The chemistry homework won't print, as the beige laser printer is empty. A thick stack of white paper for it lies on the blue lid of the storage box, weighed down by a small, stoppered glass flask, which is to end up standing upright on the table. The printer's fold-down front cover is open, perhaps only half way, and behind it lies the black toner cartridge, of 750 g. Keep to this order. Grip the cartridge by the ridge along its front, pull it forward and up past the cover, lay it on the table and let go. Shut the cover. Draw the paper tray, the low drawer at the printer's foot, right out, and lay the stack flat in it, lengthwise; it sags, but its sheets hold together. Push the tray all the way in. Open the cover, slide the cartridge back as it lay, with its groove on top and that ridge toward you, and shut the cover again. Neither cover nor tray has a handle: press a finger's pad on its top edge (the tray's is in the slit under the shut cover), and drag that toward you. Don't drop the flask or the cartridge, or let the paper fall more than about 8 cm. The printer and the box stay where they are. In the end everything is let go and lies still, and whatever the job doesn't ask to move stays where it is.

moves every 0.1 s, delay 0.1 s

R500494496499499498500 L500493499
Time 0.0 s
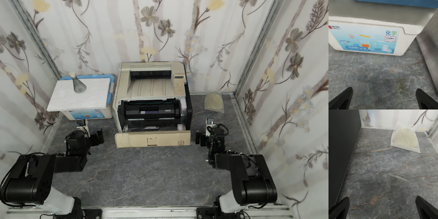C550 R557705383500549587600493503096 L404703382494541591599492510095

R500488493499497497500 L500486499
R500474484498494493500 L500471497500499501500
R500461479498491490500 L500456498
R499450472495487487495 L499440498501498502491
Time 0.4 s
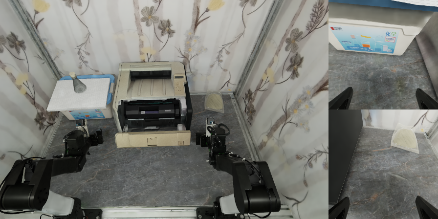C550 R557701380500550587599490506096 L403699381493542591599493511095

R499445470492485484495 L499434496500497502491
R498444470489483482495 L499436492497496502490
R496448471486481481500 L499441489495496502495
R496452473484480481500 L496446494493496503492
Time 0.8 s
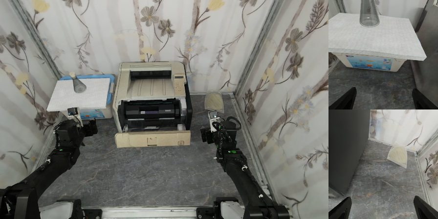C550 R558677374497547588595475517090 L404675381491534593599493512084

R495453475483480481500 L493447498492495503494
R488452477484478480494 L487453514493495503490
R481452479485476479494 L482459528494495503493
R465464483485474477493 L476478543493496503491
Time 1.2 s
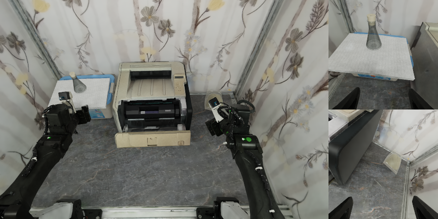C550 R557654371492555583584459535085 L402654384488534593599495515072

R450474485485472476500 L471488551494496503495
R439492490486474477495 L473491549496497503492
R439503494488478477500 L478488545499499503495
R441512498490482478495 L485486534
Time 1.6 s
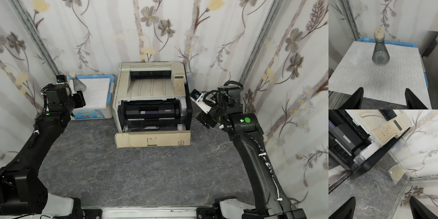C550 R538642370480564574559448562078 L394651401481540590598499521062

R443511502493484479500 L488485525
R444508505496485480500 L493488513
R443505507497485481500 L496491506
R442504507498484482495 L498494503
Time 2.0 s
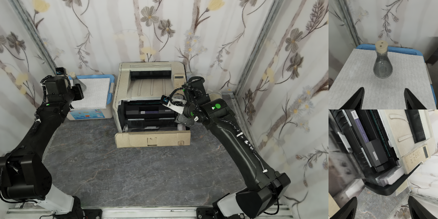C550 R515646371478574564532444576074 L391649408481539590598500521061

R442504507498484482495 L498494502
R449505505498485483494 L497493502
R456505504498487484500 L497494502
R471506501498490487500 L498497501
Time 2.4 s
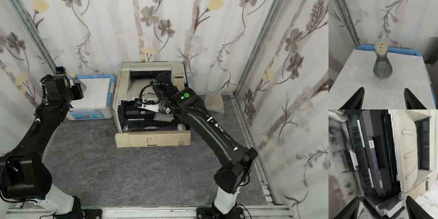C550 R493647375477578559509442581067 L390647409481539590598500520061

R481505499498493489500
R494505496497496491500
R501503496498498493500
R505503495498499495500
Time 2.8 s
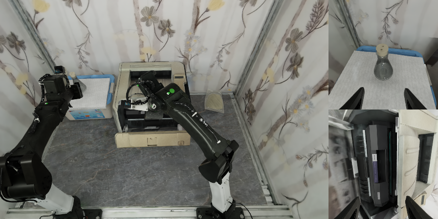C550 R485648376478580556499442581067 L390647409481539590598500520061

R505503495499499496500
R503502496499500497500
R503501497499500497500
R502501497
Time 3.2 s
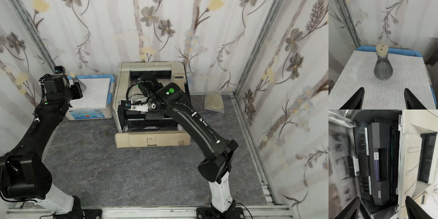C550 R486649376480581555497443582067 L390647409481539590598500520061

hold
hold
hold
hold
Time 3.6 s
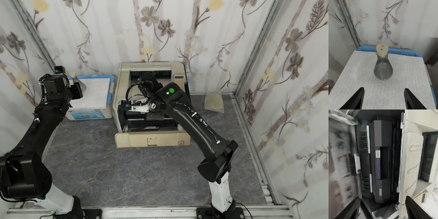C550 R487649375481581555496443582067 L390647409481539590598500520061

hold
hold
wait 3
R501512509497500500500 L497502510500499500500
R502524518493500500500 L494504520
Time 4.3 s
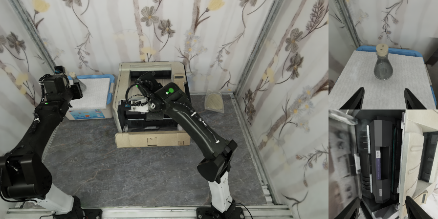C550 R487649375482582555495444582067 L390647409481539590598500520061

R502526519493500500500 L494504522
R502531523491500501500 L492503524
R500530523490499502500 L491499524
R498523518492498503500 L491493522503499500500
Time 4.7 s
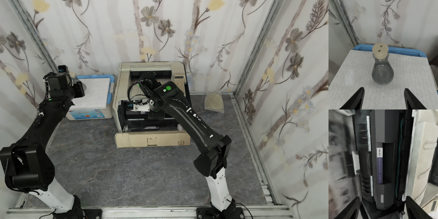C550 R488658381485586549495450586067 L389652416481542589598500520061

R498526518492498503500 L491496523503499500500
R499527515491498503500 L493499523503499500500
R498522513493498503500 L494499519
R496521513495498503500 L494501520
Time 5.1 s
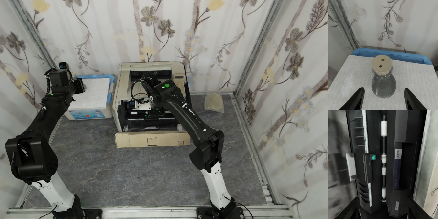C550 R488666388485589543496456590067 L387653422480542589598500521061

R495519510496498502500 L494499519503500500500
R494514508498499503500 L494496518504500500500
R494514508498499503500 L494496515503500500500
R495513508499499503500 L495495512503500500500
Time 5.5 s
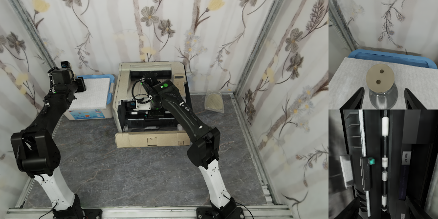C550 R487671390485590540495459591067 L386656428480542589598500522061

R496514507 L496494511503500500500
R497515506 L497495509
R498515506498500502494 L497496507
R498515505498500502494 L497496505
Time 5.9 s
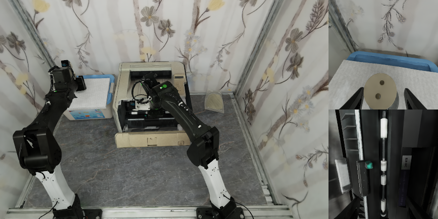C550 R486673392484590541495458591065 L385656430480541589598500522061

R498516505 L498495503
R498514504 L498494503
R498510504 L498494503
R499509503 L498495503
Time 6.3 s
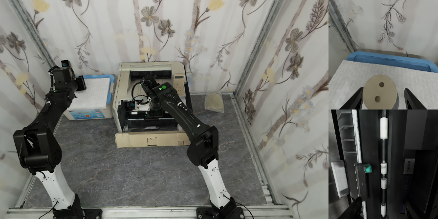C550 R486675393484590540495458591061 L385656430480541589598500522061

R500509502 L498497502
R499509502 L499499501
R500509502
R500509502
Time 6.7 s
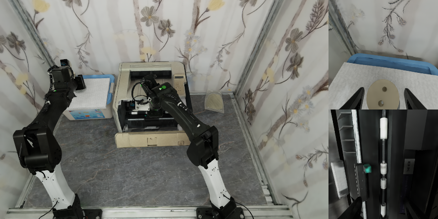C550 R486675393484590541495458591061 L384655431480540590598500522061

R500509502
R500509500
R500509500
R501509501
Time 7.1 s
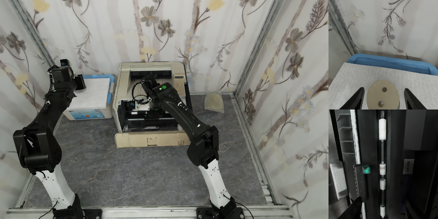C550 R485675393483590541495458591061 L384654431480539590598500522061

R500502498502500501500
R500495495507500501500
R500494496515500501495
R502492499521500500495
R501489503526501501495
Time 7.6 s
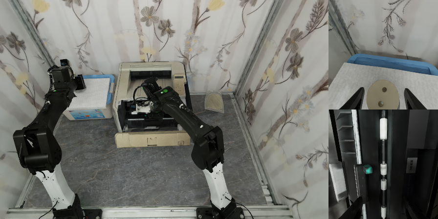C550 R486677392482587546495453588058 L384654431480539590598500522061

R498481510530501502500
R495469518535501505500
R494461524538501507500
R494459527537501507500
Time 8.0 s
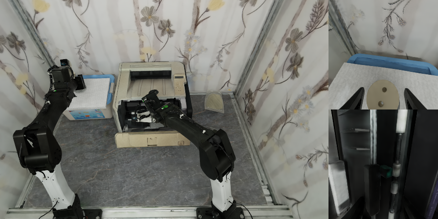C550 R487684391484578560491438578054 L384654431480539590598500522061

R495461529536501507500
R495461526528501506500
R495461522522502506500
R496461522518502507500
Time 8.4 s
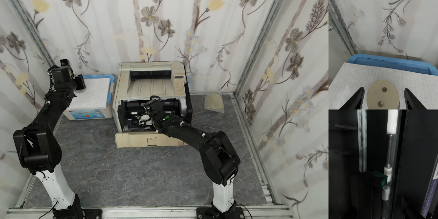C550 R487685395482564574489423563054 L384654431480539590598500522061

R495464523517503509500
R495467524517503509500
R495470524517504510500
R495472524517504510500
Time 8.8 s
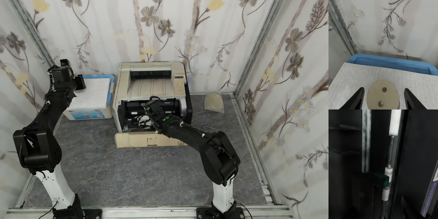C550 R486685394482564575487423562054 L384654431480539590598500522061

R495474525516504510500
R495477525515504510500
R495480525515504510500
R495480525515504510500
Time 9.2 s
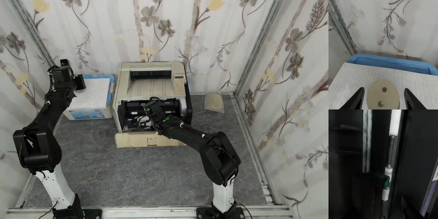C550 R486685394482562576487422561054 L384654431480539590598500522061

R495480526514504510500
R495480526513504510500
R495480526513503510500
R495480526513503510500
R495480526513503510500
R495480526513503510500
R495480526513503510500
R496485518510503508500
R497489510507502505500
R499494503504501503500
R500498496501500501500
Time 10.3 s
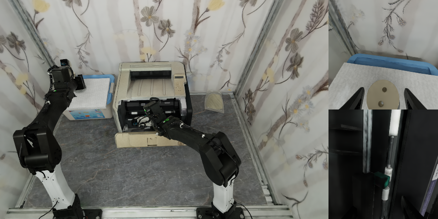C550 R486685394482561577487421560054 L384654431480539590598500522061

R499493495502501503500
R499485494503502505500
R499476497506503507500
R498468498508504509500
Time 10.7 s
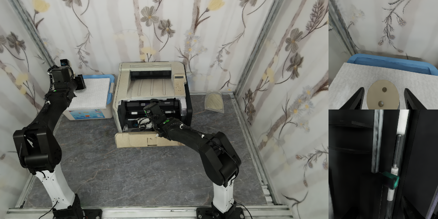C550 R487687394482562576487422561054 L384654431480539590598500522061

R498462500510504510500
R498457502512504510500
R499457505513503508500
R500459507513503507500
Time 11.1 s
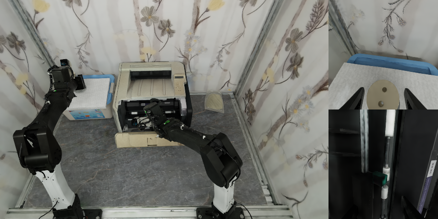C550 R486683394480558579491419558054 L384654431480539590598500522061

R500465505510503505500
R500466505510503505500
R500466505510503505500
R500465505510503505500
R500466505510503506500
R500466505510503506500
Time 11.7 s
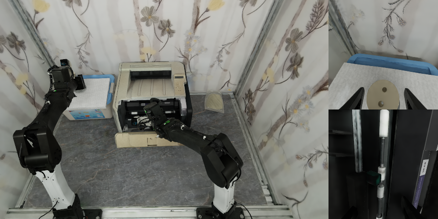C550 R486683394481557580491418556054 L384654431480539590598500522061

R500467505509502506500
R501469505509502506500
R501477504506501504500
R501497501
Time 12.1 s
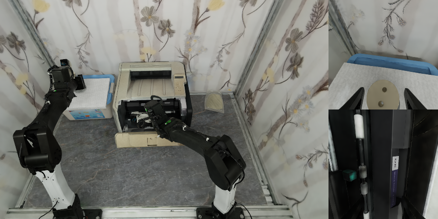C550 R486673396479547586498412547054 L384654431480539590598500522061

R500514499496499497500
R500519498494499496500
R499518498494499496500
R499518498495499496500
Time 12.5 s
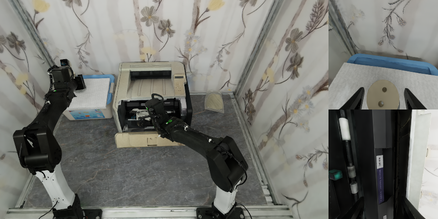C550 R486670396479544587499411545054 L384654431480539590598500522061

R499515499496499497500
R499510499497499498500
R499505499
R499502499
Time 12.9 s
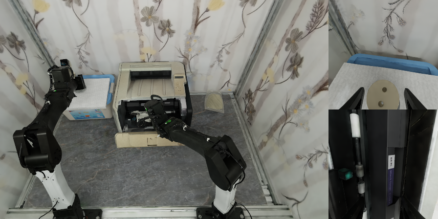C550 R486674396480548585496413549054 L384654431480539590598500522061

hold
hold
hold
R499499504
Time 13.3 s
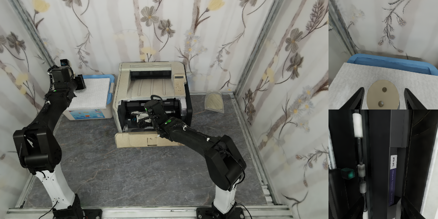C550 R486674395480549585496413549054 L384654431480539590598500522061

R499500507
R498500510
R499500511
R500500510
R500500509
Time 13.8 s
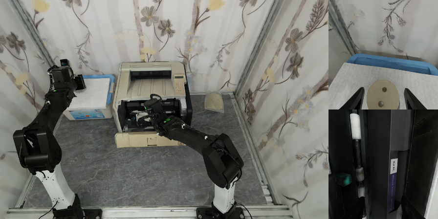C550 R485675398480549585495413550054 L384654431480539590598500522061

R500499509
R499499509
R500501508
R500504506
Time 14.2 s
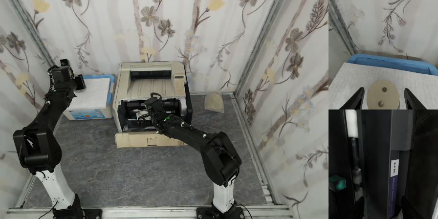C550 R485676400480550584495414550054 L384655431480539590598500522061

R499506505
R499509504
R500509503
R501512502
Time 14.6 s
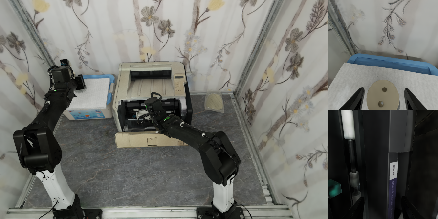C550 R485676401479549585496413549054 L384655431480539590598500522061

R502515502
R502516501
R503516500
R503516500
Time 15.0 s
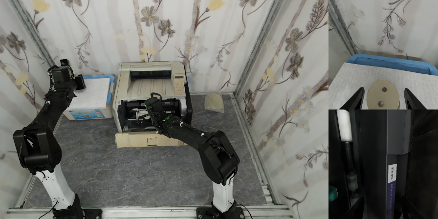C550 R484676402479547586497412547054 L384655431480539590598500522061

R503516499
R504516499
R504516499
R504515498497501499500
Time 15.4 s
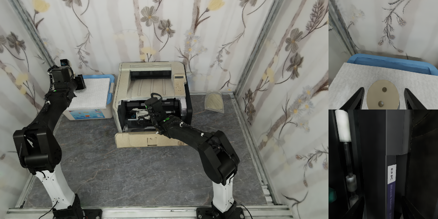C550 R484676402478546586498411546054 L384655431480539590598500522061

R504515498497501498500
R504515498496500498500
R504515498496500498500
R504515497496500497500
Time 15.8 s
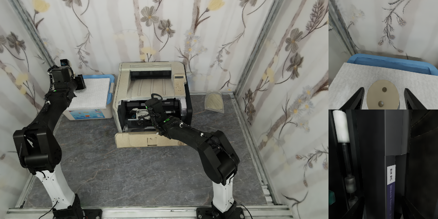C550 R484676402478544587499411545054 L384655431480539590598500522061

R504515497495500497500
R504515497495500497500
R504515497495500497500
R507521493492500493500
R509528490488499490500
R510536486486498488500
R511543482483498486500
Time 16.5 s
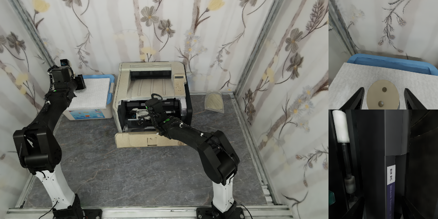C550 R484676402478544587498411545054 L384655431480539590598500522061

R512550478481497486500
R512555475479497485500
R512556474479497485500
R513558470477497484500
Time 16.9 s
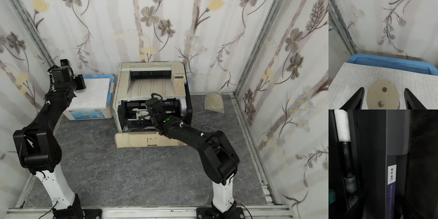C550 R484676402478545587497411545054 L384655431480539590598500522061

R513560466475496483500
R513562464474496483500
R514562464474496483500
R516562466475497483500
R516562467475497483500
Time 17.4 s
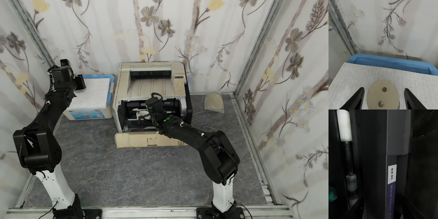C550 R484676402477546586496412547054 L384655431480540590598500522061

R516562464475497483500
R516562464475498484500
R516562465475498484500
R515562465475498484500
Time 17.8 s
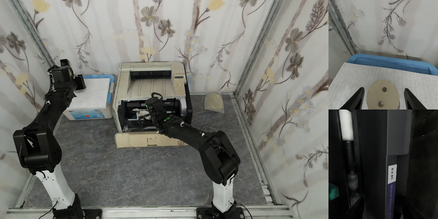C550 R484676402477547585496412548055 L384655431480540590598500522061

R515562466476498484500
R515562466476498484500
R515562463475498484500
R515562463475498484500
R515562463475498484500
R515562464475498484500
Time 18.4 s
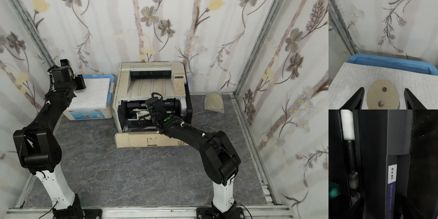C550 R484676401477548585495412548055 L384655431480540590598500522061

R515562464475498484500
R515562464476498484500
R514562464476498484500
R514562465476498484500
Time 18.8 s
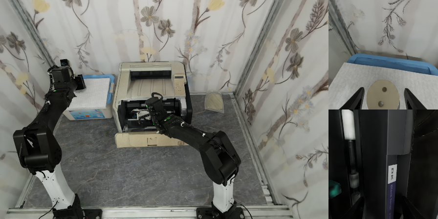C550 R484676401477548585495413548055 L384655431480540590598500522061

R514562465476498484500
R515562465476498484500
R514562465476498484500
R514562465476498484500
R514562465476498484500
R514562465476498484500
R500500500500500500500
hold
R500502499
R498504497
R500514492495499496500
R503526488491500493500
R505535485488500491500
R507543482485499489500
R507545481484499488500
R508547480483499488500
R508549479483498487500
R508551478482498487500
R509552476481498487500
R509553475481498486500
R509555473480498486500
R510556470478498485500
R510557466477497485500
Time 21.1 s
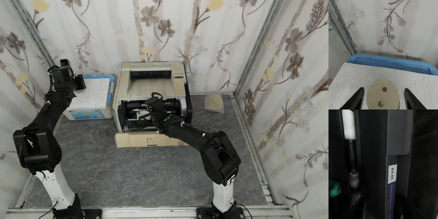C550 R485676401478548585495413549055 L384655431480540590598500522061

R511558463476497484500
R512558458475497484500
R512559458475497484500
R512560459475497484500
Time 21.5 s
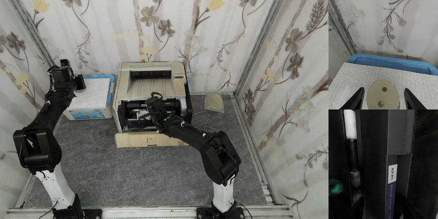C550 R485676400478550584494413550055 L384655431480540590598500522061

R512561456475497484500
R512562457475497484500
R512563458475497484500
R511564460476497484500
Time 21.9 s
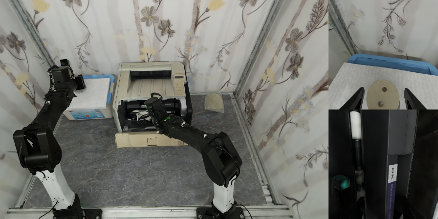C550 R485676399478551583494414551055 L384655431480540590598500522061

R511565461476497484500
R511565461476497484500
R511566461476497484500
R511567461476496484500
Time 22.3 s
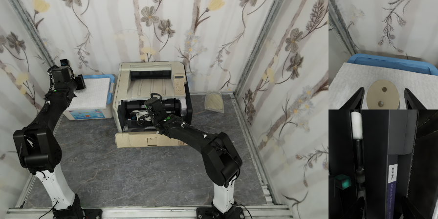C550 R485676399479551583494414551055 L384655431480540590598500522061

R511567461476496485500
R511568461476496484500
R511568461476496484500
R511568462475496484500
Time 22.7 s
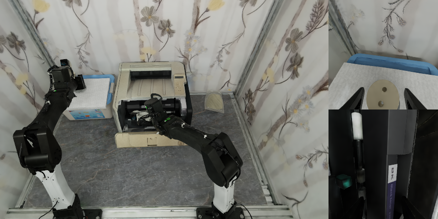C550 R485676398478551584495414551055 L384655431480540590598500522061

R511569462475496484500
R511570461475496484500
R500500500500500500500
hold
R500503498
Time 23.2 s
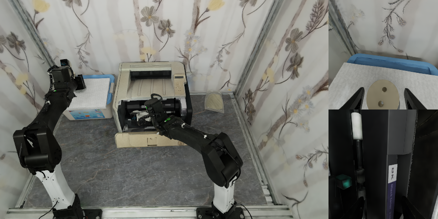C550 R485676398478550584495414550055 L384655431480540590598500522061

R500504498
R503516492494500496500
R507529487490500493500
R508537482486499491500
R509545477483498489500
R510546474483498488500
R510547471482498488500
R511546468482498488500
R511546465481498488500
R511545462481498488500
R511545462481498488500
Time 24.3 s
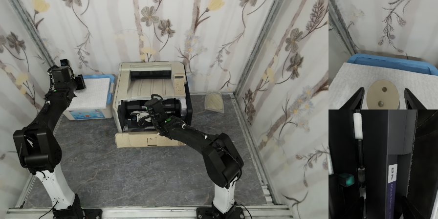C550 R485676398478550584495414551055 L384655431480540590598500522061

R510545461481498488500
R510544461480498488500
R510544461480498488500
R510544460480498488500
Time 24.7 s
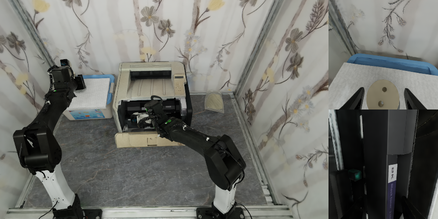C550 R486676395479552583495415552055 L384655431480540590598500522061

R509543462481498488500
R509543462481497488500
R509543462481497488500
R509543464481497488500
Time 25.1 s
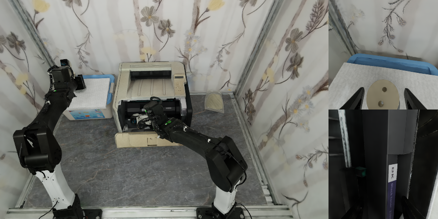C550 R486676392479553582495416553055 L384655431480540590598500522061

R509542463481497488500
R509542463481497488500
R509542465481497488500
R509542466482497488500
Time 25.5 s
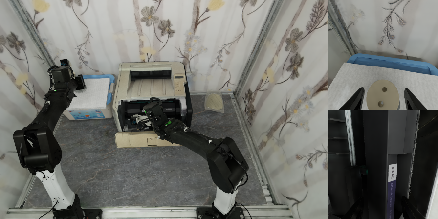C550 R486676390480554581495416555055 L384655431480540590598500522061

R509542468482496489500
R509542469482496489500
R509542469482496489500
R509542469482496488500
R509542469483496488500
R509542469483496489500
R509542469482496489500
R508542470482497488500
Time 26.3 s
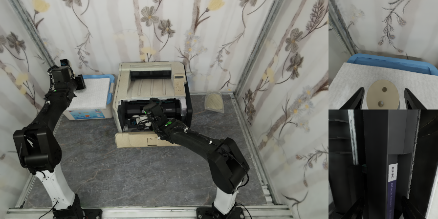C550 R486676390480555581495417555055 L384655431480540590598500522061

R508542471483497488500
R508542471483497489500
R509542468482497489500
R509541465482497488500
R509541464481497488500
R509541462481496488500
R509541463481496488500
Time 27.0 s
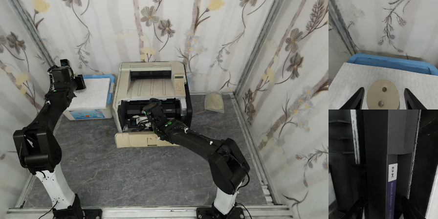C550 R486676389480555581495417556055 L384655431480540590598500522061

R509541465482496489500
R508540467483496489500
R508539469484497489500
R505529477488498492500
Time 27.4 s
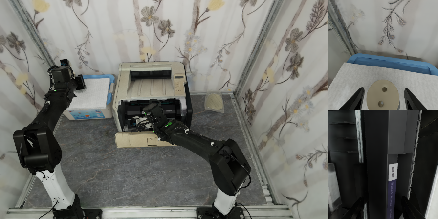C550 R486676387480556580495418557055 L384655431480540590598500522061

R503519484492499495500
R502509490496500498500
R500499496500501500500
R500498494498501500504
R500497493497501500500
R500498490493500500513
R500498489490501500510
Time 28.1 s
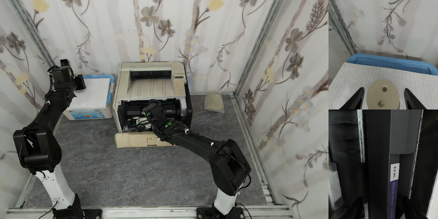C550 R486676387480557579495418558061 L384655431480540590598500522061

R500498489486501500511
R500496490484501501506
R500495491483500501505
R498494491482500502500
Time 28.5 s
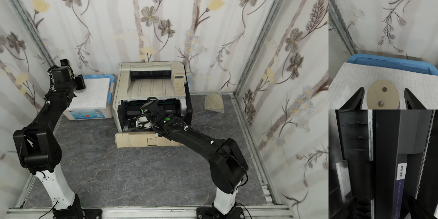C550 R487677385483567572494426567075 L384655431480540590598500522061

R497493492482500502500
R498492494482500502500
R499491496482500502500
R500490497483500502500
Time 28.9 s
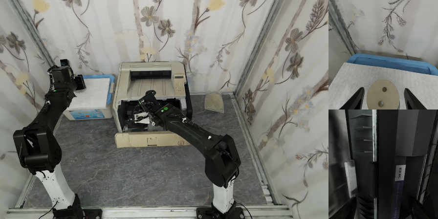C550 R486676384483579559493439579076 L384655431480540590598500522061

R501488499484500501500
R501487501486500501500
R502487502488501501495
R502486502490501501495
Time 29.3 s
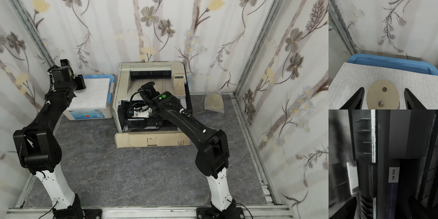C550 R485674386483587546493452588075 L384655431480540590598500522061

R502487502492501501495
R502488503494501501500
R503489501496501502500
R503490499
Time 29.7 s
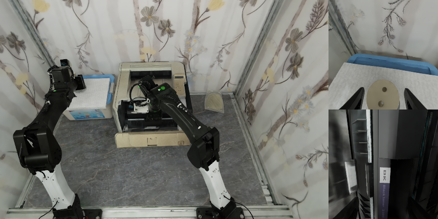C550 R485673389484591539493460591069 L384655431480540590598500522061

R502491497
R501490498
R501490498
R501490498
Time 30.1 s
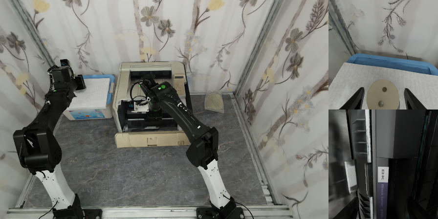C550 R485673389484591537494462592069 L384655431480540590598500522061

R501491499
R499491501
R498491502
R498492503
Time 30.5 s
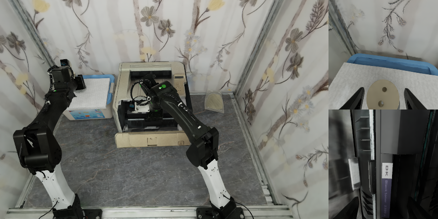C550 R486673387484592535494463593069 L384655431480540590598500522061

R498494503
R498496502
R499496502
R499496502
R499496502
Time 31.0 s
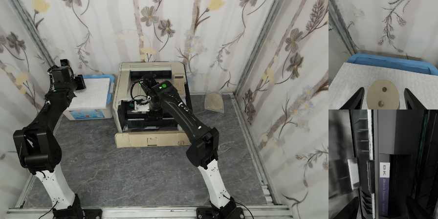C550 R486672388484592536494463593069 L384655431480540590598500522061

R499497501
R499497501
R500497500
R500498500
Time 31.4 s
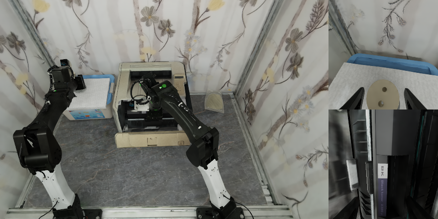C550 R485672388483591537495462592069 L384655431480540590598500522061

hold
hold
R501498499
R501498499
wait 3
R503499503
R505499507
R506500510
R506501511501499500500
R503511509
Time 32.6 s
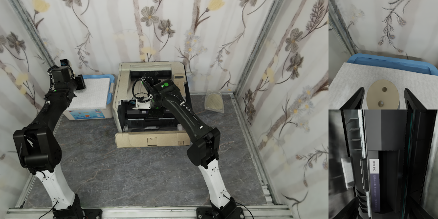C550 R487669391482590540497459591069 L384655431480540590598500522061

R500519507499498498500
R497521506498498498495
R497520505498498499495
R496513506
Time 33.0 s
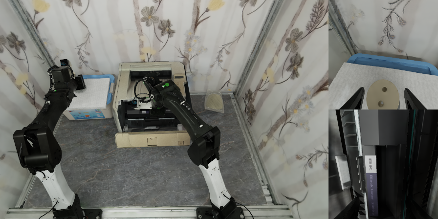C550 R488672392483591539496460592066 L384655431480540590598500522061

R497516505
R497515504
R497513504
R497508504
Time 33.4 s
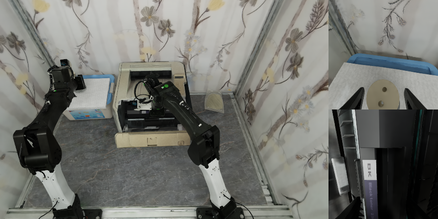C550 R488675393483591538496461592065 L384655431480540590598500522061

R498506503
R498505503
R498505504
R498503503
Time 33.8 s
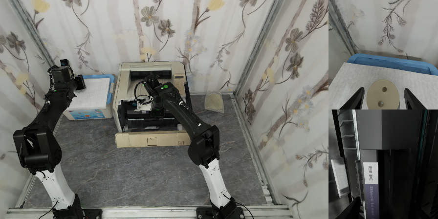C550 R487677393483591538496461592065 L384655431480540590598500522061

R498503503
R498503503
R499503503
R499502503
R499502503
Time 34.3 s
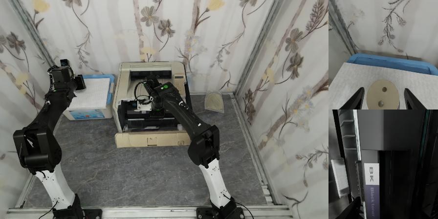C550 R487677393482591537495461592064 L384655431480540590598500522061

R499500503
R499500503
R499500503501500500460 L500500500500500500462
R499500503501500500460 L500500500500500500462
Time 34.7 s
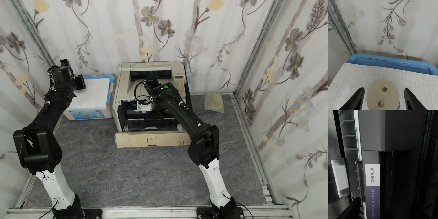C550 R487677393482591538495461592058 L384655431480540590598500522052

R501501501500501499460 L500500500500500500479
R501501500500501499460 L500500500500500500493
R501501500500501499460 L500500500500500500493
L500500500500500500493
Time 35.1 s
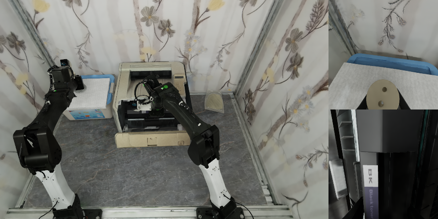C550 R487677394482591538495460592052 L384655431480540590598500522031

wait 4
R499500492 L500485500
R499499484 L501470500
R499499478499501500490 L507464488500501500490
R498498472497501500490 L514461477502502501490
R498497471496501501490 L516470473501503501490
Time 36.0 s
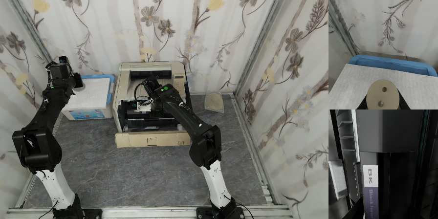C550 R487677393482590540495458591052 L384651431480541589598500522031

R499497465495500501490 L520470465502504501490
R499496460495499501490 L524470462504505501490
R499495458495498501490 L527475459504505501490
R498492458495498502490 L528476458504505501490
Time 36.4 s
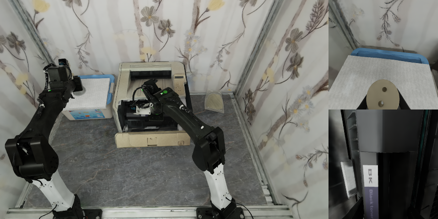C550 R487677389483589541497458591052 L388649422482545587598500520030

R499490459496498502490 L527476459505505501490
R499487460496499503490 L526478460505505501490
R500481462497499503490 L525479460504505501490
R501475465498499503490 L525479460504505501490
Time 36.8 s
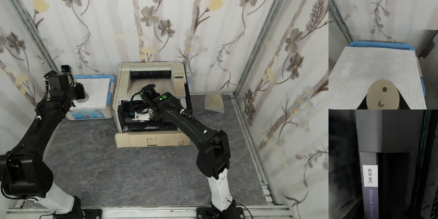C550 R486677380482590539497460592052 L397648407487546588599501514030

R502470467 L524481460504505500490
R504461470501499503490 L523484458503504500490
R504453472504499503490 L522486458503503500490
R505446475506499504490 L522488460503503500490
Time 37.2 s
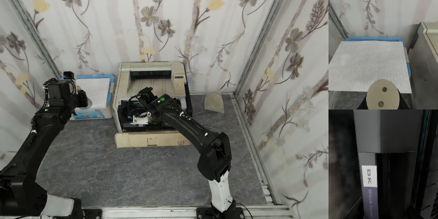C550 R485676373484592534497465593051 L405647395493547588600501508030

R505434479510499505490 L519500464502502500490
R505422484514500507490 L515511469502502500490
R505426491515501508490 L508510480
R504425495517501509490 L507507485504500500490
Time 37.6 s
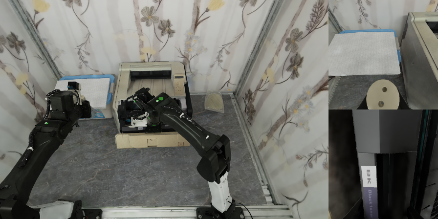C550 R485671366487594531493467594051 L412651383497549587600502503030

R504423497520502509490 L504507494507499499490
R505418496522502509490 L503516497508499499490
R505428498520502509490 L500506501509498499490
R505429499521502509490 L500504506510499499490
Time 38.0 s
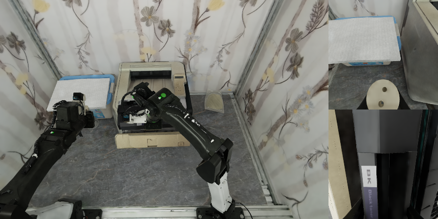C550 R485659365485591539493460591051 L413663379497553585600502502030

R508429500523504509490 L501503508512499498490
R511422501527505508490 L500513508511499498490
R514420502529506508490 L500518508510499499490
R514429503525506509490 L500502510510499498490
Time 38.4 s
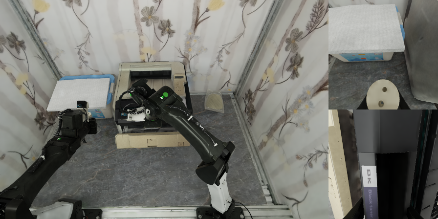C550 R485651364485587547493451587051 L413674378497553585600502502030

R525434503525509509490 L501503512511499498490
R537438502525513508490 L500508513511499498490
R544439502527516507490 L501520511509500499490
R550441504528520507490 L500527510508500499490
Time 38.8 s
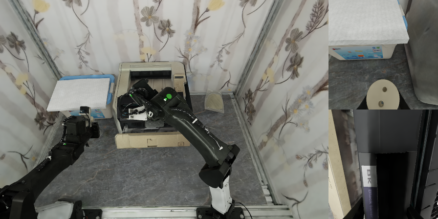C550 R490646363490583555494444583051 L413683379497552585600502502030

R551444507529522507490 L500523511510500499490
R546448509528521507490 L500512513511500498490
R549451509528522506490 L501505514512500498490
R552452509529524506490 L500501514513499498490
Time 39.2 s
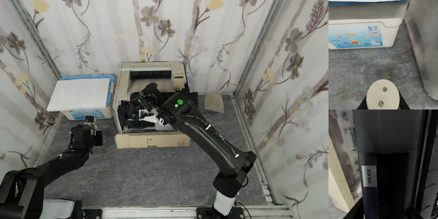C550 R501643362501577564501436577051 L413699378497554584600502502030

R550453509528523506490 L500499513512499499490
R555451509528524505490 L500499511510499499490
R558451508528524504490 L500495511510500499490
R559453507528524503490 L500493510510500499490
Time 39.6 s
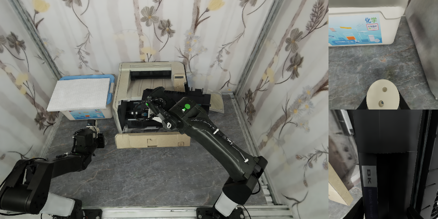C550 R512643363512571569510430570051 L413705379497552585600502502030

R563455505527524502490 L500495509509500499490
R564455504526524501490 L500498507507500499490
R564456504526524501490 L500501505505499499490
R565457503525524500490 L499500503503499500490
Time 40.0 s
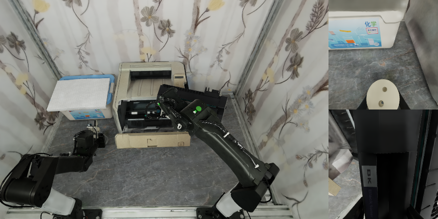C550 R526642364525566571519425563051 L413705381497547588600501502030

R565459502524523499490
R563460500523523498490
R563460500522522497490
R562461499521521497490
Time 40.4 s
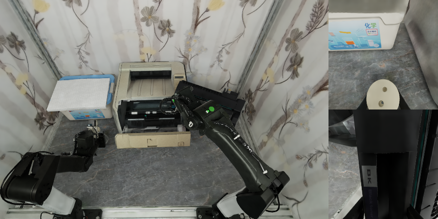C550 R541642365538562568528422556051 L413706381497546589600501502030

R561461498521520496490
R560467498519520496490 L499500501501500500531
R558472498518520497490 L499500501500500500531
R554476499517519498490 L499500500500500500520
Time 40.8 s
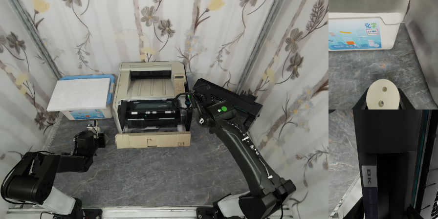C550 R557643366549561562536420549051 L413706381497546589600501503050

R544487500514517502490 L499498501
R534495500512515505490 L500498501
R526500502511513508490 L499498501
R517508504510511510490 L500489496
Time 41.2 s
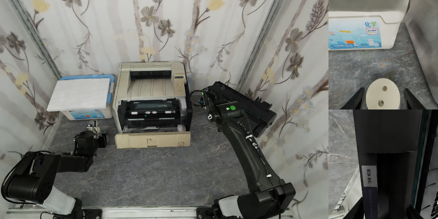C550 R570649366557564551545423545051 L413706381497546589600501503060

R509514507509510512490 L500481491
R505516510508508513490 L500475487
R503520511507508514490 L501474484
R501521512507508514490 L501480482
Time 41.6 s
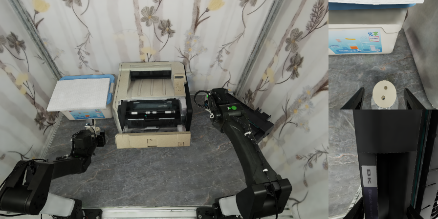C550 R572661365552574543558433546051 L413699380497542591600500503060

R502519512507508513490 L502486481495500501500
R502520513506508513490 L504485477494502502500
R502521515506508513490 L506482473494504504500
R502521515506507512490 L508480472495506505500
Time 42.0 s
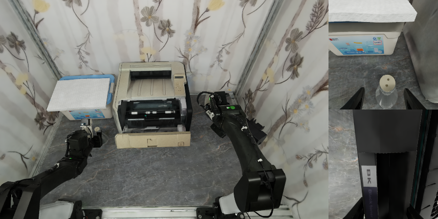C550 R572672366543583535569445547051 L412693375496542590600501504060

R501523514505507512490 L511483469494509509500
R501525514505506511490 L513490467492512512500
R501522514505506510490 L514494467492513513500
R502523514506505507490 L514494464491515515500
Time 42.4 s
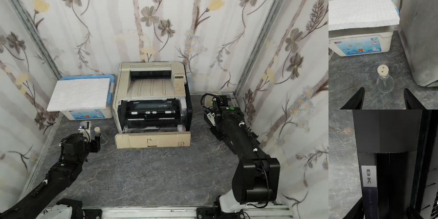C550 R571687367531592525580461544051 L414686365500544590600508496060

R502524514507504505490 L516493460491517517500
R502515514508503503490 L514494467492515514500
R503515513509502501490 L514494464492516515500
R504516514510502499490 L513496461491516517500
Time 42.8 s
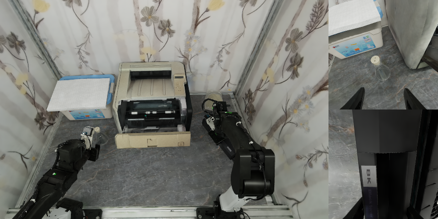C550 R571699367525595520585469543051 L419682355507548587596520481060

R504509514511502498490 L512496467492514514500
R505511514509502498490 L511496466493514515500
R505512515510502498490 L511499465492515517500
R505510515510502498490 L517503462491519519500
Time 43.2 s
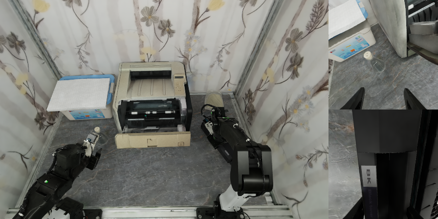C550 R571708366524595521585469543051 L423680345514554583589531466060

R505508513509502498490 L518504462492520519500
R505504513509501497490 L516508467492519519500
R504505510507500497490 L516511470493519519500
R504502506505500497490 L518513476495518519500
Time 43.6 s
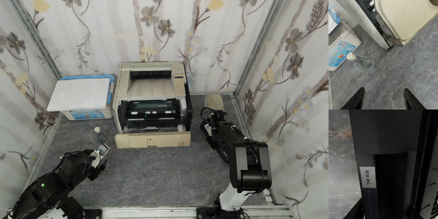C550 R571713369524594525586467540051 L432683335523563574572541444060

R503500504504500498490 L522513480497519519500
R503499502 L525512486501518519500
R502499502 L527509491506517518500
R501498502 L530506498511515517500
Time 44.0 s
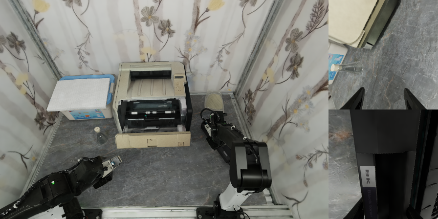C550 R572714370526593527585465540050 L441689328526571566548550428060

R501498501 L532504504516513515500
R501498501 L532504508519512515500
R501498501 L533504510521512514500
R501498501 L534501511522512513500
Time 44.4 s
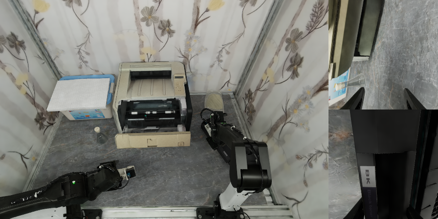C550 R572714370526593527585465540050 L452694328524569569523565427060

R500498501 L536498511523512511500
R500499502 L535497510522512510500
R500499502 L532496509520511509500
R500498502 L527495508517509507500
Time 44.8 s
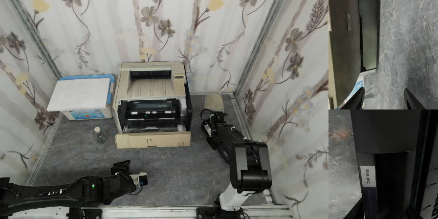C550 R572714369526592528584464540050 L462697330524559577503579439060

R500499502 L519492505513506504500
R500499502 L515493503511505503500
R500499502 L513495502509505503500
R500499502 L512499501508505505495
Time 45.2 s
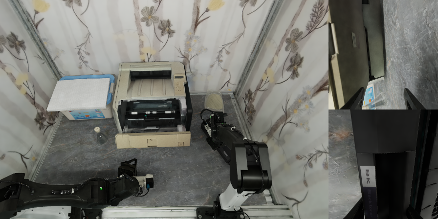C550 R572714369526592528584464540050 L468697332527551582495586449060

R500499502 L511500501507505505500
R500499502 L511499500507504504500
L510499500506504504500
R500499501 L510500499506504504500
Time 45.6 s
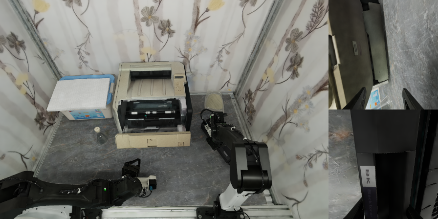C550 R572714369526592528584464540050 L471698333528547584489588454056

R500499502 L508500499505503503500
L505499499504502502500
L503499498503502501500
L501499498
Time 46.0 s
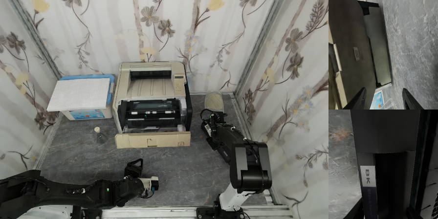C550 R572714369526592528585464540050 L473698333529545585485589458056

L500500498
L500500498
L500500498
hold
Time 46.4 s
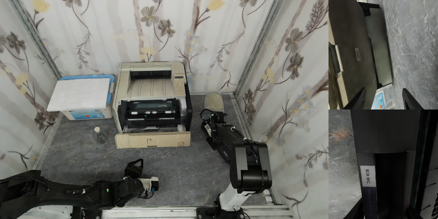C550 R572714369526592528585464539050 L474698333530544585484590459056

hold
hold
hold
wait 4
R500499501500500500523
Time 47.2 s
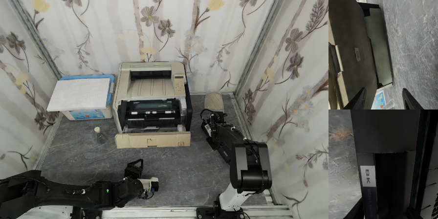C550 R572714370526592528585464539050 L473698333530544585484590459056

R500499501500500500523
R500499501500500500521
R500504489494499500500
R500506484491498500500
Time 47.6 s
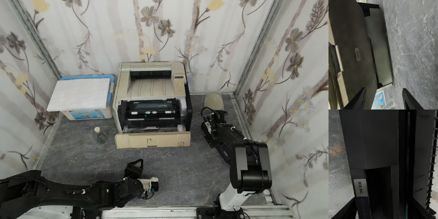C550 R572712374526590535586462535072 L473698333530544585484590459056

R499506484491498500500
R500506485492498500500
R500506486493498500500
R497494487494499500500
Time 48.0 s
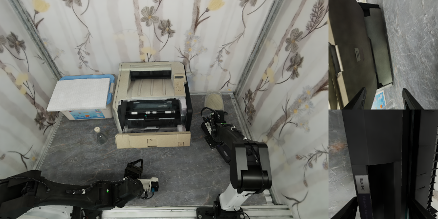C550 R572713372526591532585463536072 L473698333530544585484590459056

R495482487496499500500
R495467491 L501500514
R496458494499500501500 L502501527
R497460495498500502500 L503499538
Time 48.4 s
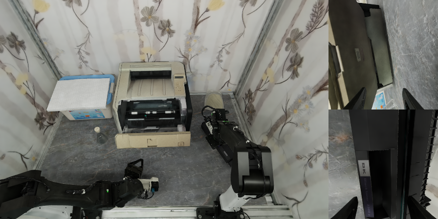C550 R572706370526592530585463537072 L473697334530543585484590460056

R497467493496500503500 L505498541
R497479491494500503500 L510484534499504499500
R497486490494500503500 L514470529499505498500
R496495491495500503500 L516458528500505497500
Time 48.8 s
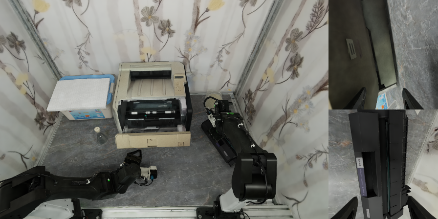C550 R572694371526592531585464537072 L471698346525545586484589458056

R497500493497500502500 L511456527500504498500
R497502495498500502500 L507451535502502497500
R497502498 L506445542504501495500
R498501499 L505448546505500494500
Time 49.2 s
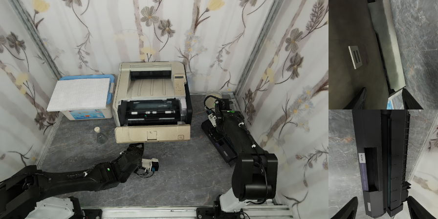C550 R572693369525593528585465539073 L473692352528551582478586454055

R498501499 L504447550506499492500
R498501499 L503453550507497492500
L503462547507498493500
L502472540506498495500
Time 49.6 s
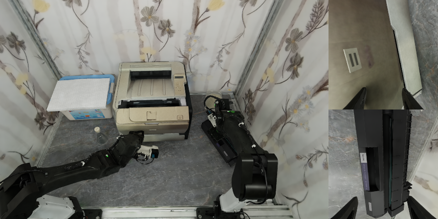C550 R571693369524593527586466539073 L473683363529550582480587454055

L502477536505499495500
L502481533504499496500
L502484531504500496500
L502486529504500496500
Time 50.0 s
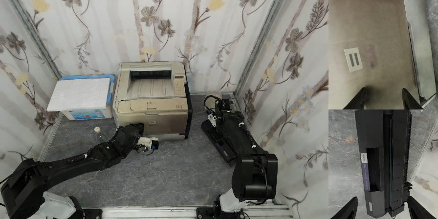C550 R571693369524593528586467539073 L473680370529548583481587455055

L502488528504500496500
R500500500 L500500500500500500500
L500500500
hold
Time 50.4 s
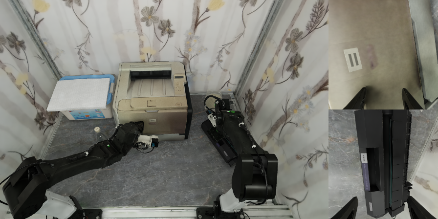C550 R571693369524593528586467539073 L473680372529548583481588456055

L498500502
L500501498500499499500
L502501493501498499500
L503502485502496498500
L506500478503494496500
L512507481503491494500
L515514488503489493500
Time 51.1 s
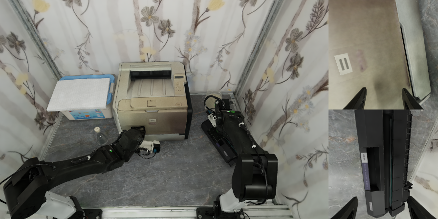C550 R571693369524593527586467539073 L475683366526549583480587456055

L517526498502487494505
L517539503500486496505
L517541505500486497505
L520536507501487496500
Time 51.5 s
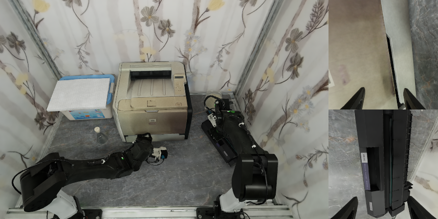C550 R571693369524593527586467539073 L480692363520548585484588454059

L522524509503488494500
L523517510503489492500
L518510508503491492500
L514507507503492493500
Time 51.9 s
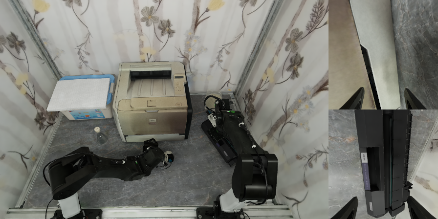C550 R571693369524593527586467539073 L486707363510550586487587452061

L509502506502494495500
L507498506502496496500
L506496505502497496500
L505497504501498497500
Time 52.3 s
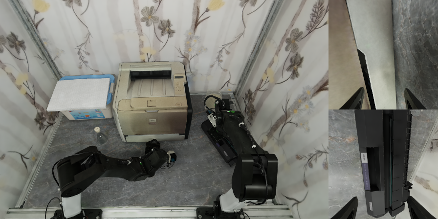C550 R571693369524593527586467539073 L487708364508548587492587452061

L505498504501499497500
L505498504
L505498503
L503499503
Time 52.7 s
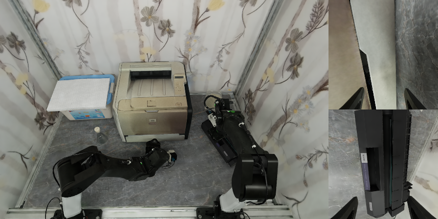C550 R571693369524593528586467539073 L488708364508548588494588453061

L501500502
hold
hold
hold
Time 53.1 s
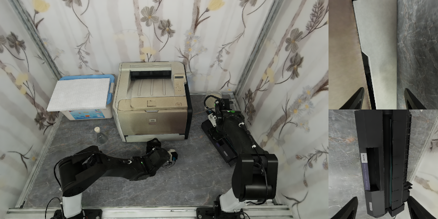C550 R571693369524593528586467539073 L489708365508547588495588453061

L499503509499500501500
L499506517497500501500
L500509523497500502500
L499509526497500502500
L499510522499500502500
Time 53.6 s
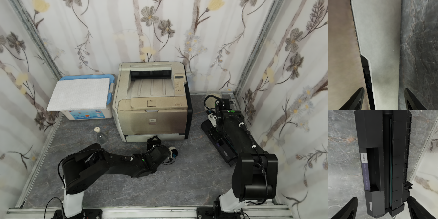C550 R571693369524593528586467539073 L489709369506548588496588452061

L501510519500500501500
L501508518
L502506518
L500505513
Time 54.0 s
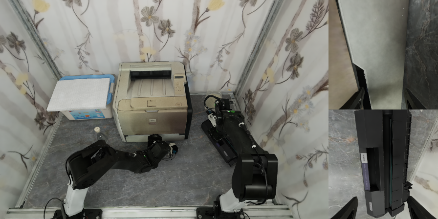C550 R571693369524593528586467539073 L489712375504547588496588453061

L499508511
L501507509500502501500
L502507509
L500509509
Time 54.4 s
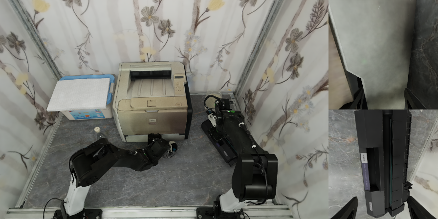C550 R571693369524593528586467539073 L489713378504547588497589454061

L500510508
L499511507498502501500
L499513508498502501500
L499513508
L499513508
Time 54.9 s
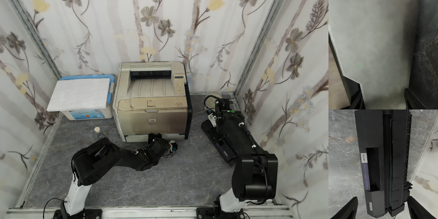C550 R571693369524593528586467539073 L489714379504546589497589455062

L498512508
L498512508
L498512508
L498513508498502501500
L498512508
L498512508
L498513501
L499514494
L499514485497503501500
L499514476495504501500
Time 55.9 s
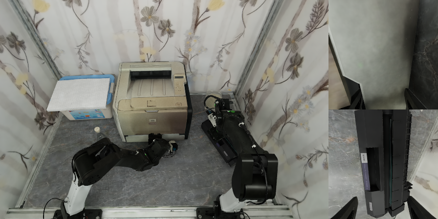C550 R571693369524593528586467539073 L489714379503545589497589455062

L497514463491507502500
L496514449487510504500
L495513440484513507500
L495512439482514508500
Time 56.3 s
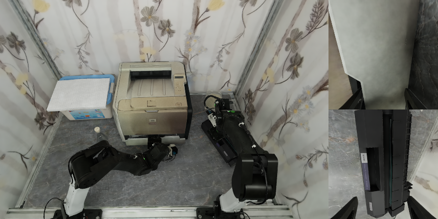C550 R571693369524593528586467539073 L489714372507546588498589454062

L494512445483513508500
L494512444483514508500
L493512442482514508500
L492513443483514508500
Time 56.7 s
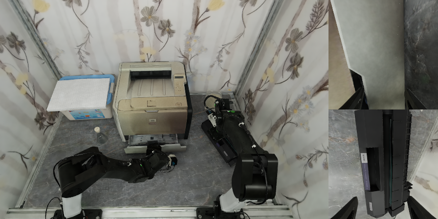C550 R571693369524593528586467539073 L490713359515555582491583446062

L492513441483514508500
L491514440484515508500
L491514442485514507500
L491515440487515507500
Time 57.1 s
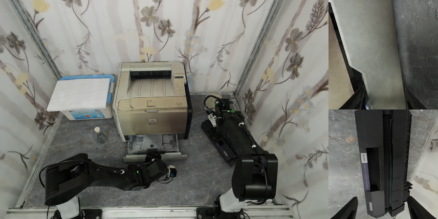C550 R571693369524593528586467539073 L490712345521562575483578440062

L491515440488515507500
L491515442489515507500
L491515441490515507500
L491515441492516506500
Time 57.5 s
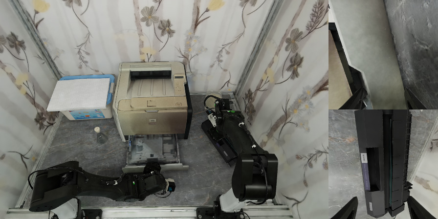C550 R571693369524593528586467539073 L490711331528566570475575439062

L490515443492515506500
L490515444492515506500
L490515448493514507500
L490515453493513507500
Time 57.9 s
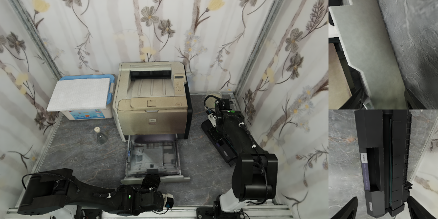C550 R571693369524593528586467539073 L491711317535566566469575442062

L490514458493511507500
L490514463493510506500
L490514467493509506500
L489514473493508506500
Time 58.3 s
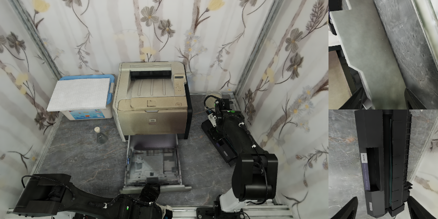C550 R571693369524593528586467539073 L491711308539566564465575445062

L489514476493507506500
L489514478493507507500
L489514478493507507500
L489514478494507507500
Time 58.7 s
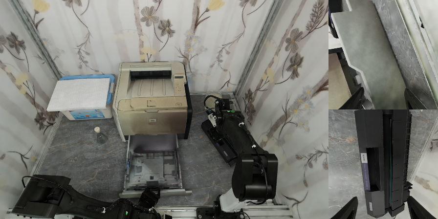C550 R571693369524593528586467539073 L491711304541566563464575445062

L489514478494507508500
L489514479494507508500
L489514482494507508500
L489514486494506508500
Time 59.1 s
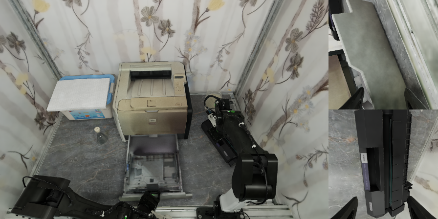C550 R571693369524593528586467539073 L491712301543565562464576445062

L489514487494506508500
L489514488494506509500
L489514488494506509500
L489514487494506509500
L490513488494506508500
L490513489494505507500
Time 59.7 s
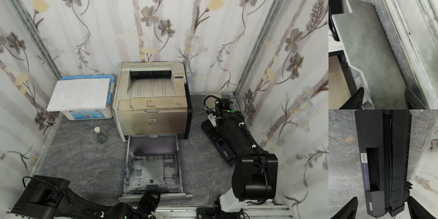C550 R571693369524593528586467539073 L491712300543566561463575445062

L490513492495504507500
L490513494496503507500
L490513495496503507500
L490513495496503507500
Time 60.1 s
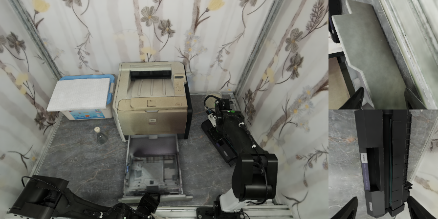C550 R571693369524593528586467539073 L491711299544567560462574445062

L490509494496503507500
L491505493496503507500
L491496492496503507500
L491487490496503507500
L492472490496502504500
L495459491497500501500
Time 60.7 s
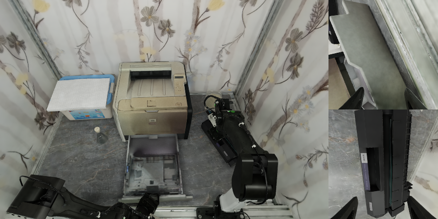C550 R571693369524593528586467539073 L489710297542571557456570444062

L495441506495491490500
L494428518492483482500
L489424528488476475500
L487423534485471472500
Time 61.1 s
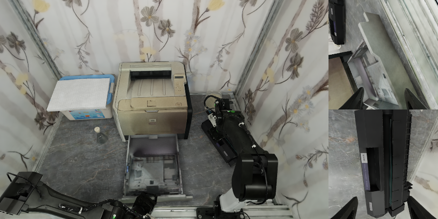C550 R571693369524593528586467539073 L488695294545573551463567436062

L484428538484469470500
L482431538484469469500
L477438542486469467500
L473441544488468465500
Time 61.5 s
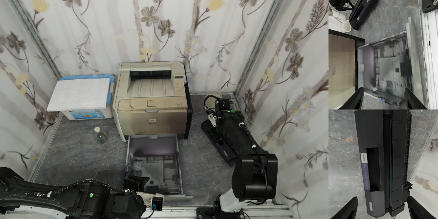C550 R571693369524593528586467539073 L484676302550570551496561421062

L467449548491468463504
L463454551494468462500
L458466554498468461500
L455476556501468461500
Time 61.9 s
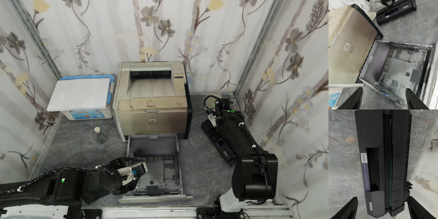C550 R571693369524593528586467539073 L472661317555557561543544421065

L455481555504468461500
L457478555507469459500
L458474554509469458500
L457472554511470458500
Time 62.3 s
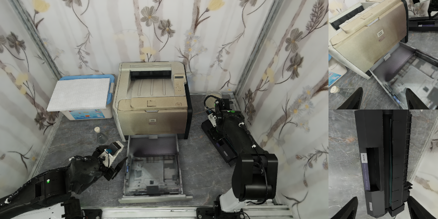C550 R571693369524593528586467539073 L455662333547542578577524441066

L456469553512470457500
L455469552513470457500
L453469550514471458500
L451468550515471458500
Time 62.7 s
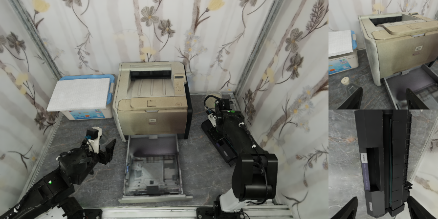C550 R571693369524593528586467539073 L440661348529524593596497471066

L448470551515471458500
L446471550516471458500
L444475548517473456500
L443478544518476455500
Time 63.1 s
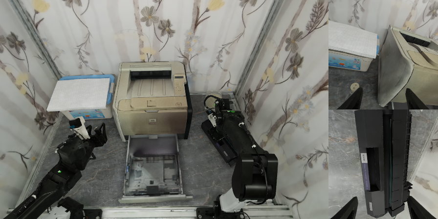C550 R571693369524593528586467539073 L425662365505516599594465500066

L444486539518481454500
L446488534520485454500
L453496528521490454500
L458501524521495454500
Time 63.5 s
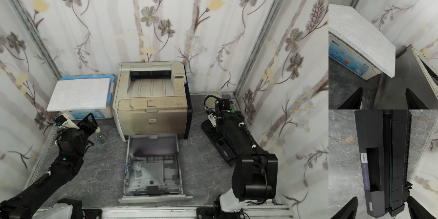C550 R571693369524593528586467539073 L410667376490513599574434516066

L462503520522498455505
L464501518524500456505
L469496515524501460500
L472491513524501465500
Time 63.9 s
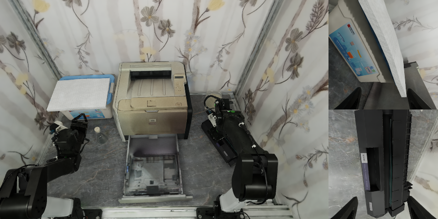C550 R571693369524593528586467539073 L397682385489512599532406515070

L478481509523501473500
L481476506521500480500
L486470503518499489500
L488469501516497495500
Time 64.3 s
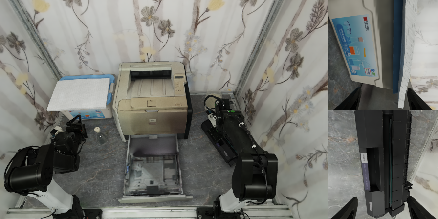C550 R571693369524593528586467539073 L392687388494506600504400507070

L488471500513496499500
L487475500511495500500
L486479500509495501500
L486480500509495501500
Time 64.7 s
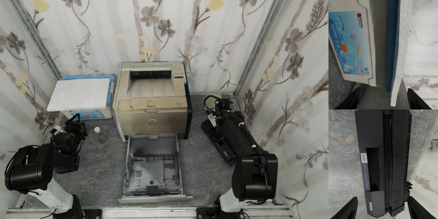C550 R571693369524593528586467539073 L393684388495502600500400502070

L487482500508495502500
L491485501506496501500
L495490501504497501500
L496495501502498501500
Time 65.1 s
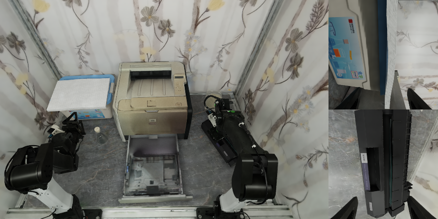C550 R571693369524593528586467539073 L390680388493495600500400495070

L497498500
hold
hold
hold
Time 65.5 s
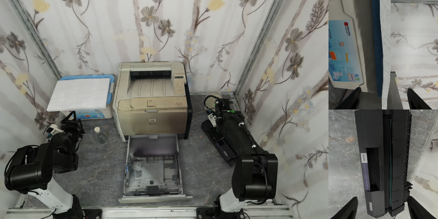C550 R571693369524593528586467539073 L389679388491493599501400493070

hold
L501502500
hold
L501502500
L501502500
L501502500
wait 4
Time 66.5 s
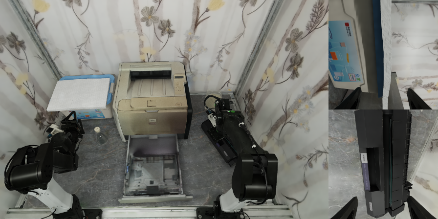C550 R571693369524593528586467539073 L389679388491494599501400494070

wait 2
L499498513
L498497525
L499498524
L499502523
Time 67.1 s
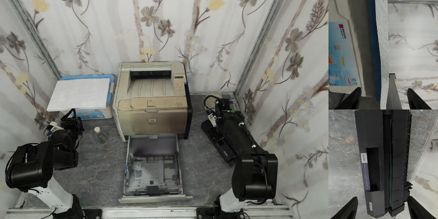C550 R571693369524593528586467539073 L388677393491492599501400493070

L501505521
L501504520
L501504518
L502505515
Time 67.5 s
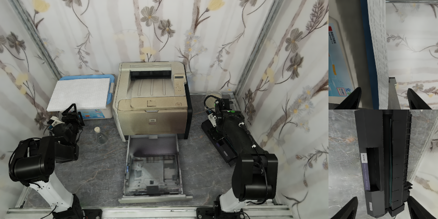C550 R571693369524593528586467539073 L387677399490493599501400493070

L502504515
L503503514
L503504509
L503504508499501499490
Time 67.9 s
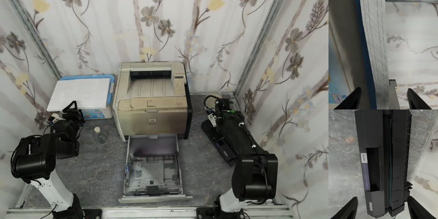C550 R571693369524593528586467539073 L387676403490493599501400493070

L503504508498501499490
L503501510499501499494
L503499510
L503502507
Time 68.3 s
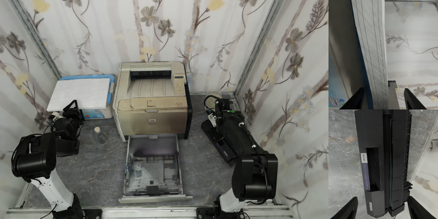C550 R571693369524593528586467539073 L386676405490493599501400493061

L503505505
L503506503
L503506503
L503504503
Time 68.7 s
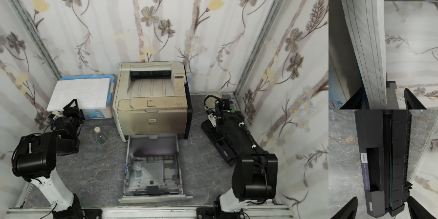C550 R571693369524593528586467539073 L386676406490493599501400493061

L503504503
L503503502
L502502501
hold
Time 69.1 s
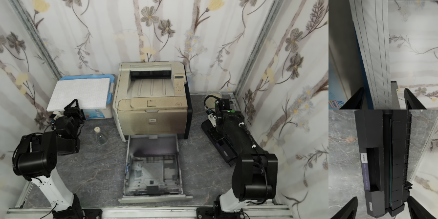C550 R571693369524593528586467539073 L387677407491494599501400494061

hold
hold
L500499500500500500460
L500499500500500500460
L500499500500500500460
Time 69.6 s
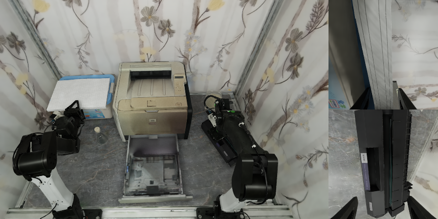C550 R571693369524593528586467539073 L387677407491494599501400494032

L500499500500500500479
L500500500500500500487
L500500500500500500487
L500500500500500500487
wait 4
L500496499
L501492499
L501483499
L501475498
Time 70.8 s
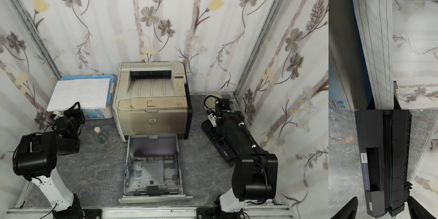C550 R571693369524593528586467539073 L387676407491494599500400494014

L501463498
L501453497
L501441494504501501490
L502431491507501502490
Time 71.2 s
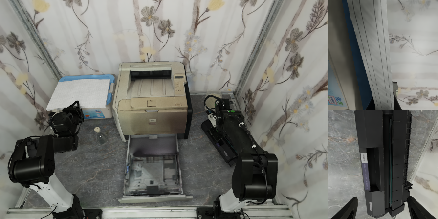C550 R571693369524593528586467539073 L387674407491502600499400502014

L504418482511503502490
L505407475515504503490
L510396465518508503490
L513388458521510503490
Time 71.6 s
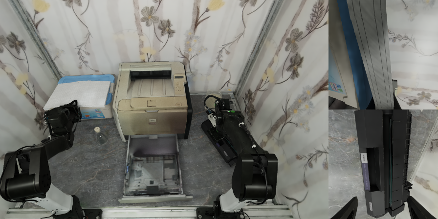C550 R571693369524593528586467539073 L388668402492512599497401512014

L514383453524512503490
L515381451526513503490
L517378450527514504490
L518373448529514504490
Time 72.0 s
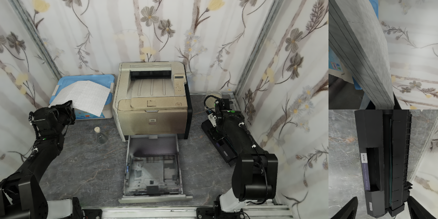C550 R571693369524593528586467539073 L391656390501516599493401516014

L522367446531516505490
L527365442533517507490
L535369439533520508490
L543377436532523508490
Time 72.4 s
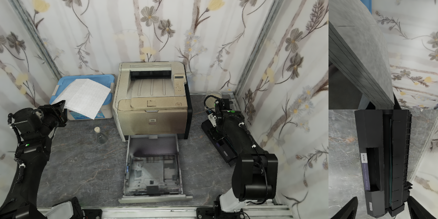C550 R571693369524593528586467539073 L394641377511513599488402514014

L552392435529528508490
L558406434527531508490
L562421437525533508490
L564433439524533509490
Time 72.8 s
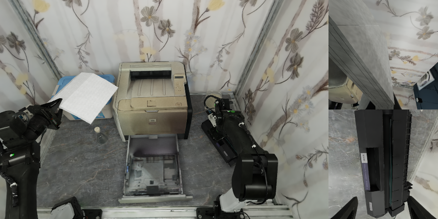C550 R571693369524593528586467539073 L403626366529505596486401509014

L564441441523533509490
L563446442523533509490
L562450443523533509490
L561455443523532508490
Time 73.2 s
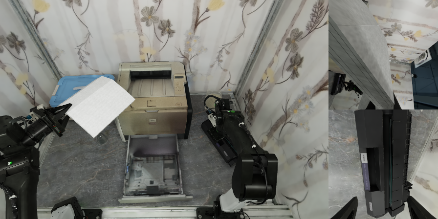C550 R571693369524593528586467539073 L418621354555500584485402511014

L558458443523531507490
L554461444523530507490
L551465446522529506490
L548468448521527504490
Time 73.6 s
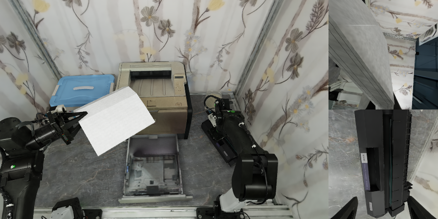C550 R571693369524593528586467539073 L438618341582498558488402514014

L546469449521526503490
L543470450521525502490
L542473452520524500490
L541476456519523499490
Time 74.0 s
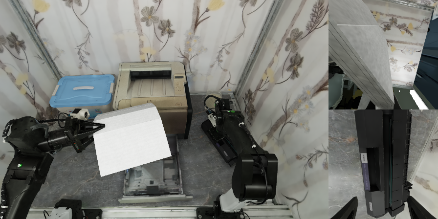C550 R571693369524593528586467539073 L453619330595499531494402516014

L536491469519518499490
L530504482519514499490
L518516498519506498490
L510527511518501498490
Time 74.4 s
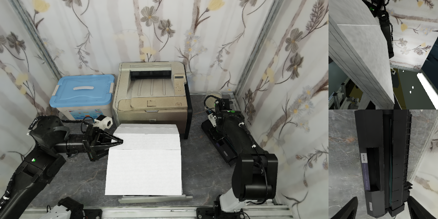C550 R571693369524593528586467539073 L468626319600504501504402518014

L504527518519498498490
L502521518522498497490
L500515516525500495490
L500513516526502494490
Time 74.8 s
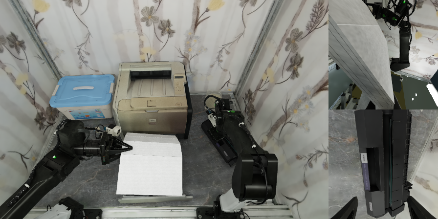C550 R571693369524593528586467539073 L471647325599514503513404524014

L501513517526503494490
L502513518525503495490
L502511516525504495490
L502508516525504494490
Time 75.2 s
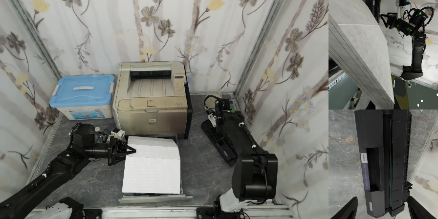C550 R571693369524593528586467539073 L471664331598520505519405524014

L503503514525505494490
L503500513525506494490
L503494511524506493490
L503490510523506492490
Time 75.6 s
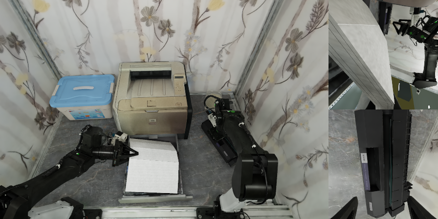C550 R571693369524593528586467539073 L472678336596527505525406523014

L503484508522506491490
L504479506521507491490
L503472504521507490490
L503468502520507489490
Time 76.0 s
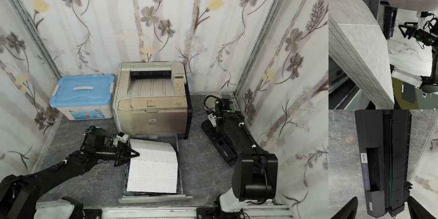C550 R571693369524593528586467539073 L472684337595529506528406521014

L503465502519506489490
L503465501518506489490
L503466501518506489490
L503466500518507489490
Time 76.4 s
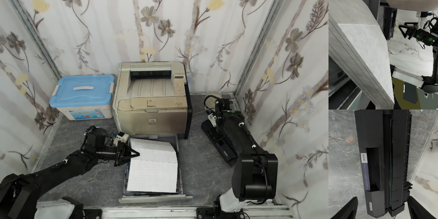C550 R571693369524593528586467539073 L472685338595530506528406519014

L503466500517507489490
L504468498515507490490
L504472496513507491490
L504477496510506492490
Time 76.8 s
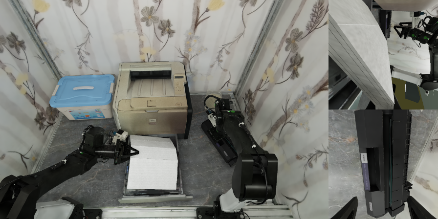C550 R571693369524593528586467539073 L471681339596525507525404511014

L504484498507504495490
L502491501504502497490
L501496502
L501499503
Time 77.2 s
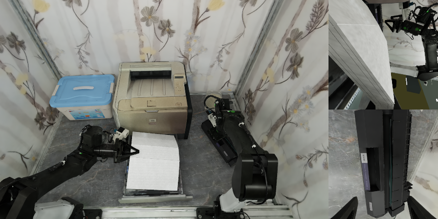C550 R571693369524593528586467539073 L472676337598519503519402503014

L501500504
L500501504
L500501503
L500501503
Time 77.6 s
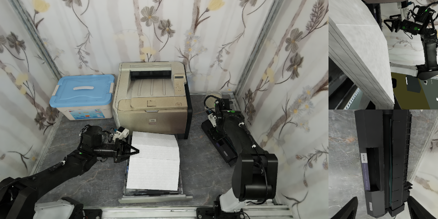C550 R571693369524593528586467539073 L472676337598519503518402502014

L498513504500498504490
L496525504500498508490
L495536504499498511490
L493545504497497512490
L494548504497497512490
L495547502498498510490
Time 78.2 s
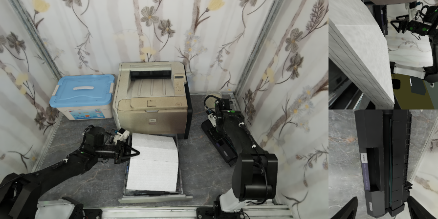C550 R571693369524593528586467539073 L472683338597525504525403501014

L496547499498499509490
L496547495497499507490
L498543493498500506490
L500539493498500504490
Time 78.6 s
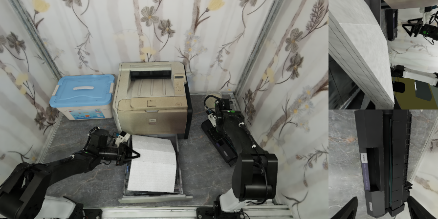C550 R571693369524593528586467539073 L471693340595531506531405502014

L501538493498500504490
L501539492497500504490
L500533491496500504490
L498527490495499505490
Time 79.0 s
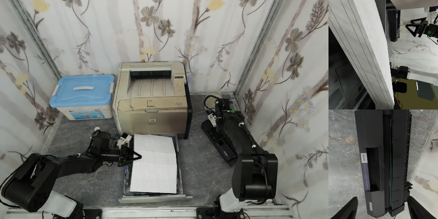C550 R571693369524593528586467539073 L472698341595530506530405499014

L501524489494498514531
L504522489494498522531
L505523489493498530536
L500527489491497534514
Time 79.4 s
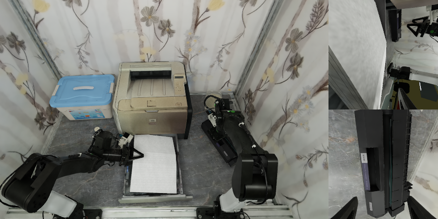C550 R571693369524593528586467539073 L475697342594534506535406496047

L494537487489496538518
L490542486489496540511
L487542485489497541513
L483543484490497541507
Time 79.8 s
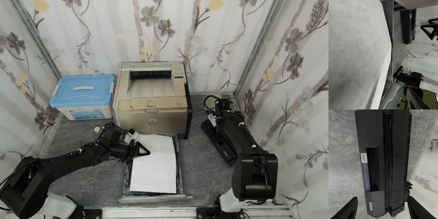C550 R571693369524593528586467539073 L478696343585553507553415497068

L480541483490498541509
L476540483490498540505
L466532482490498534500
L457525482491498528500
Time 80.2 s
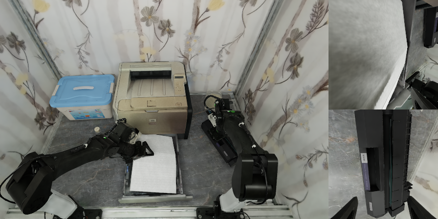C550 R571693369524593528586467539073 L479699343565575507576435501081

L447516481492499523500
L441510479492499520500
L442496479492498516500
L448487476492498513500
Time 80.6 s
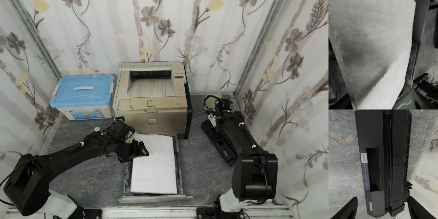C550 R571693369524593528586467539073 L471697343558581509581442502081

L463490467495504513500
L470506456496508517500
L475526450496512521495
L477537452499514523495
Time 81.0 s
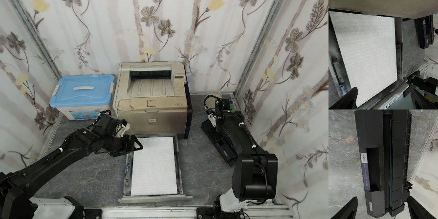C550 R571693369524593528586467539073 L468682344563576518577437493081

L475544457501515525495
L472549460504514526500
L473548464506514526500
L473547467508514526500
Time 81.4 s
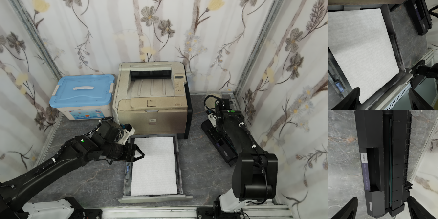C550 R571693369524593528586467539073 L471679334564575518575443467074

L473545471510514526495
L473546473511514526495
L473547474511514526495
L473547475512513526500
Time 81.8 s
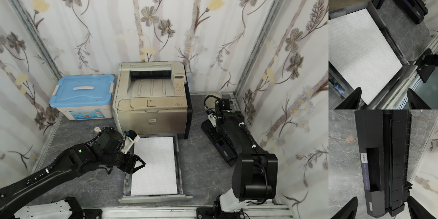C550 R571693369524593528586467539073 L474679327565573521569454444069

L473547477513513526500
L473547478514513526500
L473546481515513526495
L473547482516512527495
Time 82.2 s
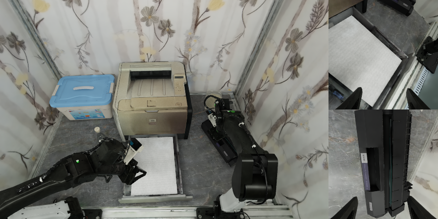C550 R571693369524593528586467539073 L477678320567571522558469425066

L473548483516512528493
L473549484517511529495
L472550487518510531491
L471551489519510532493
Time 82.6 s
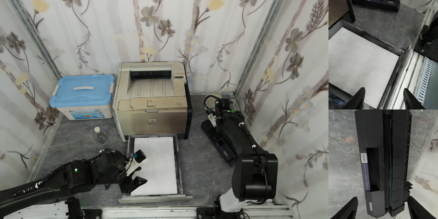C550 R571693369524593528586467539073 L479677313569569524544487411057

L471552491520509534490
L470553493521508535493
L470554494522508536490
L469552497523508536493
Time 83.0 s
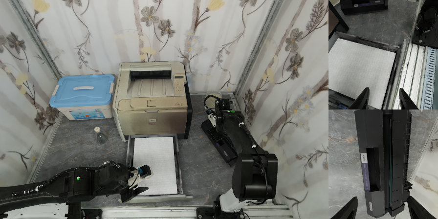C550 R571693369524593528586467539073 L482678306567570526530507405044

L468550499525508536490
L467547500526508536493
L467545501527508536490
L467542502528508536493
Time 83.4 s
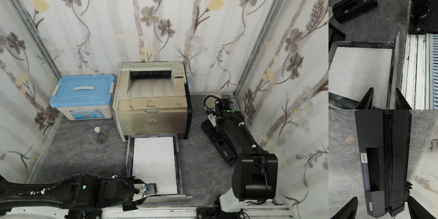C550 R571693369524593528586467539073 L484682300563572529514526405032

L468539504529509535490
L469536505530509534493
L468535506532509533490
L469534507533510533493
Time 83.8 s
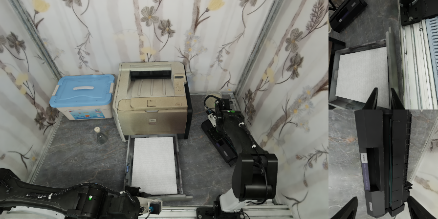C550 R571693369524593528586467539073 L486684295560573533499542409021

L468532508532509532491
L469530512531508531495
L468528514529506529500
L467527519525502526500
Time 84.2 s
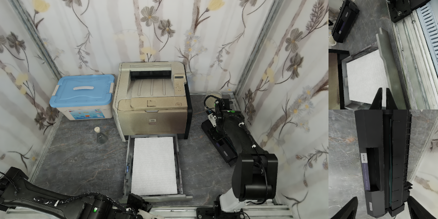C550 R571693369524593528586467539073 L488687289557573538480558421008

L467526519524501526493
L467526518525502526493
L468526515526504526500
L468527515527504526500
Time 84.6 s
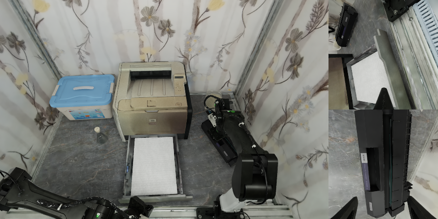C550 R571693369524593528586467539073 L489687287556572541472563428000

L467525519524502525500
L467524522522499523500
L466522525520497521500
L466522524519497521500
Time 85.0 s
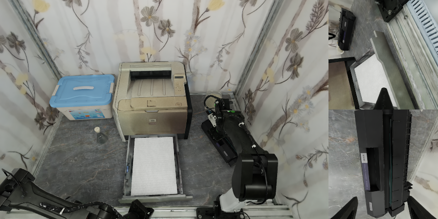C550 R571693369524593528586467539073 L489688285556571543467567433000

L466523523518497521500
L466523523518497521500
L468521522516497519500
L470517520514497517500
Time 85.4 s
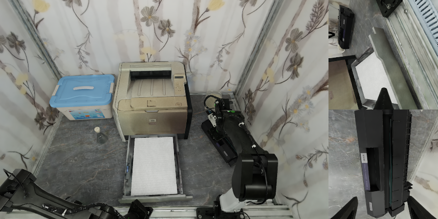C550 R571693369524593528586467539073 L488689286553571546464568436000

L473513517511498514500
L478510513509498511500
L483507509506499509500
L489504506503500506500
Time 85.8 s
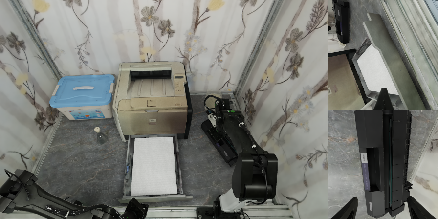C550 R571693369524593528586467539073 L483693290545571554459570442000

L493503503501500504500
L496502501
hold
hold
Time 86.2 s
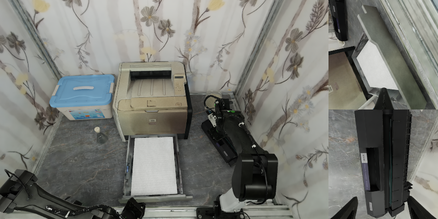C550 R571693369524593528586467539073 L480694291542572556455570444000

hold
hold
L501515500
L501530500
L502534500
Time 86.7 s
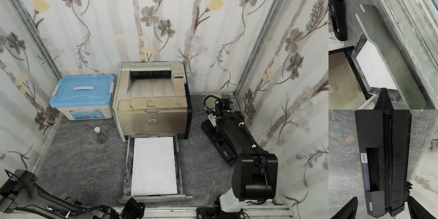C550 R571693369524593528586467539073 L479696291541572556455569444000

L506536501
L510535503498500495500
L511527503497500495500
L511516511497500495500
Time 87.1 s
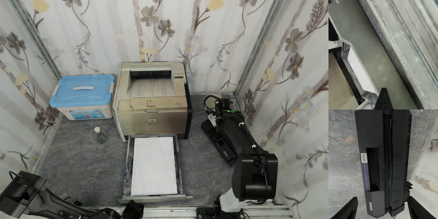C550 R571693369524593528586467539073 L477709293538572557452569445000

L513504517497500494500
L510501528497500494500
L508499534497500495500
L507496542499499496500
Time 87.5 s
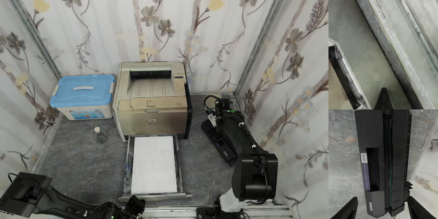C550 R571693369524593528586467539073 L478713299539573556454568443000

L506495545500498497500
L506496541501498498500
L506496540501498497500
L506496542501498497500
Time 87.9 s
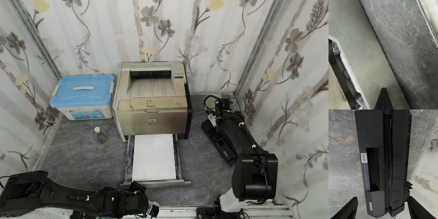C550 R571693369524593528586467539073 L478713312536574557458568439000

L506496542501498497500
L506496544502497498500
L506496545502497498500
L509494543502497497500
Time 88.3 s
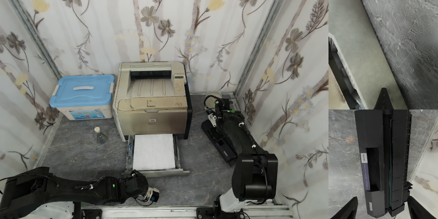C550 R571693369524593528586467539073 L476714326532574559461567437000

L512490547504497494500
L513488549506497493500
L513488548507497492500
L514486551510496491500
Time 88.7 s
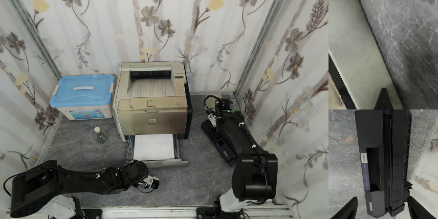C550 R571693369524593528586467539073 L474716338528574561464567435000

L514485553512496490500
L515484552513496489500
L515482555515496488500
L515479558516495488500
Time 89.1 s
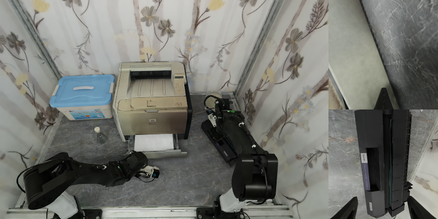C550 R571693369524593528586467539073 L474718350526570566468571437000

L515478551515496488500
L515476548515496489500
L515476544515497489500
L515476536513498490500
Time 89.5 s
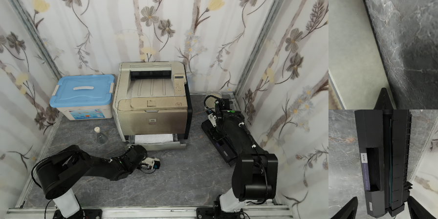C550 R571693369524593528586467539073 L473719361525565572473576441000

L513475536513497490500
L512475534512497490500
L513475531511498490500
L512475531511498490500
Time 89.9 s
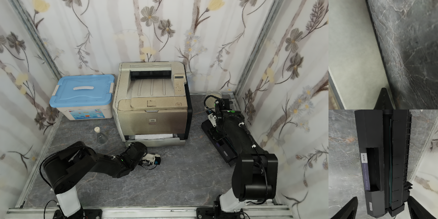C550 R571693369524593528586467539073 L474719367524561576475579444000

L512476529511498490500
L512476529511498490500
L512476526510498491500
L512476525510498491500
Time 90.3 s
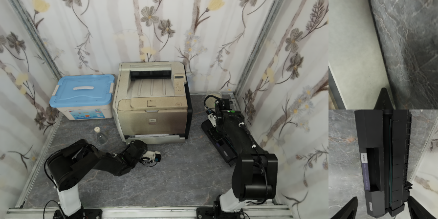C550 R571693369524593528586467539073 L474719370524558578477581446000

L512476525510498491500
L511477527510498491500
L510477527510498491500
L510477524510498492500
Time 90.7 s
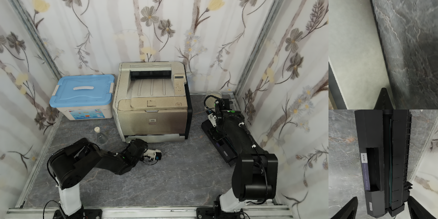C550 R571693369524593528586467539073 L474719373524556579478582448000

L510477520509499492500
L510477518509499492500
L510477518508499492500
L510477518508499492500
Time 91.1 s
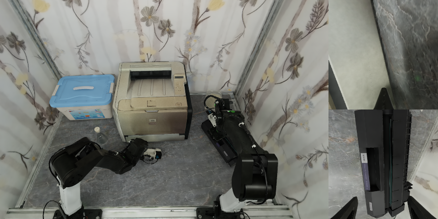C550 R571693369524593528586467539073 L475718374524556580478583449000

L509478516508499492500
L509478516508499492500
L509478516508499492500
R501510500 L509476512507499492514
R501520499500499500500 L510475507507498493511
R501529499500498500500 L510470498505498493508
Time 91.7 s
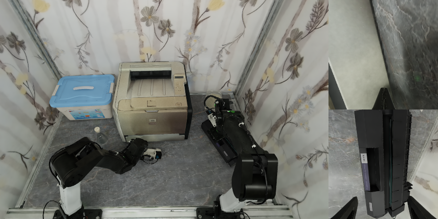C550 R571694369524593528586467539073 L474719374524557579478582448007

R502532499 L511463490505497492500
R502528504502498500500 L509454477502496493513
R502525507502498501500 L506453465498495496513
R502522508502498501500 L498451464492495499524
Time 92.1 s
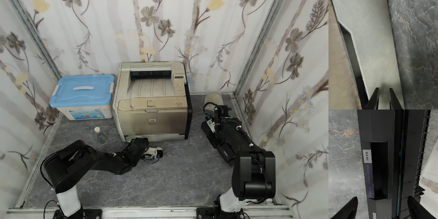C550 R572703367523594526586468540073 L477709371524552582483585451020

R502520507 L489449470488494503517
R502518506 L482443479485493505525
R501517505 L478442482483494507517
R501516505 L476446480481495508525
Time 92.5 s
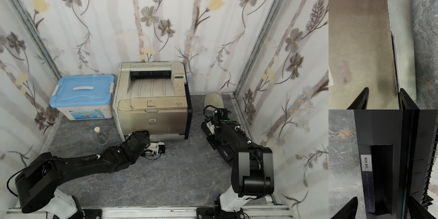C550 R572708368522594527586468540073 L478690366524554581488584447048

R501515504 L472451479480495510517
R502514503 L471454479479496510525
R502514503 L472453479479496509517
R501510502 L475469494480497508516
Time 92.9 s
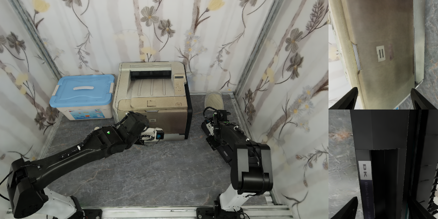C550 R573712370522593528586468540073 L475661365518563576490578438084

R500508501 L480490510481498509508
R500505500 L485518522483499510500
R500505499 L492529526486502509500
R500505498 L498530524489504505500
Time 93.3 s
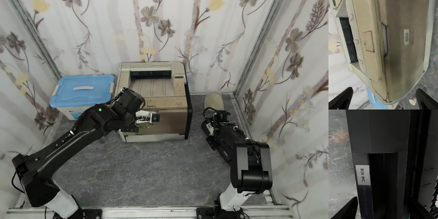C550 R573713370522593529586467540073 L469652373510570570492571430095

R500505498 L502523525493505502500
R500504498 L504521516496504500500
R500503499 L507521509498504499500
L508522501498504498500
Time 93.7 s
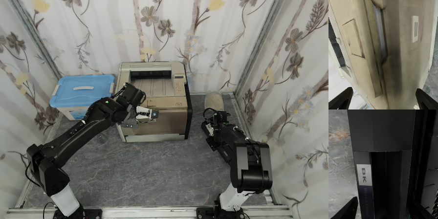C550 R573714370522593528585468540073 L467660382507575566489566426095

L506527497497504499500
L505528496498503499500
L504525496498503498500
L503522494497503499500
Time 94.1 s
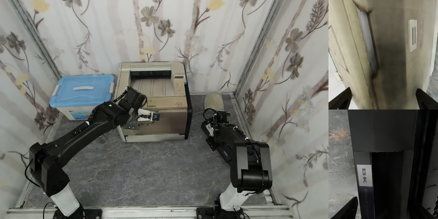C550 R573714370522593528585468541073 L468665383509574567488567427096

L502521493495503501500
L501520492494503501500
L500520491494502502500
L500520491494502502500
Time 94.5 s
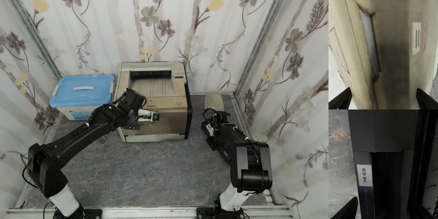C550 R573714370522593528585468541073 L469665384510572569489569429096

L500520491493502502500
L500520491493502502500
L500520491493502502500
L500528491494502502500
L500538491494502502500
L500538485495503502500
L500536478494504503500
L501535468496505504500
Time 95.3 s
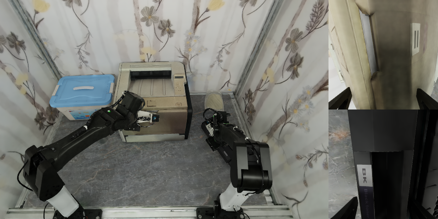C550 R573714370522593528585468541073 L469666383513568572491573432096

L500533459499506504500
L499535447502507504500
L499537439503509505500
L499542438503509505500
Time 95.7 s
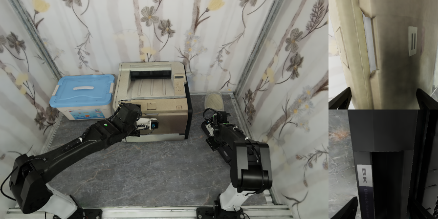C550 R573714370522593528585468541073 L469666376518557580494582443096

L499546442504509506500
L499551447504508506500
L499554450505508506500
L499556456504507507500
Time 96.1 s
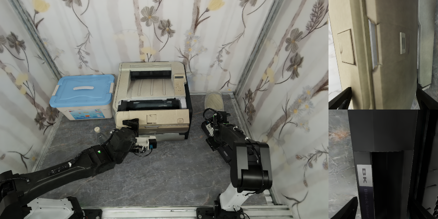C550 R573714370522593528585468541073 L470669360526542587495591458096

L498555462503506507500
L498553470501505508500
L497546479498505510500
L496545482497505510500
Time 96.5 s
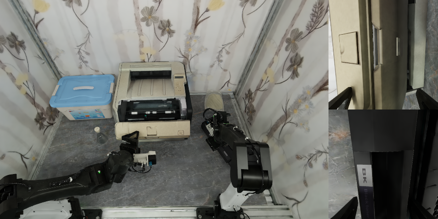C550 R573714370522593528585468541073 L471676350530530591498595469096

L497544484497505511500
L496545484497505511500
L496544485496504511500
L494543487496503511500
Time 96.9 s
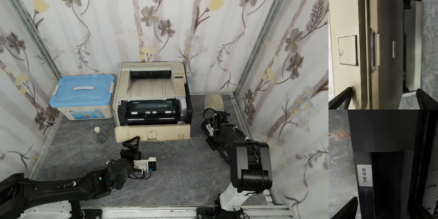C550 R573714370522593528585468541073 L472679347533525591499596474096

L494543487496503512500
L493542488496503512500
L493542489496503512500
L493540491495502513500
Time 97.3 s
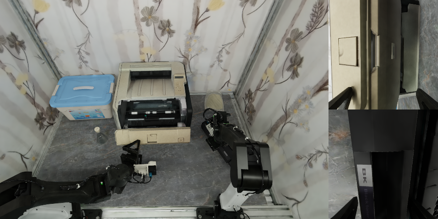C550 R573714370522593528585468541073 L473682345535522591500597476096

L493538493494502513500
L492536494494502514500
L492536494493502514500
L492537494493502514500
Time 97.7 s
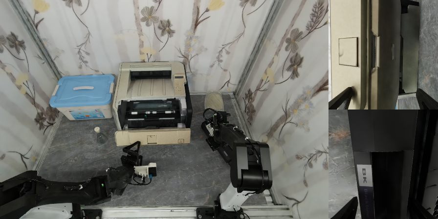C550 R573714370522593528585468541073 L473683344535520592501598478096

L492537495493502514500
L500500500500500500500
hold
L499502500
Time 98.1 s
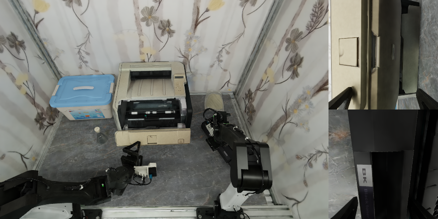C550 R573714370522593528585468541073 L473683344535519592502598479096

L500503500
L500503499
L500503499
L500503499
L500503499
L500503500
L500502500
L499502500
L499502500
L500508498
L501514497
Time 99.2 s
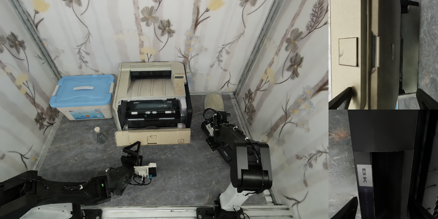C550 R573714370522593528585468541073 L473683344535520591501598479096

L502520497
L502523496
L500525495
L499524497498501503500
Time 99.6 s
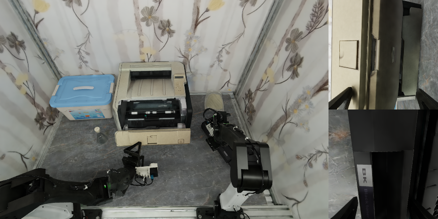C550 R573714370522593528585468541073 L474684344535516592505598481096

L498527497497501505500
L497529496497501506500
L496531495497501507500
L496534494496501508500
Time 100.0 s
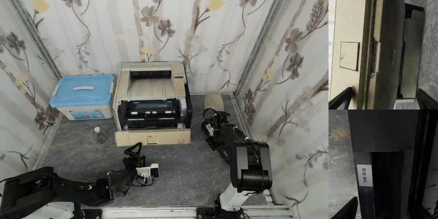C550 R573714370522593528585468541073 L475684344536513592509598482096

L495533494496501509500
L494531496495500510500
L493529496495500510500
L493528497495500510500
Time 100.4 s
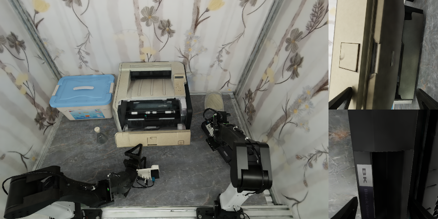C550 R573714370522593528585468541073 L476685343537512592511598483096

L493528497495500510500
L500500500500500500500
hold
L500500499
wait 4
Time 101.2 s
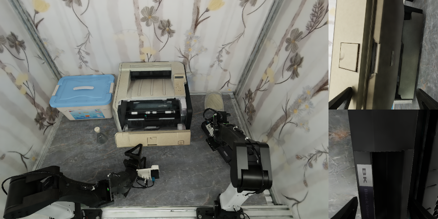C550 R573714370522593528585468541073 L476685343537512592510598483096

hold
R500500500500500500460 L496503491497500505500
R500500500500500500460 L493505482494500510500
R499501500500500500460 L489507476491500513500
R498502499499500501460 L488504474491500513500
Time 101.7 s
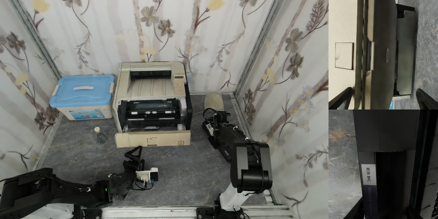C550 R573714370523593529585466541050 L475687340537519591502598479096

R498502498499500501460 L490508478490498513489
R498502498499500501460 L492515481489497513489
R498502499 L498523491489497510464
R498502499 L503526499489496506470
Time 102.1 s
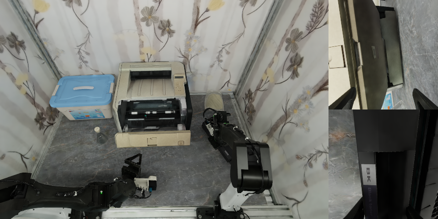C550 R573714370523593529585466540050 L473691333534534588486594468079

R499502499 L507523503492497502484
L511515503494498498500
L511502503497499493500
L511494503499499491500
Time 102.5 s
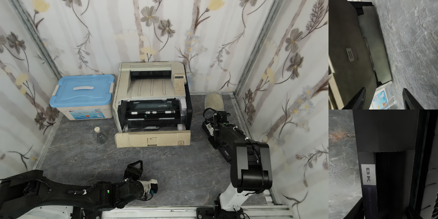C550 R573714370523593529585466540050 L472700332527546585476588460056

L511490503500499491500
L510489503500499491500
L510489503501499492500
L510489503501499492500
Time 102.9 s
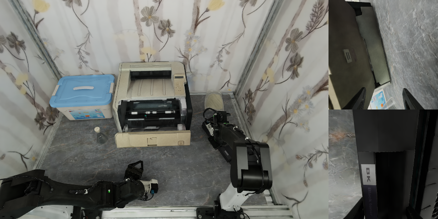C550 R573714370523593529585466540050 L473701332527547584478588458056

L509490502501500493500
L507492502501500494500
L504495501501500496500
L502497501
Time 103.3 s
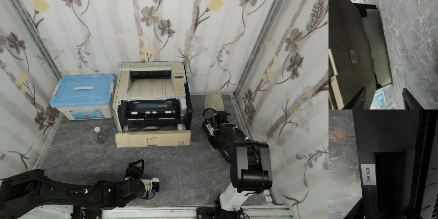C550 R573714370523593529585466540050 L474699333529545584482589459056

hold
hold
hold
hold
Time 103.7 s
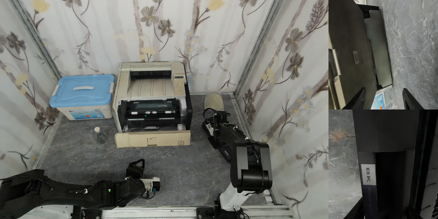C550 R573714370523593529585466540050 L475698333530544585484590459056

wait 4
R499489499
R499476499
R499457499
R500439500
R502421503504499495490
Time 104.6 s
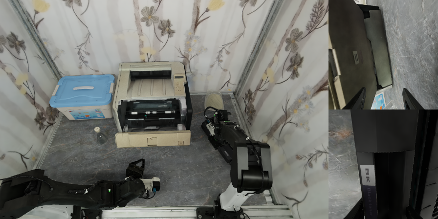C550 R572712368519595524587473541050 L475698333530544585484590459056

R506429507508499493490
R509417513515499489490
R510428517517499489490
R510417517520498483490
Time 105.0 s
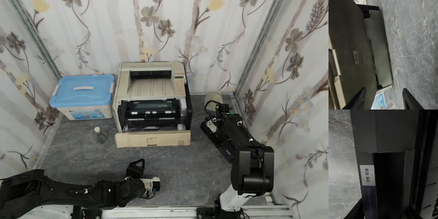C550 R570702364516598515587479545050 L475698333530544585484590459056

R512428519521498483490
R513416517524498478490
R517425518523499480490
R519432519522501482490
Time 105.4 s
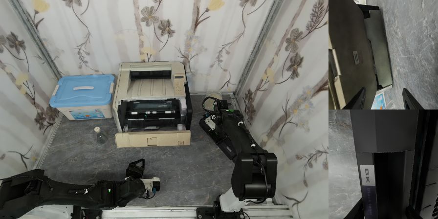C550 R568693364520596519583473548050 L475698333530544585484590459056

R519422518525500479490
R518428518523500480490
R517432518523500482490
R517418518527500478490
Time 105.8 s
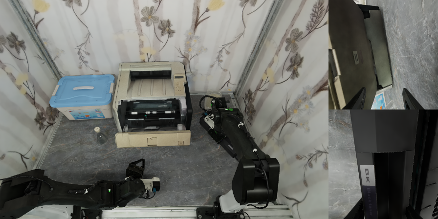C550 R567687363526594523580466550050 L475698333530544585484590459056

R519424517526501479490
R518428518525501481490
R518415517528501479490
R519421516527502480490
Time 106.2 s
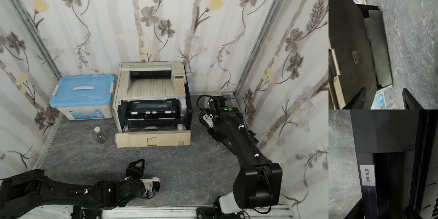C550 R567682363531591527575459552050 L475698333530544585483590459056

R519426516526502482490
R519414514529501478490
R520420514528503479490
R519423514527503481490
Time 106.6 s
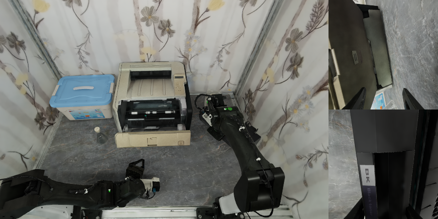C550 R567676363536588532569452554050 L475698333530544585483590459056

R520430514527505485490
R520416512529504480490
R519418512529504481490
R519420512529504483490
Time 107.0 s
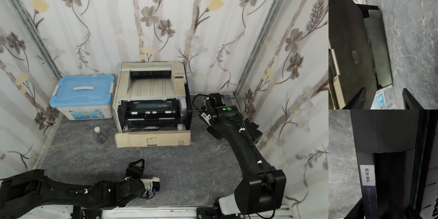C550 R566672364540585535565447555050 L475698333530544585483590459056

R521427512528506486490
R520413509531504481490
R519415510530504481490
R519417510530505483490
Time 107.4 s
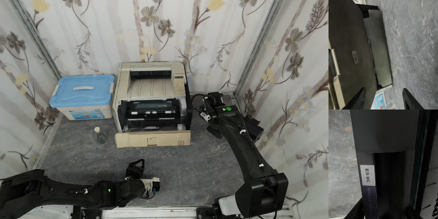C550 R566668364543582539560442555050 L475698333530544585483590459056

R521424510529507486490
R523431508527508487490
R514415506530504483490
R513415507530504483490
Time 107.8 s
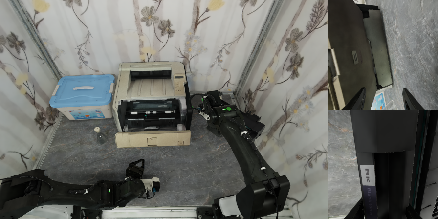C550 R565664364545579543556438555050 L475698333530544585483590459056

R514420506530505485490
R511416503530503483490
R513428503526505484490
R495423503527499484490
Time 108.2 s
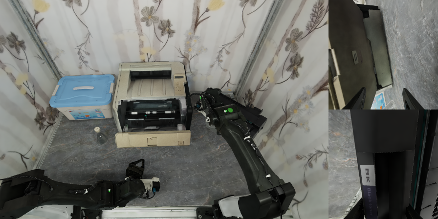C550 R563655364547571552548430553050 L475698333530544585483590459056

R480418502528495486490
R487424501527498488490
R487432501526499492490
R488442502524500494490
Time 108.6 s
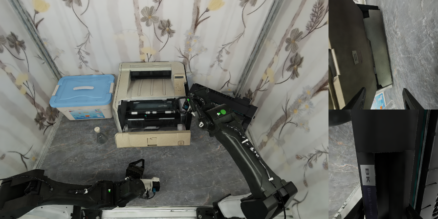C550 R551646365541565564534424555050 L475698333530544585483590459056

R485446502522500494490
R476446504522497497490
R472448507521497499490
R474451508521498500490
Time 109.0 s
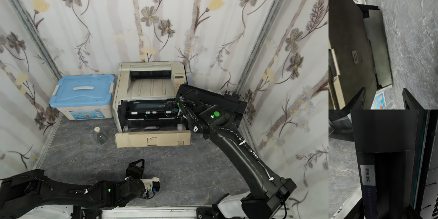C550 R542644363535564569526423558050 L475698333530544585483590459056

R474453508519497502490
R473454509518497503490
R472453509517496505490
R468455510515494506490
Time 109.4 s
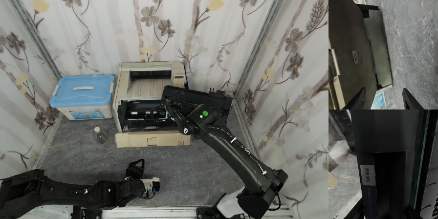C550 R528642363525564573517423562050 L475698333530544585483590459056

R464458509513492507490
R467460509512492507490
R465461510510491508490
R463461510508490508490
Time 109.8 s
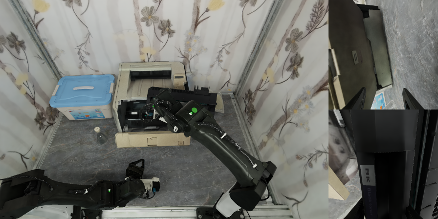C550 R514641362513568572510427567050 L475698333530544585483590459056

R469460511509492508490
R466461510508490509490
R465463509507489510490
R471462510508491509490
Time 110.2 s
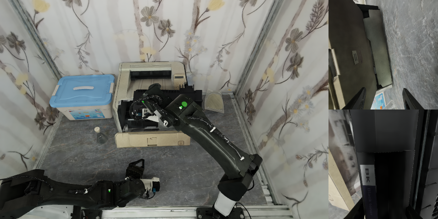C550 R502641363501574567502433574050 L475698333530544585483590459056

R466467511506490510490
R463472510503489510490
R471472510505492510490
R480482509503495509490
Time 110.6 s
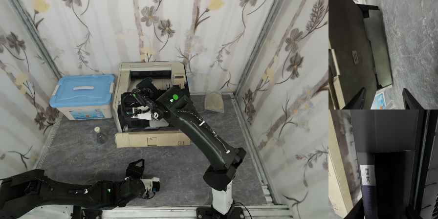C550 R491642363491581558494441581050 L475698333530544585483590459056

R490488507502498508490
R494489509503499508490
R494482512507500509490
R495481515508502509490
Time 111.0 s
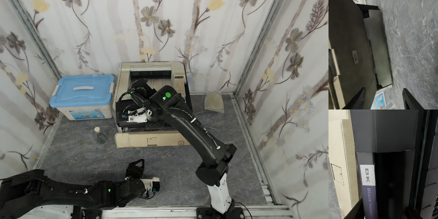C550 R487648361488588547489452587050 L475698333530544585483590459056

R496481517509503509490
R495482517509503508490
R495484516509503508490
R495484517509503508490
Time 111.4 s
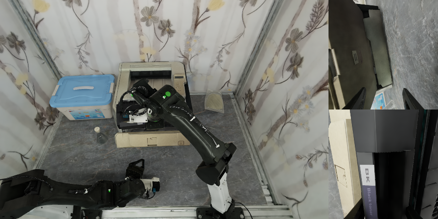C550 R488651361487590542490456589050 L475698333530544585483590459056

R495484517509503508490
R494480518510503509490
R494479518511503508490
R494479518512503508490
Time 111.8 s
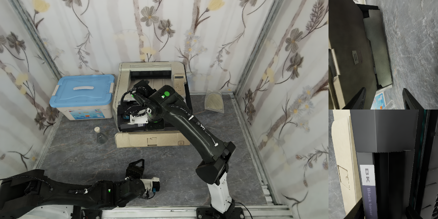C550 R488654360487592538490461591050 L475698333530544585483590459056

R494478518512503508490
R494476518513503508490
R494473519514503509490
R494472519514503508490
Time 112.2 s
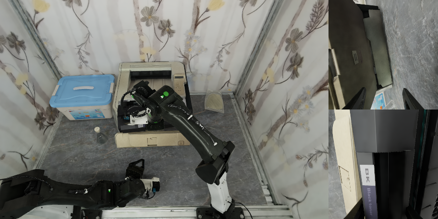C550 R488655360488592536489463592050 L475698333530544585483590459056

R494472519514503508490
R494473518514503508490
R495474517513503508490
R496477514511502507490
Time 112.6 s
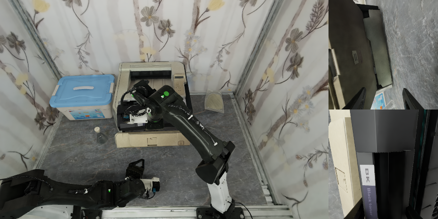C550 R487654362486591539491459591050 L475698333530544585483590459056

R497480509509502506490
R499483505506501505490
R499487501504500504490
R500490498502500502490
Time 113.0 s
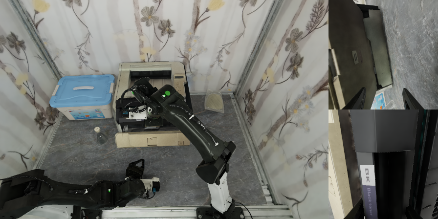C550 R486651365484587546494453588050 L475698333530544585483590459056

R500494498
R500499499
R501504498
R501506498
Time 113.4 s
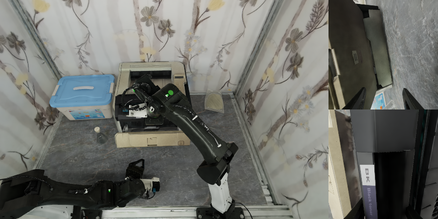C550 R486647366481585549496450586050 L475698333530544585483590459056

R501506498
R503516499496499498490
R504526499495499498490
R502536500493499498490
R498539504493499501490
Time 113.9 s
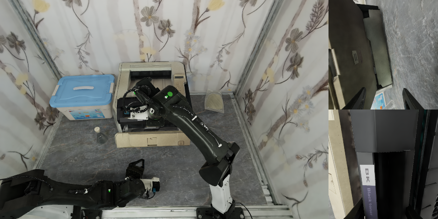C550 R488652364485588546495453588050 L475698333530544585483590459056

R493536508494498503490
R490534510494498505490
R490529511494497505490
R490527512494497505490
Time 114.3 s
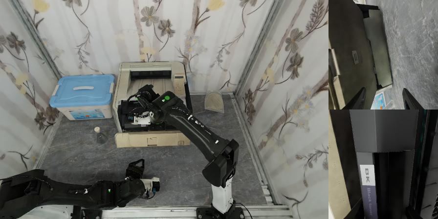C550 R490664366488591539496460591050 L475698333530544585483590459056

R490528515493496504490
R490532516492496502490
R489536519490496501490
R488539522490496500490
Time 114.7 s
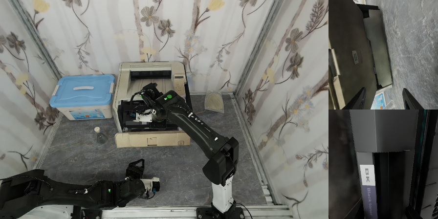C550 R490668371484591538498461592050 L475698333530544585483590459056

R487532525491495500490
R487521526494495501490
R488513526496495502490
R491511523496495501490
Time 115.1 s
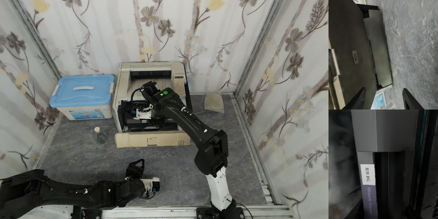C550 R489675378486594532499468595050 L475698333530544585483590459056

R492512524498494501490
R492515527501493501490
R493518530503492501490
R493519533504492501490
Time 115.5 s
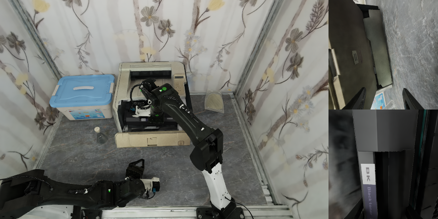C550 R488674379486595528501472596049 L475698333530544585483590459056

R493519534504492501490
R493520537504492501490
R493522539505492501490
R493523541506492501490
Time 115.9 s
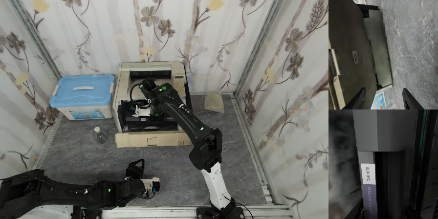C550 R488674379486595527501473596049 L475698333530544585483590459056

R493524543507491500490
R493524543507491500490
R493524542507491500490
R494523542507491500490
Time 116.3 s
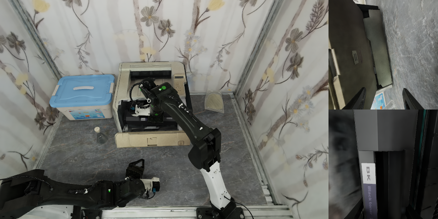C550 R488674380486595527502473596049 L475698333530544585483590459056

R494523541507491500490
R494523541507491500490
R494523541507491500490
R494523541507491500490
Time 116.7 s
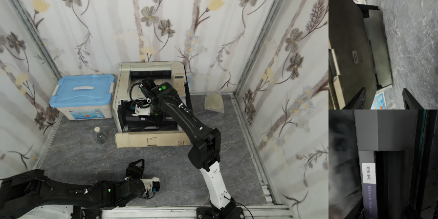C550 R487674380486595527503473596049 L475698333530544585483590459056

R494523541507491500490
R495523540507490500490
R495523540507490500490
R494522532506490500490
R494520524506489500490
R493519517505489500490
R493517511504489499490
R493516511503489499490
R493515506502490499490
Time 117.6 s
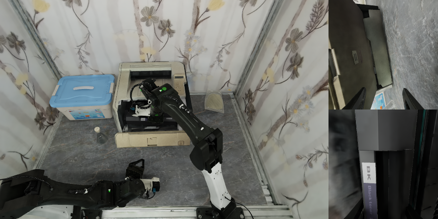C550 R487674380485595529502471596049 L475698333530544585483590459056

R492514502502490499490
R492513499501490499490
R492512499500490499490
R492511497500490499490
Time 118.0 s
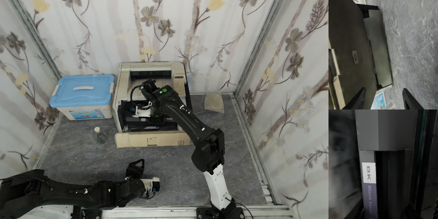C550 R488675380485594531502469595049 L475698333530544585483590459056

R493510495499491499490
R493509492499491499490
R494508490499492499490
R494508490498492499490
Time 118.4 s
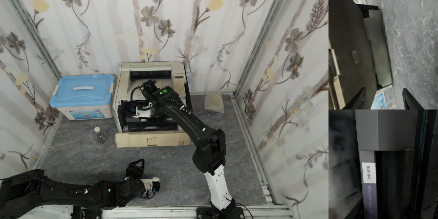C550 R488675380485594532501468595049 L475698333530544585483590459056

R494508491498492499490
R494507491497492499490
R494507491497492499490
R494507491497492499490
R494507491497492499490
R494507492497493499490
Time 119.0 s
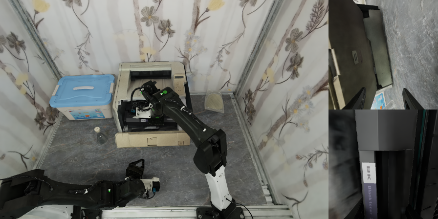C550 R488675379484593532500467595049 L475698333530544585483590459056

R494507492497493499490
R494507494497494499490
R496507495498495499490
R496507496498496499490
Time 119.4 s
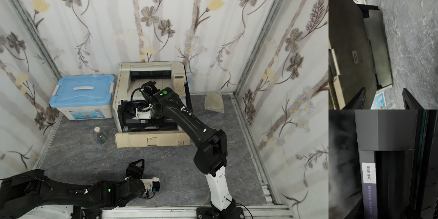C550 R487675378484594532497468595049 L475698333530544585483590459056

R497507497498497499490
R498507498
R503506500497505500490
R504506500497505500490
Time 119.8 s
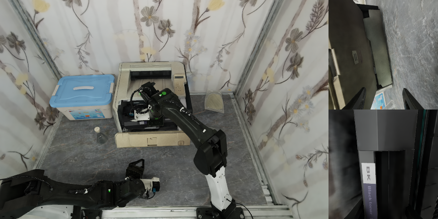C550 R486675377482593531490467594049 L475698333530544585483590459056

R504506506497505500490
R503507513497506500490
R503507519498506500490
R503507523499506499490
R503507524500506500490
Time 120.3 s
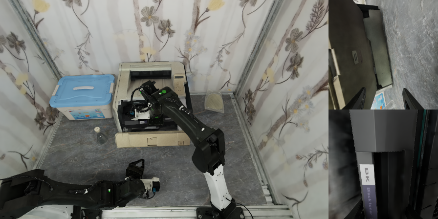C550 R486676379482594529491469595049 L475698333530544585483590459056

R503508525501506500490
R502508520501506500490
R501509519500505500490
R501509520500505501490
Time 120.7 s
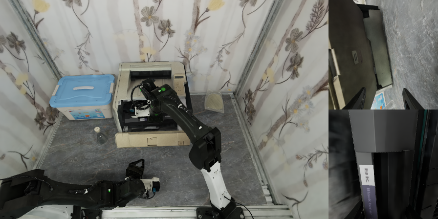C550 R486676383483594529492469595049 L475698333530544585483590459056

R501510522501505501490
R501510519501504501490
R502511518501504500490
R501512519500504500490
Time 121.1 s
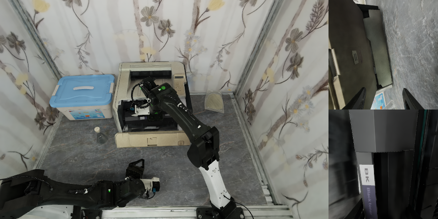C550 R486676385483594530492468594049 L475698333530544585483590459056

R501513521500504501490
R501514522501505501490
R501513518501505501490
R501514516500505500490
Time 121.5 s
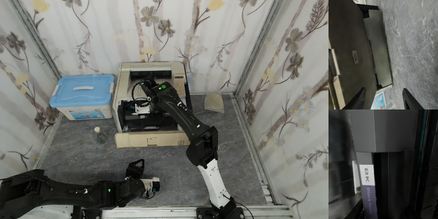C550 R486676387483594530491468594049 L475698333530544585483590459056

R501513516500505500490
R501514516500505500490
R501514515500505500490
R501514514500505500490
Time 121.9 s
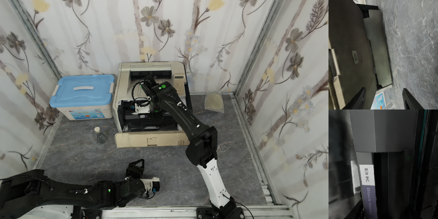C550 R486676387483594531491468594049 L475698333530544585483590459056

R501513513500504500490
R502513512500504500490
R501513511499504500490
R501513509499503500490
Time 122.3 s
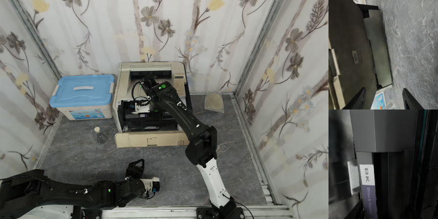C550 R485676389483593532493467594049 L475698333530544585483590459056

R502513507
R502513505
R502513505
R502513505
R502512506
R502511507498501499490
R502510508
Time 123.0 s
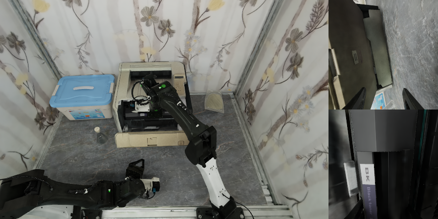C550 R485676390482593533495466594049 L475698333530544585483590459056

R503509507497502499490
R504509501496501498490
R505509495495501498490
R506510491494500497490
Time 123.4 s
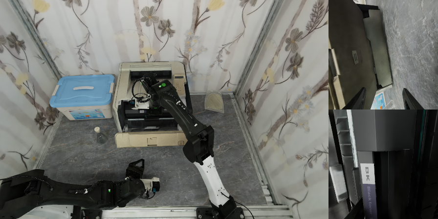C550 R484676394482591536497463593049 L475698333530544585483590459056

R505510491494500497490
R506510491494500497490
R506510491494500497490
R505510491494500497490
R506509491494500497490
R506508489494499497490
R507507487494499497490
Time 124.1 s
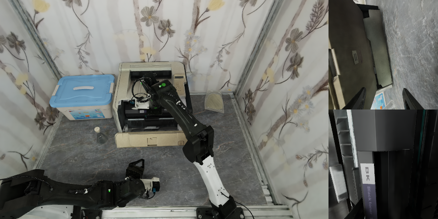C550 R484676394482592536497463593049 L475698333530544585483590459056

R507507487494499497490
R507507487494499497490
R507507487494499497490
R507507487494499497490
R507507487494499497490
R507507486495498497520
R507507485497498497520
R507507485497498497519
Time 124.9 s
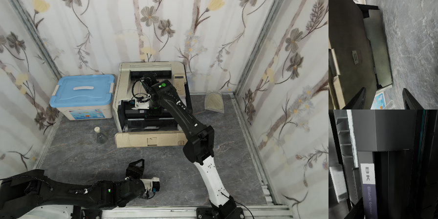C550 R484677393482592535497464593058 L475698333530544585483590459056

R506503494
R506495494498499497500
R506488494498499497500
R506477493501499497500
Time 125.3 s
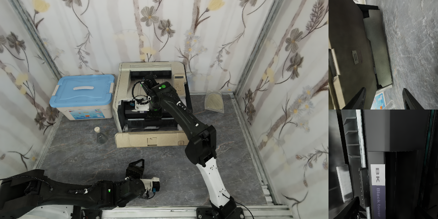C550 R484677392481592534497465594068 L475698333530544585483590459056

R506466492505498498500
R506454486510498499500
R507448479513499498500
R509446467514500497500
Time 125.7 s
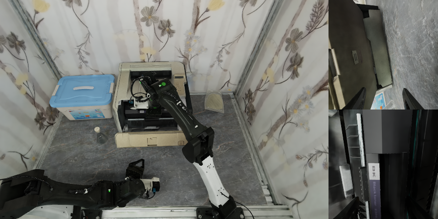C550 R484672392481591536496463593068 L475698333530544585483590459056

R510438457515500498500
R509437447514499499500
R509441446513500499500
R512461460508501498500
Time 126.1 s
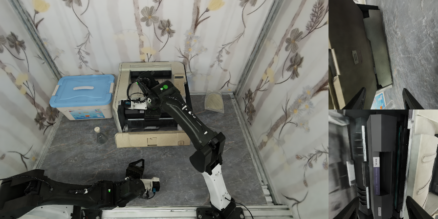C550 R483657383479584550495448585068 L475698333530544585483590459056

R514479474503503497500
R516494483499503496500
R516500485497502495500
R515500484497502495500
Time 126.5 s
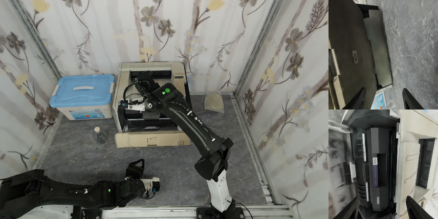C550 R482650379478580556496442581068 L475698333530544585483590459056

R514497484497501496500
R514497484497501496500
R513496486497501497500
R510497489498500498500
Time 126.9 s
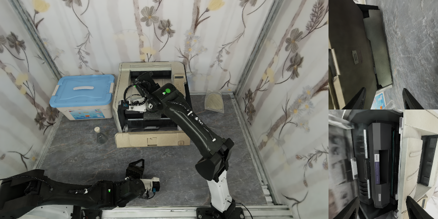C550 R484650377480581556496442582068 L475698333530544585483590459056

R505500493
R501503497
R499504500
R498504501
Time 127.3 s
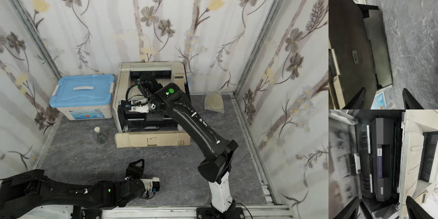C550 R487649375482581555496443582068 L475698333530544585483590459056

R497503501
R497502501
R497500501
R497500501
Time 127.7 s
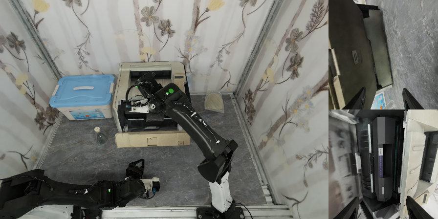C550 R487650375482582555495444583068 L475698333530544585483590459056

R497500501
R497500501
R497500501
R498500501
R498500501
R498500502
R499501501
hold
R505498499500501500500 L500500504
R511496497501502499500 L500501507
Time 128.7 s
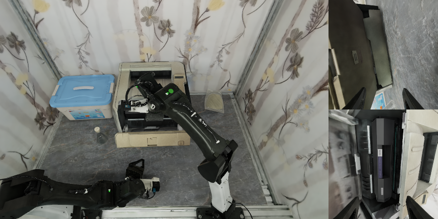C550 R486649375482581555495443582068 L475698333530544585483590459056

R525491493503505499500 L500501516
R538484489505507499500 L502502521
R554470485510510501500 L502502528
R563459484513512502500 L504502531499503501500
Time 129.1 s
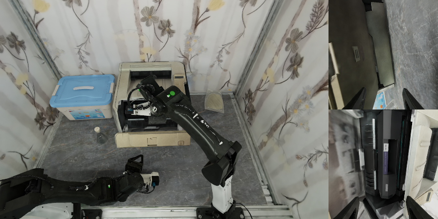C550 R491651372485582555495444583068 L473698339527544586486590459056

R563461486514512502500 L506492529499505501500
R556467489512511501500 L510482526500506500500
R542479493509509499500 L514469524500506499500
R531487496506507498500 L514462522501506499500
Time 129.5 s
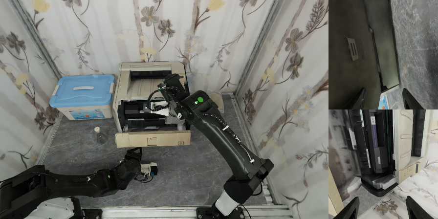C550 R509639367488575565505435576068 L471697348525546585484589457056

R519493499504505498500 L511457526501504498500
R513496500503504499500 L509449533503503496500
R510496500502503499500 L508450538504502495500
R510495500502503500500 L507447543507500493500
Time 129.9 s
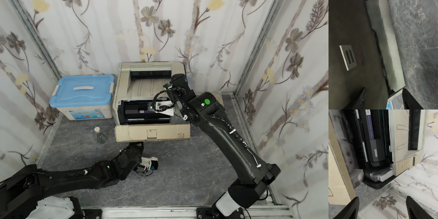C550 R512638367491573567506433574068 L472693353527553580477585452055

R510494499502503500500 L506447545509498492500
R510494499502503500500 L506452544510497492500
R508495498502502500500 L506461540509498493500
R505496498 L506467536508499494500
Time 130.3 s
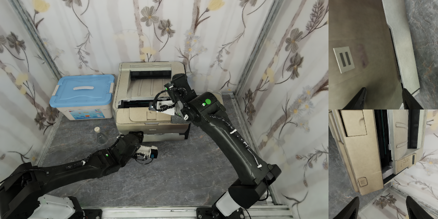C550 R514637367492573568507432573068 L472685363528552581478585452055

R503499499 L506472532507499494500
L506475530507499495500
R500502501 L506478527507499495500
R499502501 L506480526507499495500
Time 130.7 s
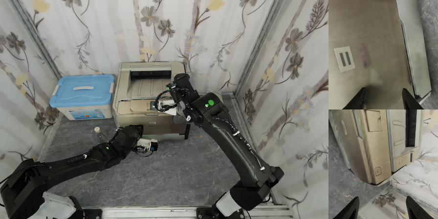C550 R515636367492572569508431572068 L472682369528551581479586453055

R499502501 L506481525506500495500
R499502501 L506482524506500495500
R499502501 L506483521506500495500
R499502500 L505483521506499495500
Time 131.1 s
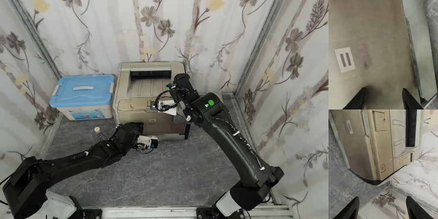C550 R515636367492572569508431572068 L472682372529551581479586454055

R499502501 L504482521506498495500
L504482521507498495500
L504481506507498495500
L504481492507497495500
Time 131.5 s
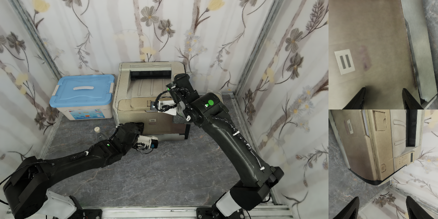C550 R515636367493572569508431572068 L473682372530551581478586453055

L504481478507497495500
L503481466506497495500
L504486463504499496500
L501494467501498498500
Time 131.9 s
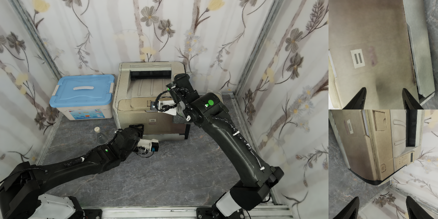C550 R515636367493572569508431572068 L474677365530546584482589458055

L497502475
L496506480
L496505488
L497504493
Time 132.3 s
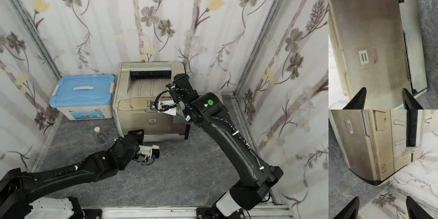C550 R515637367493572569508431572068 L474676358530544584483590459055

L498503496
L500503496
L500502496
L501502496
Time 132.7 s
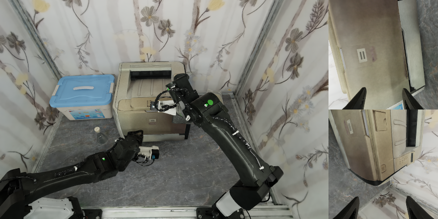C550 R515637367493572569508431572068 L474676357529545585484589458055

L500501497
hold
hold
hold
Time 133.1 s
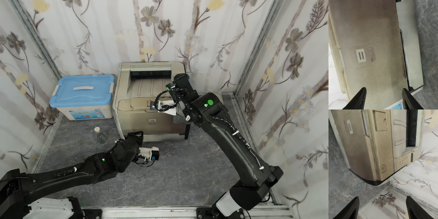C550 R515637367493572569508431572068 L474677356529545584483589458055

hold
hold
hold
hold
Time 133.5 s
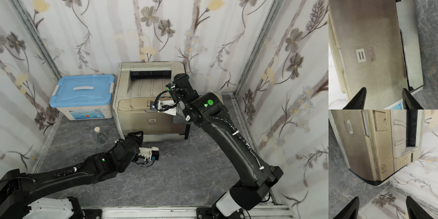C550 R515637367493572569508431572068 L474677356529545584483589458055

hold
hold
hold
hold
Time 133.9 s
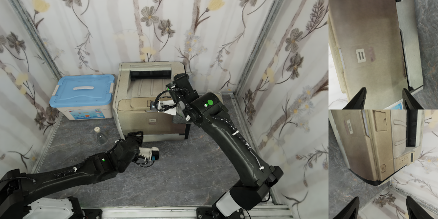C550 R515637367493572569508431572068 L474677356529545584483589458055

hold
hold
hold
hold
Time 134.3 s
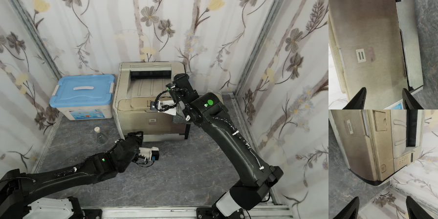C550 R515637367493572569508431572068 L474677356529545584483589458055

done
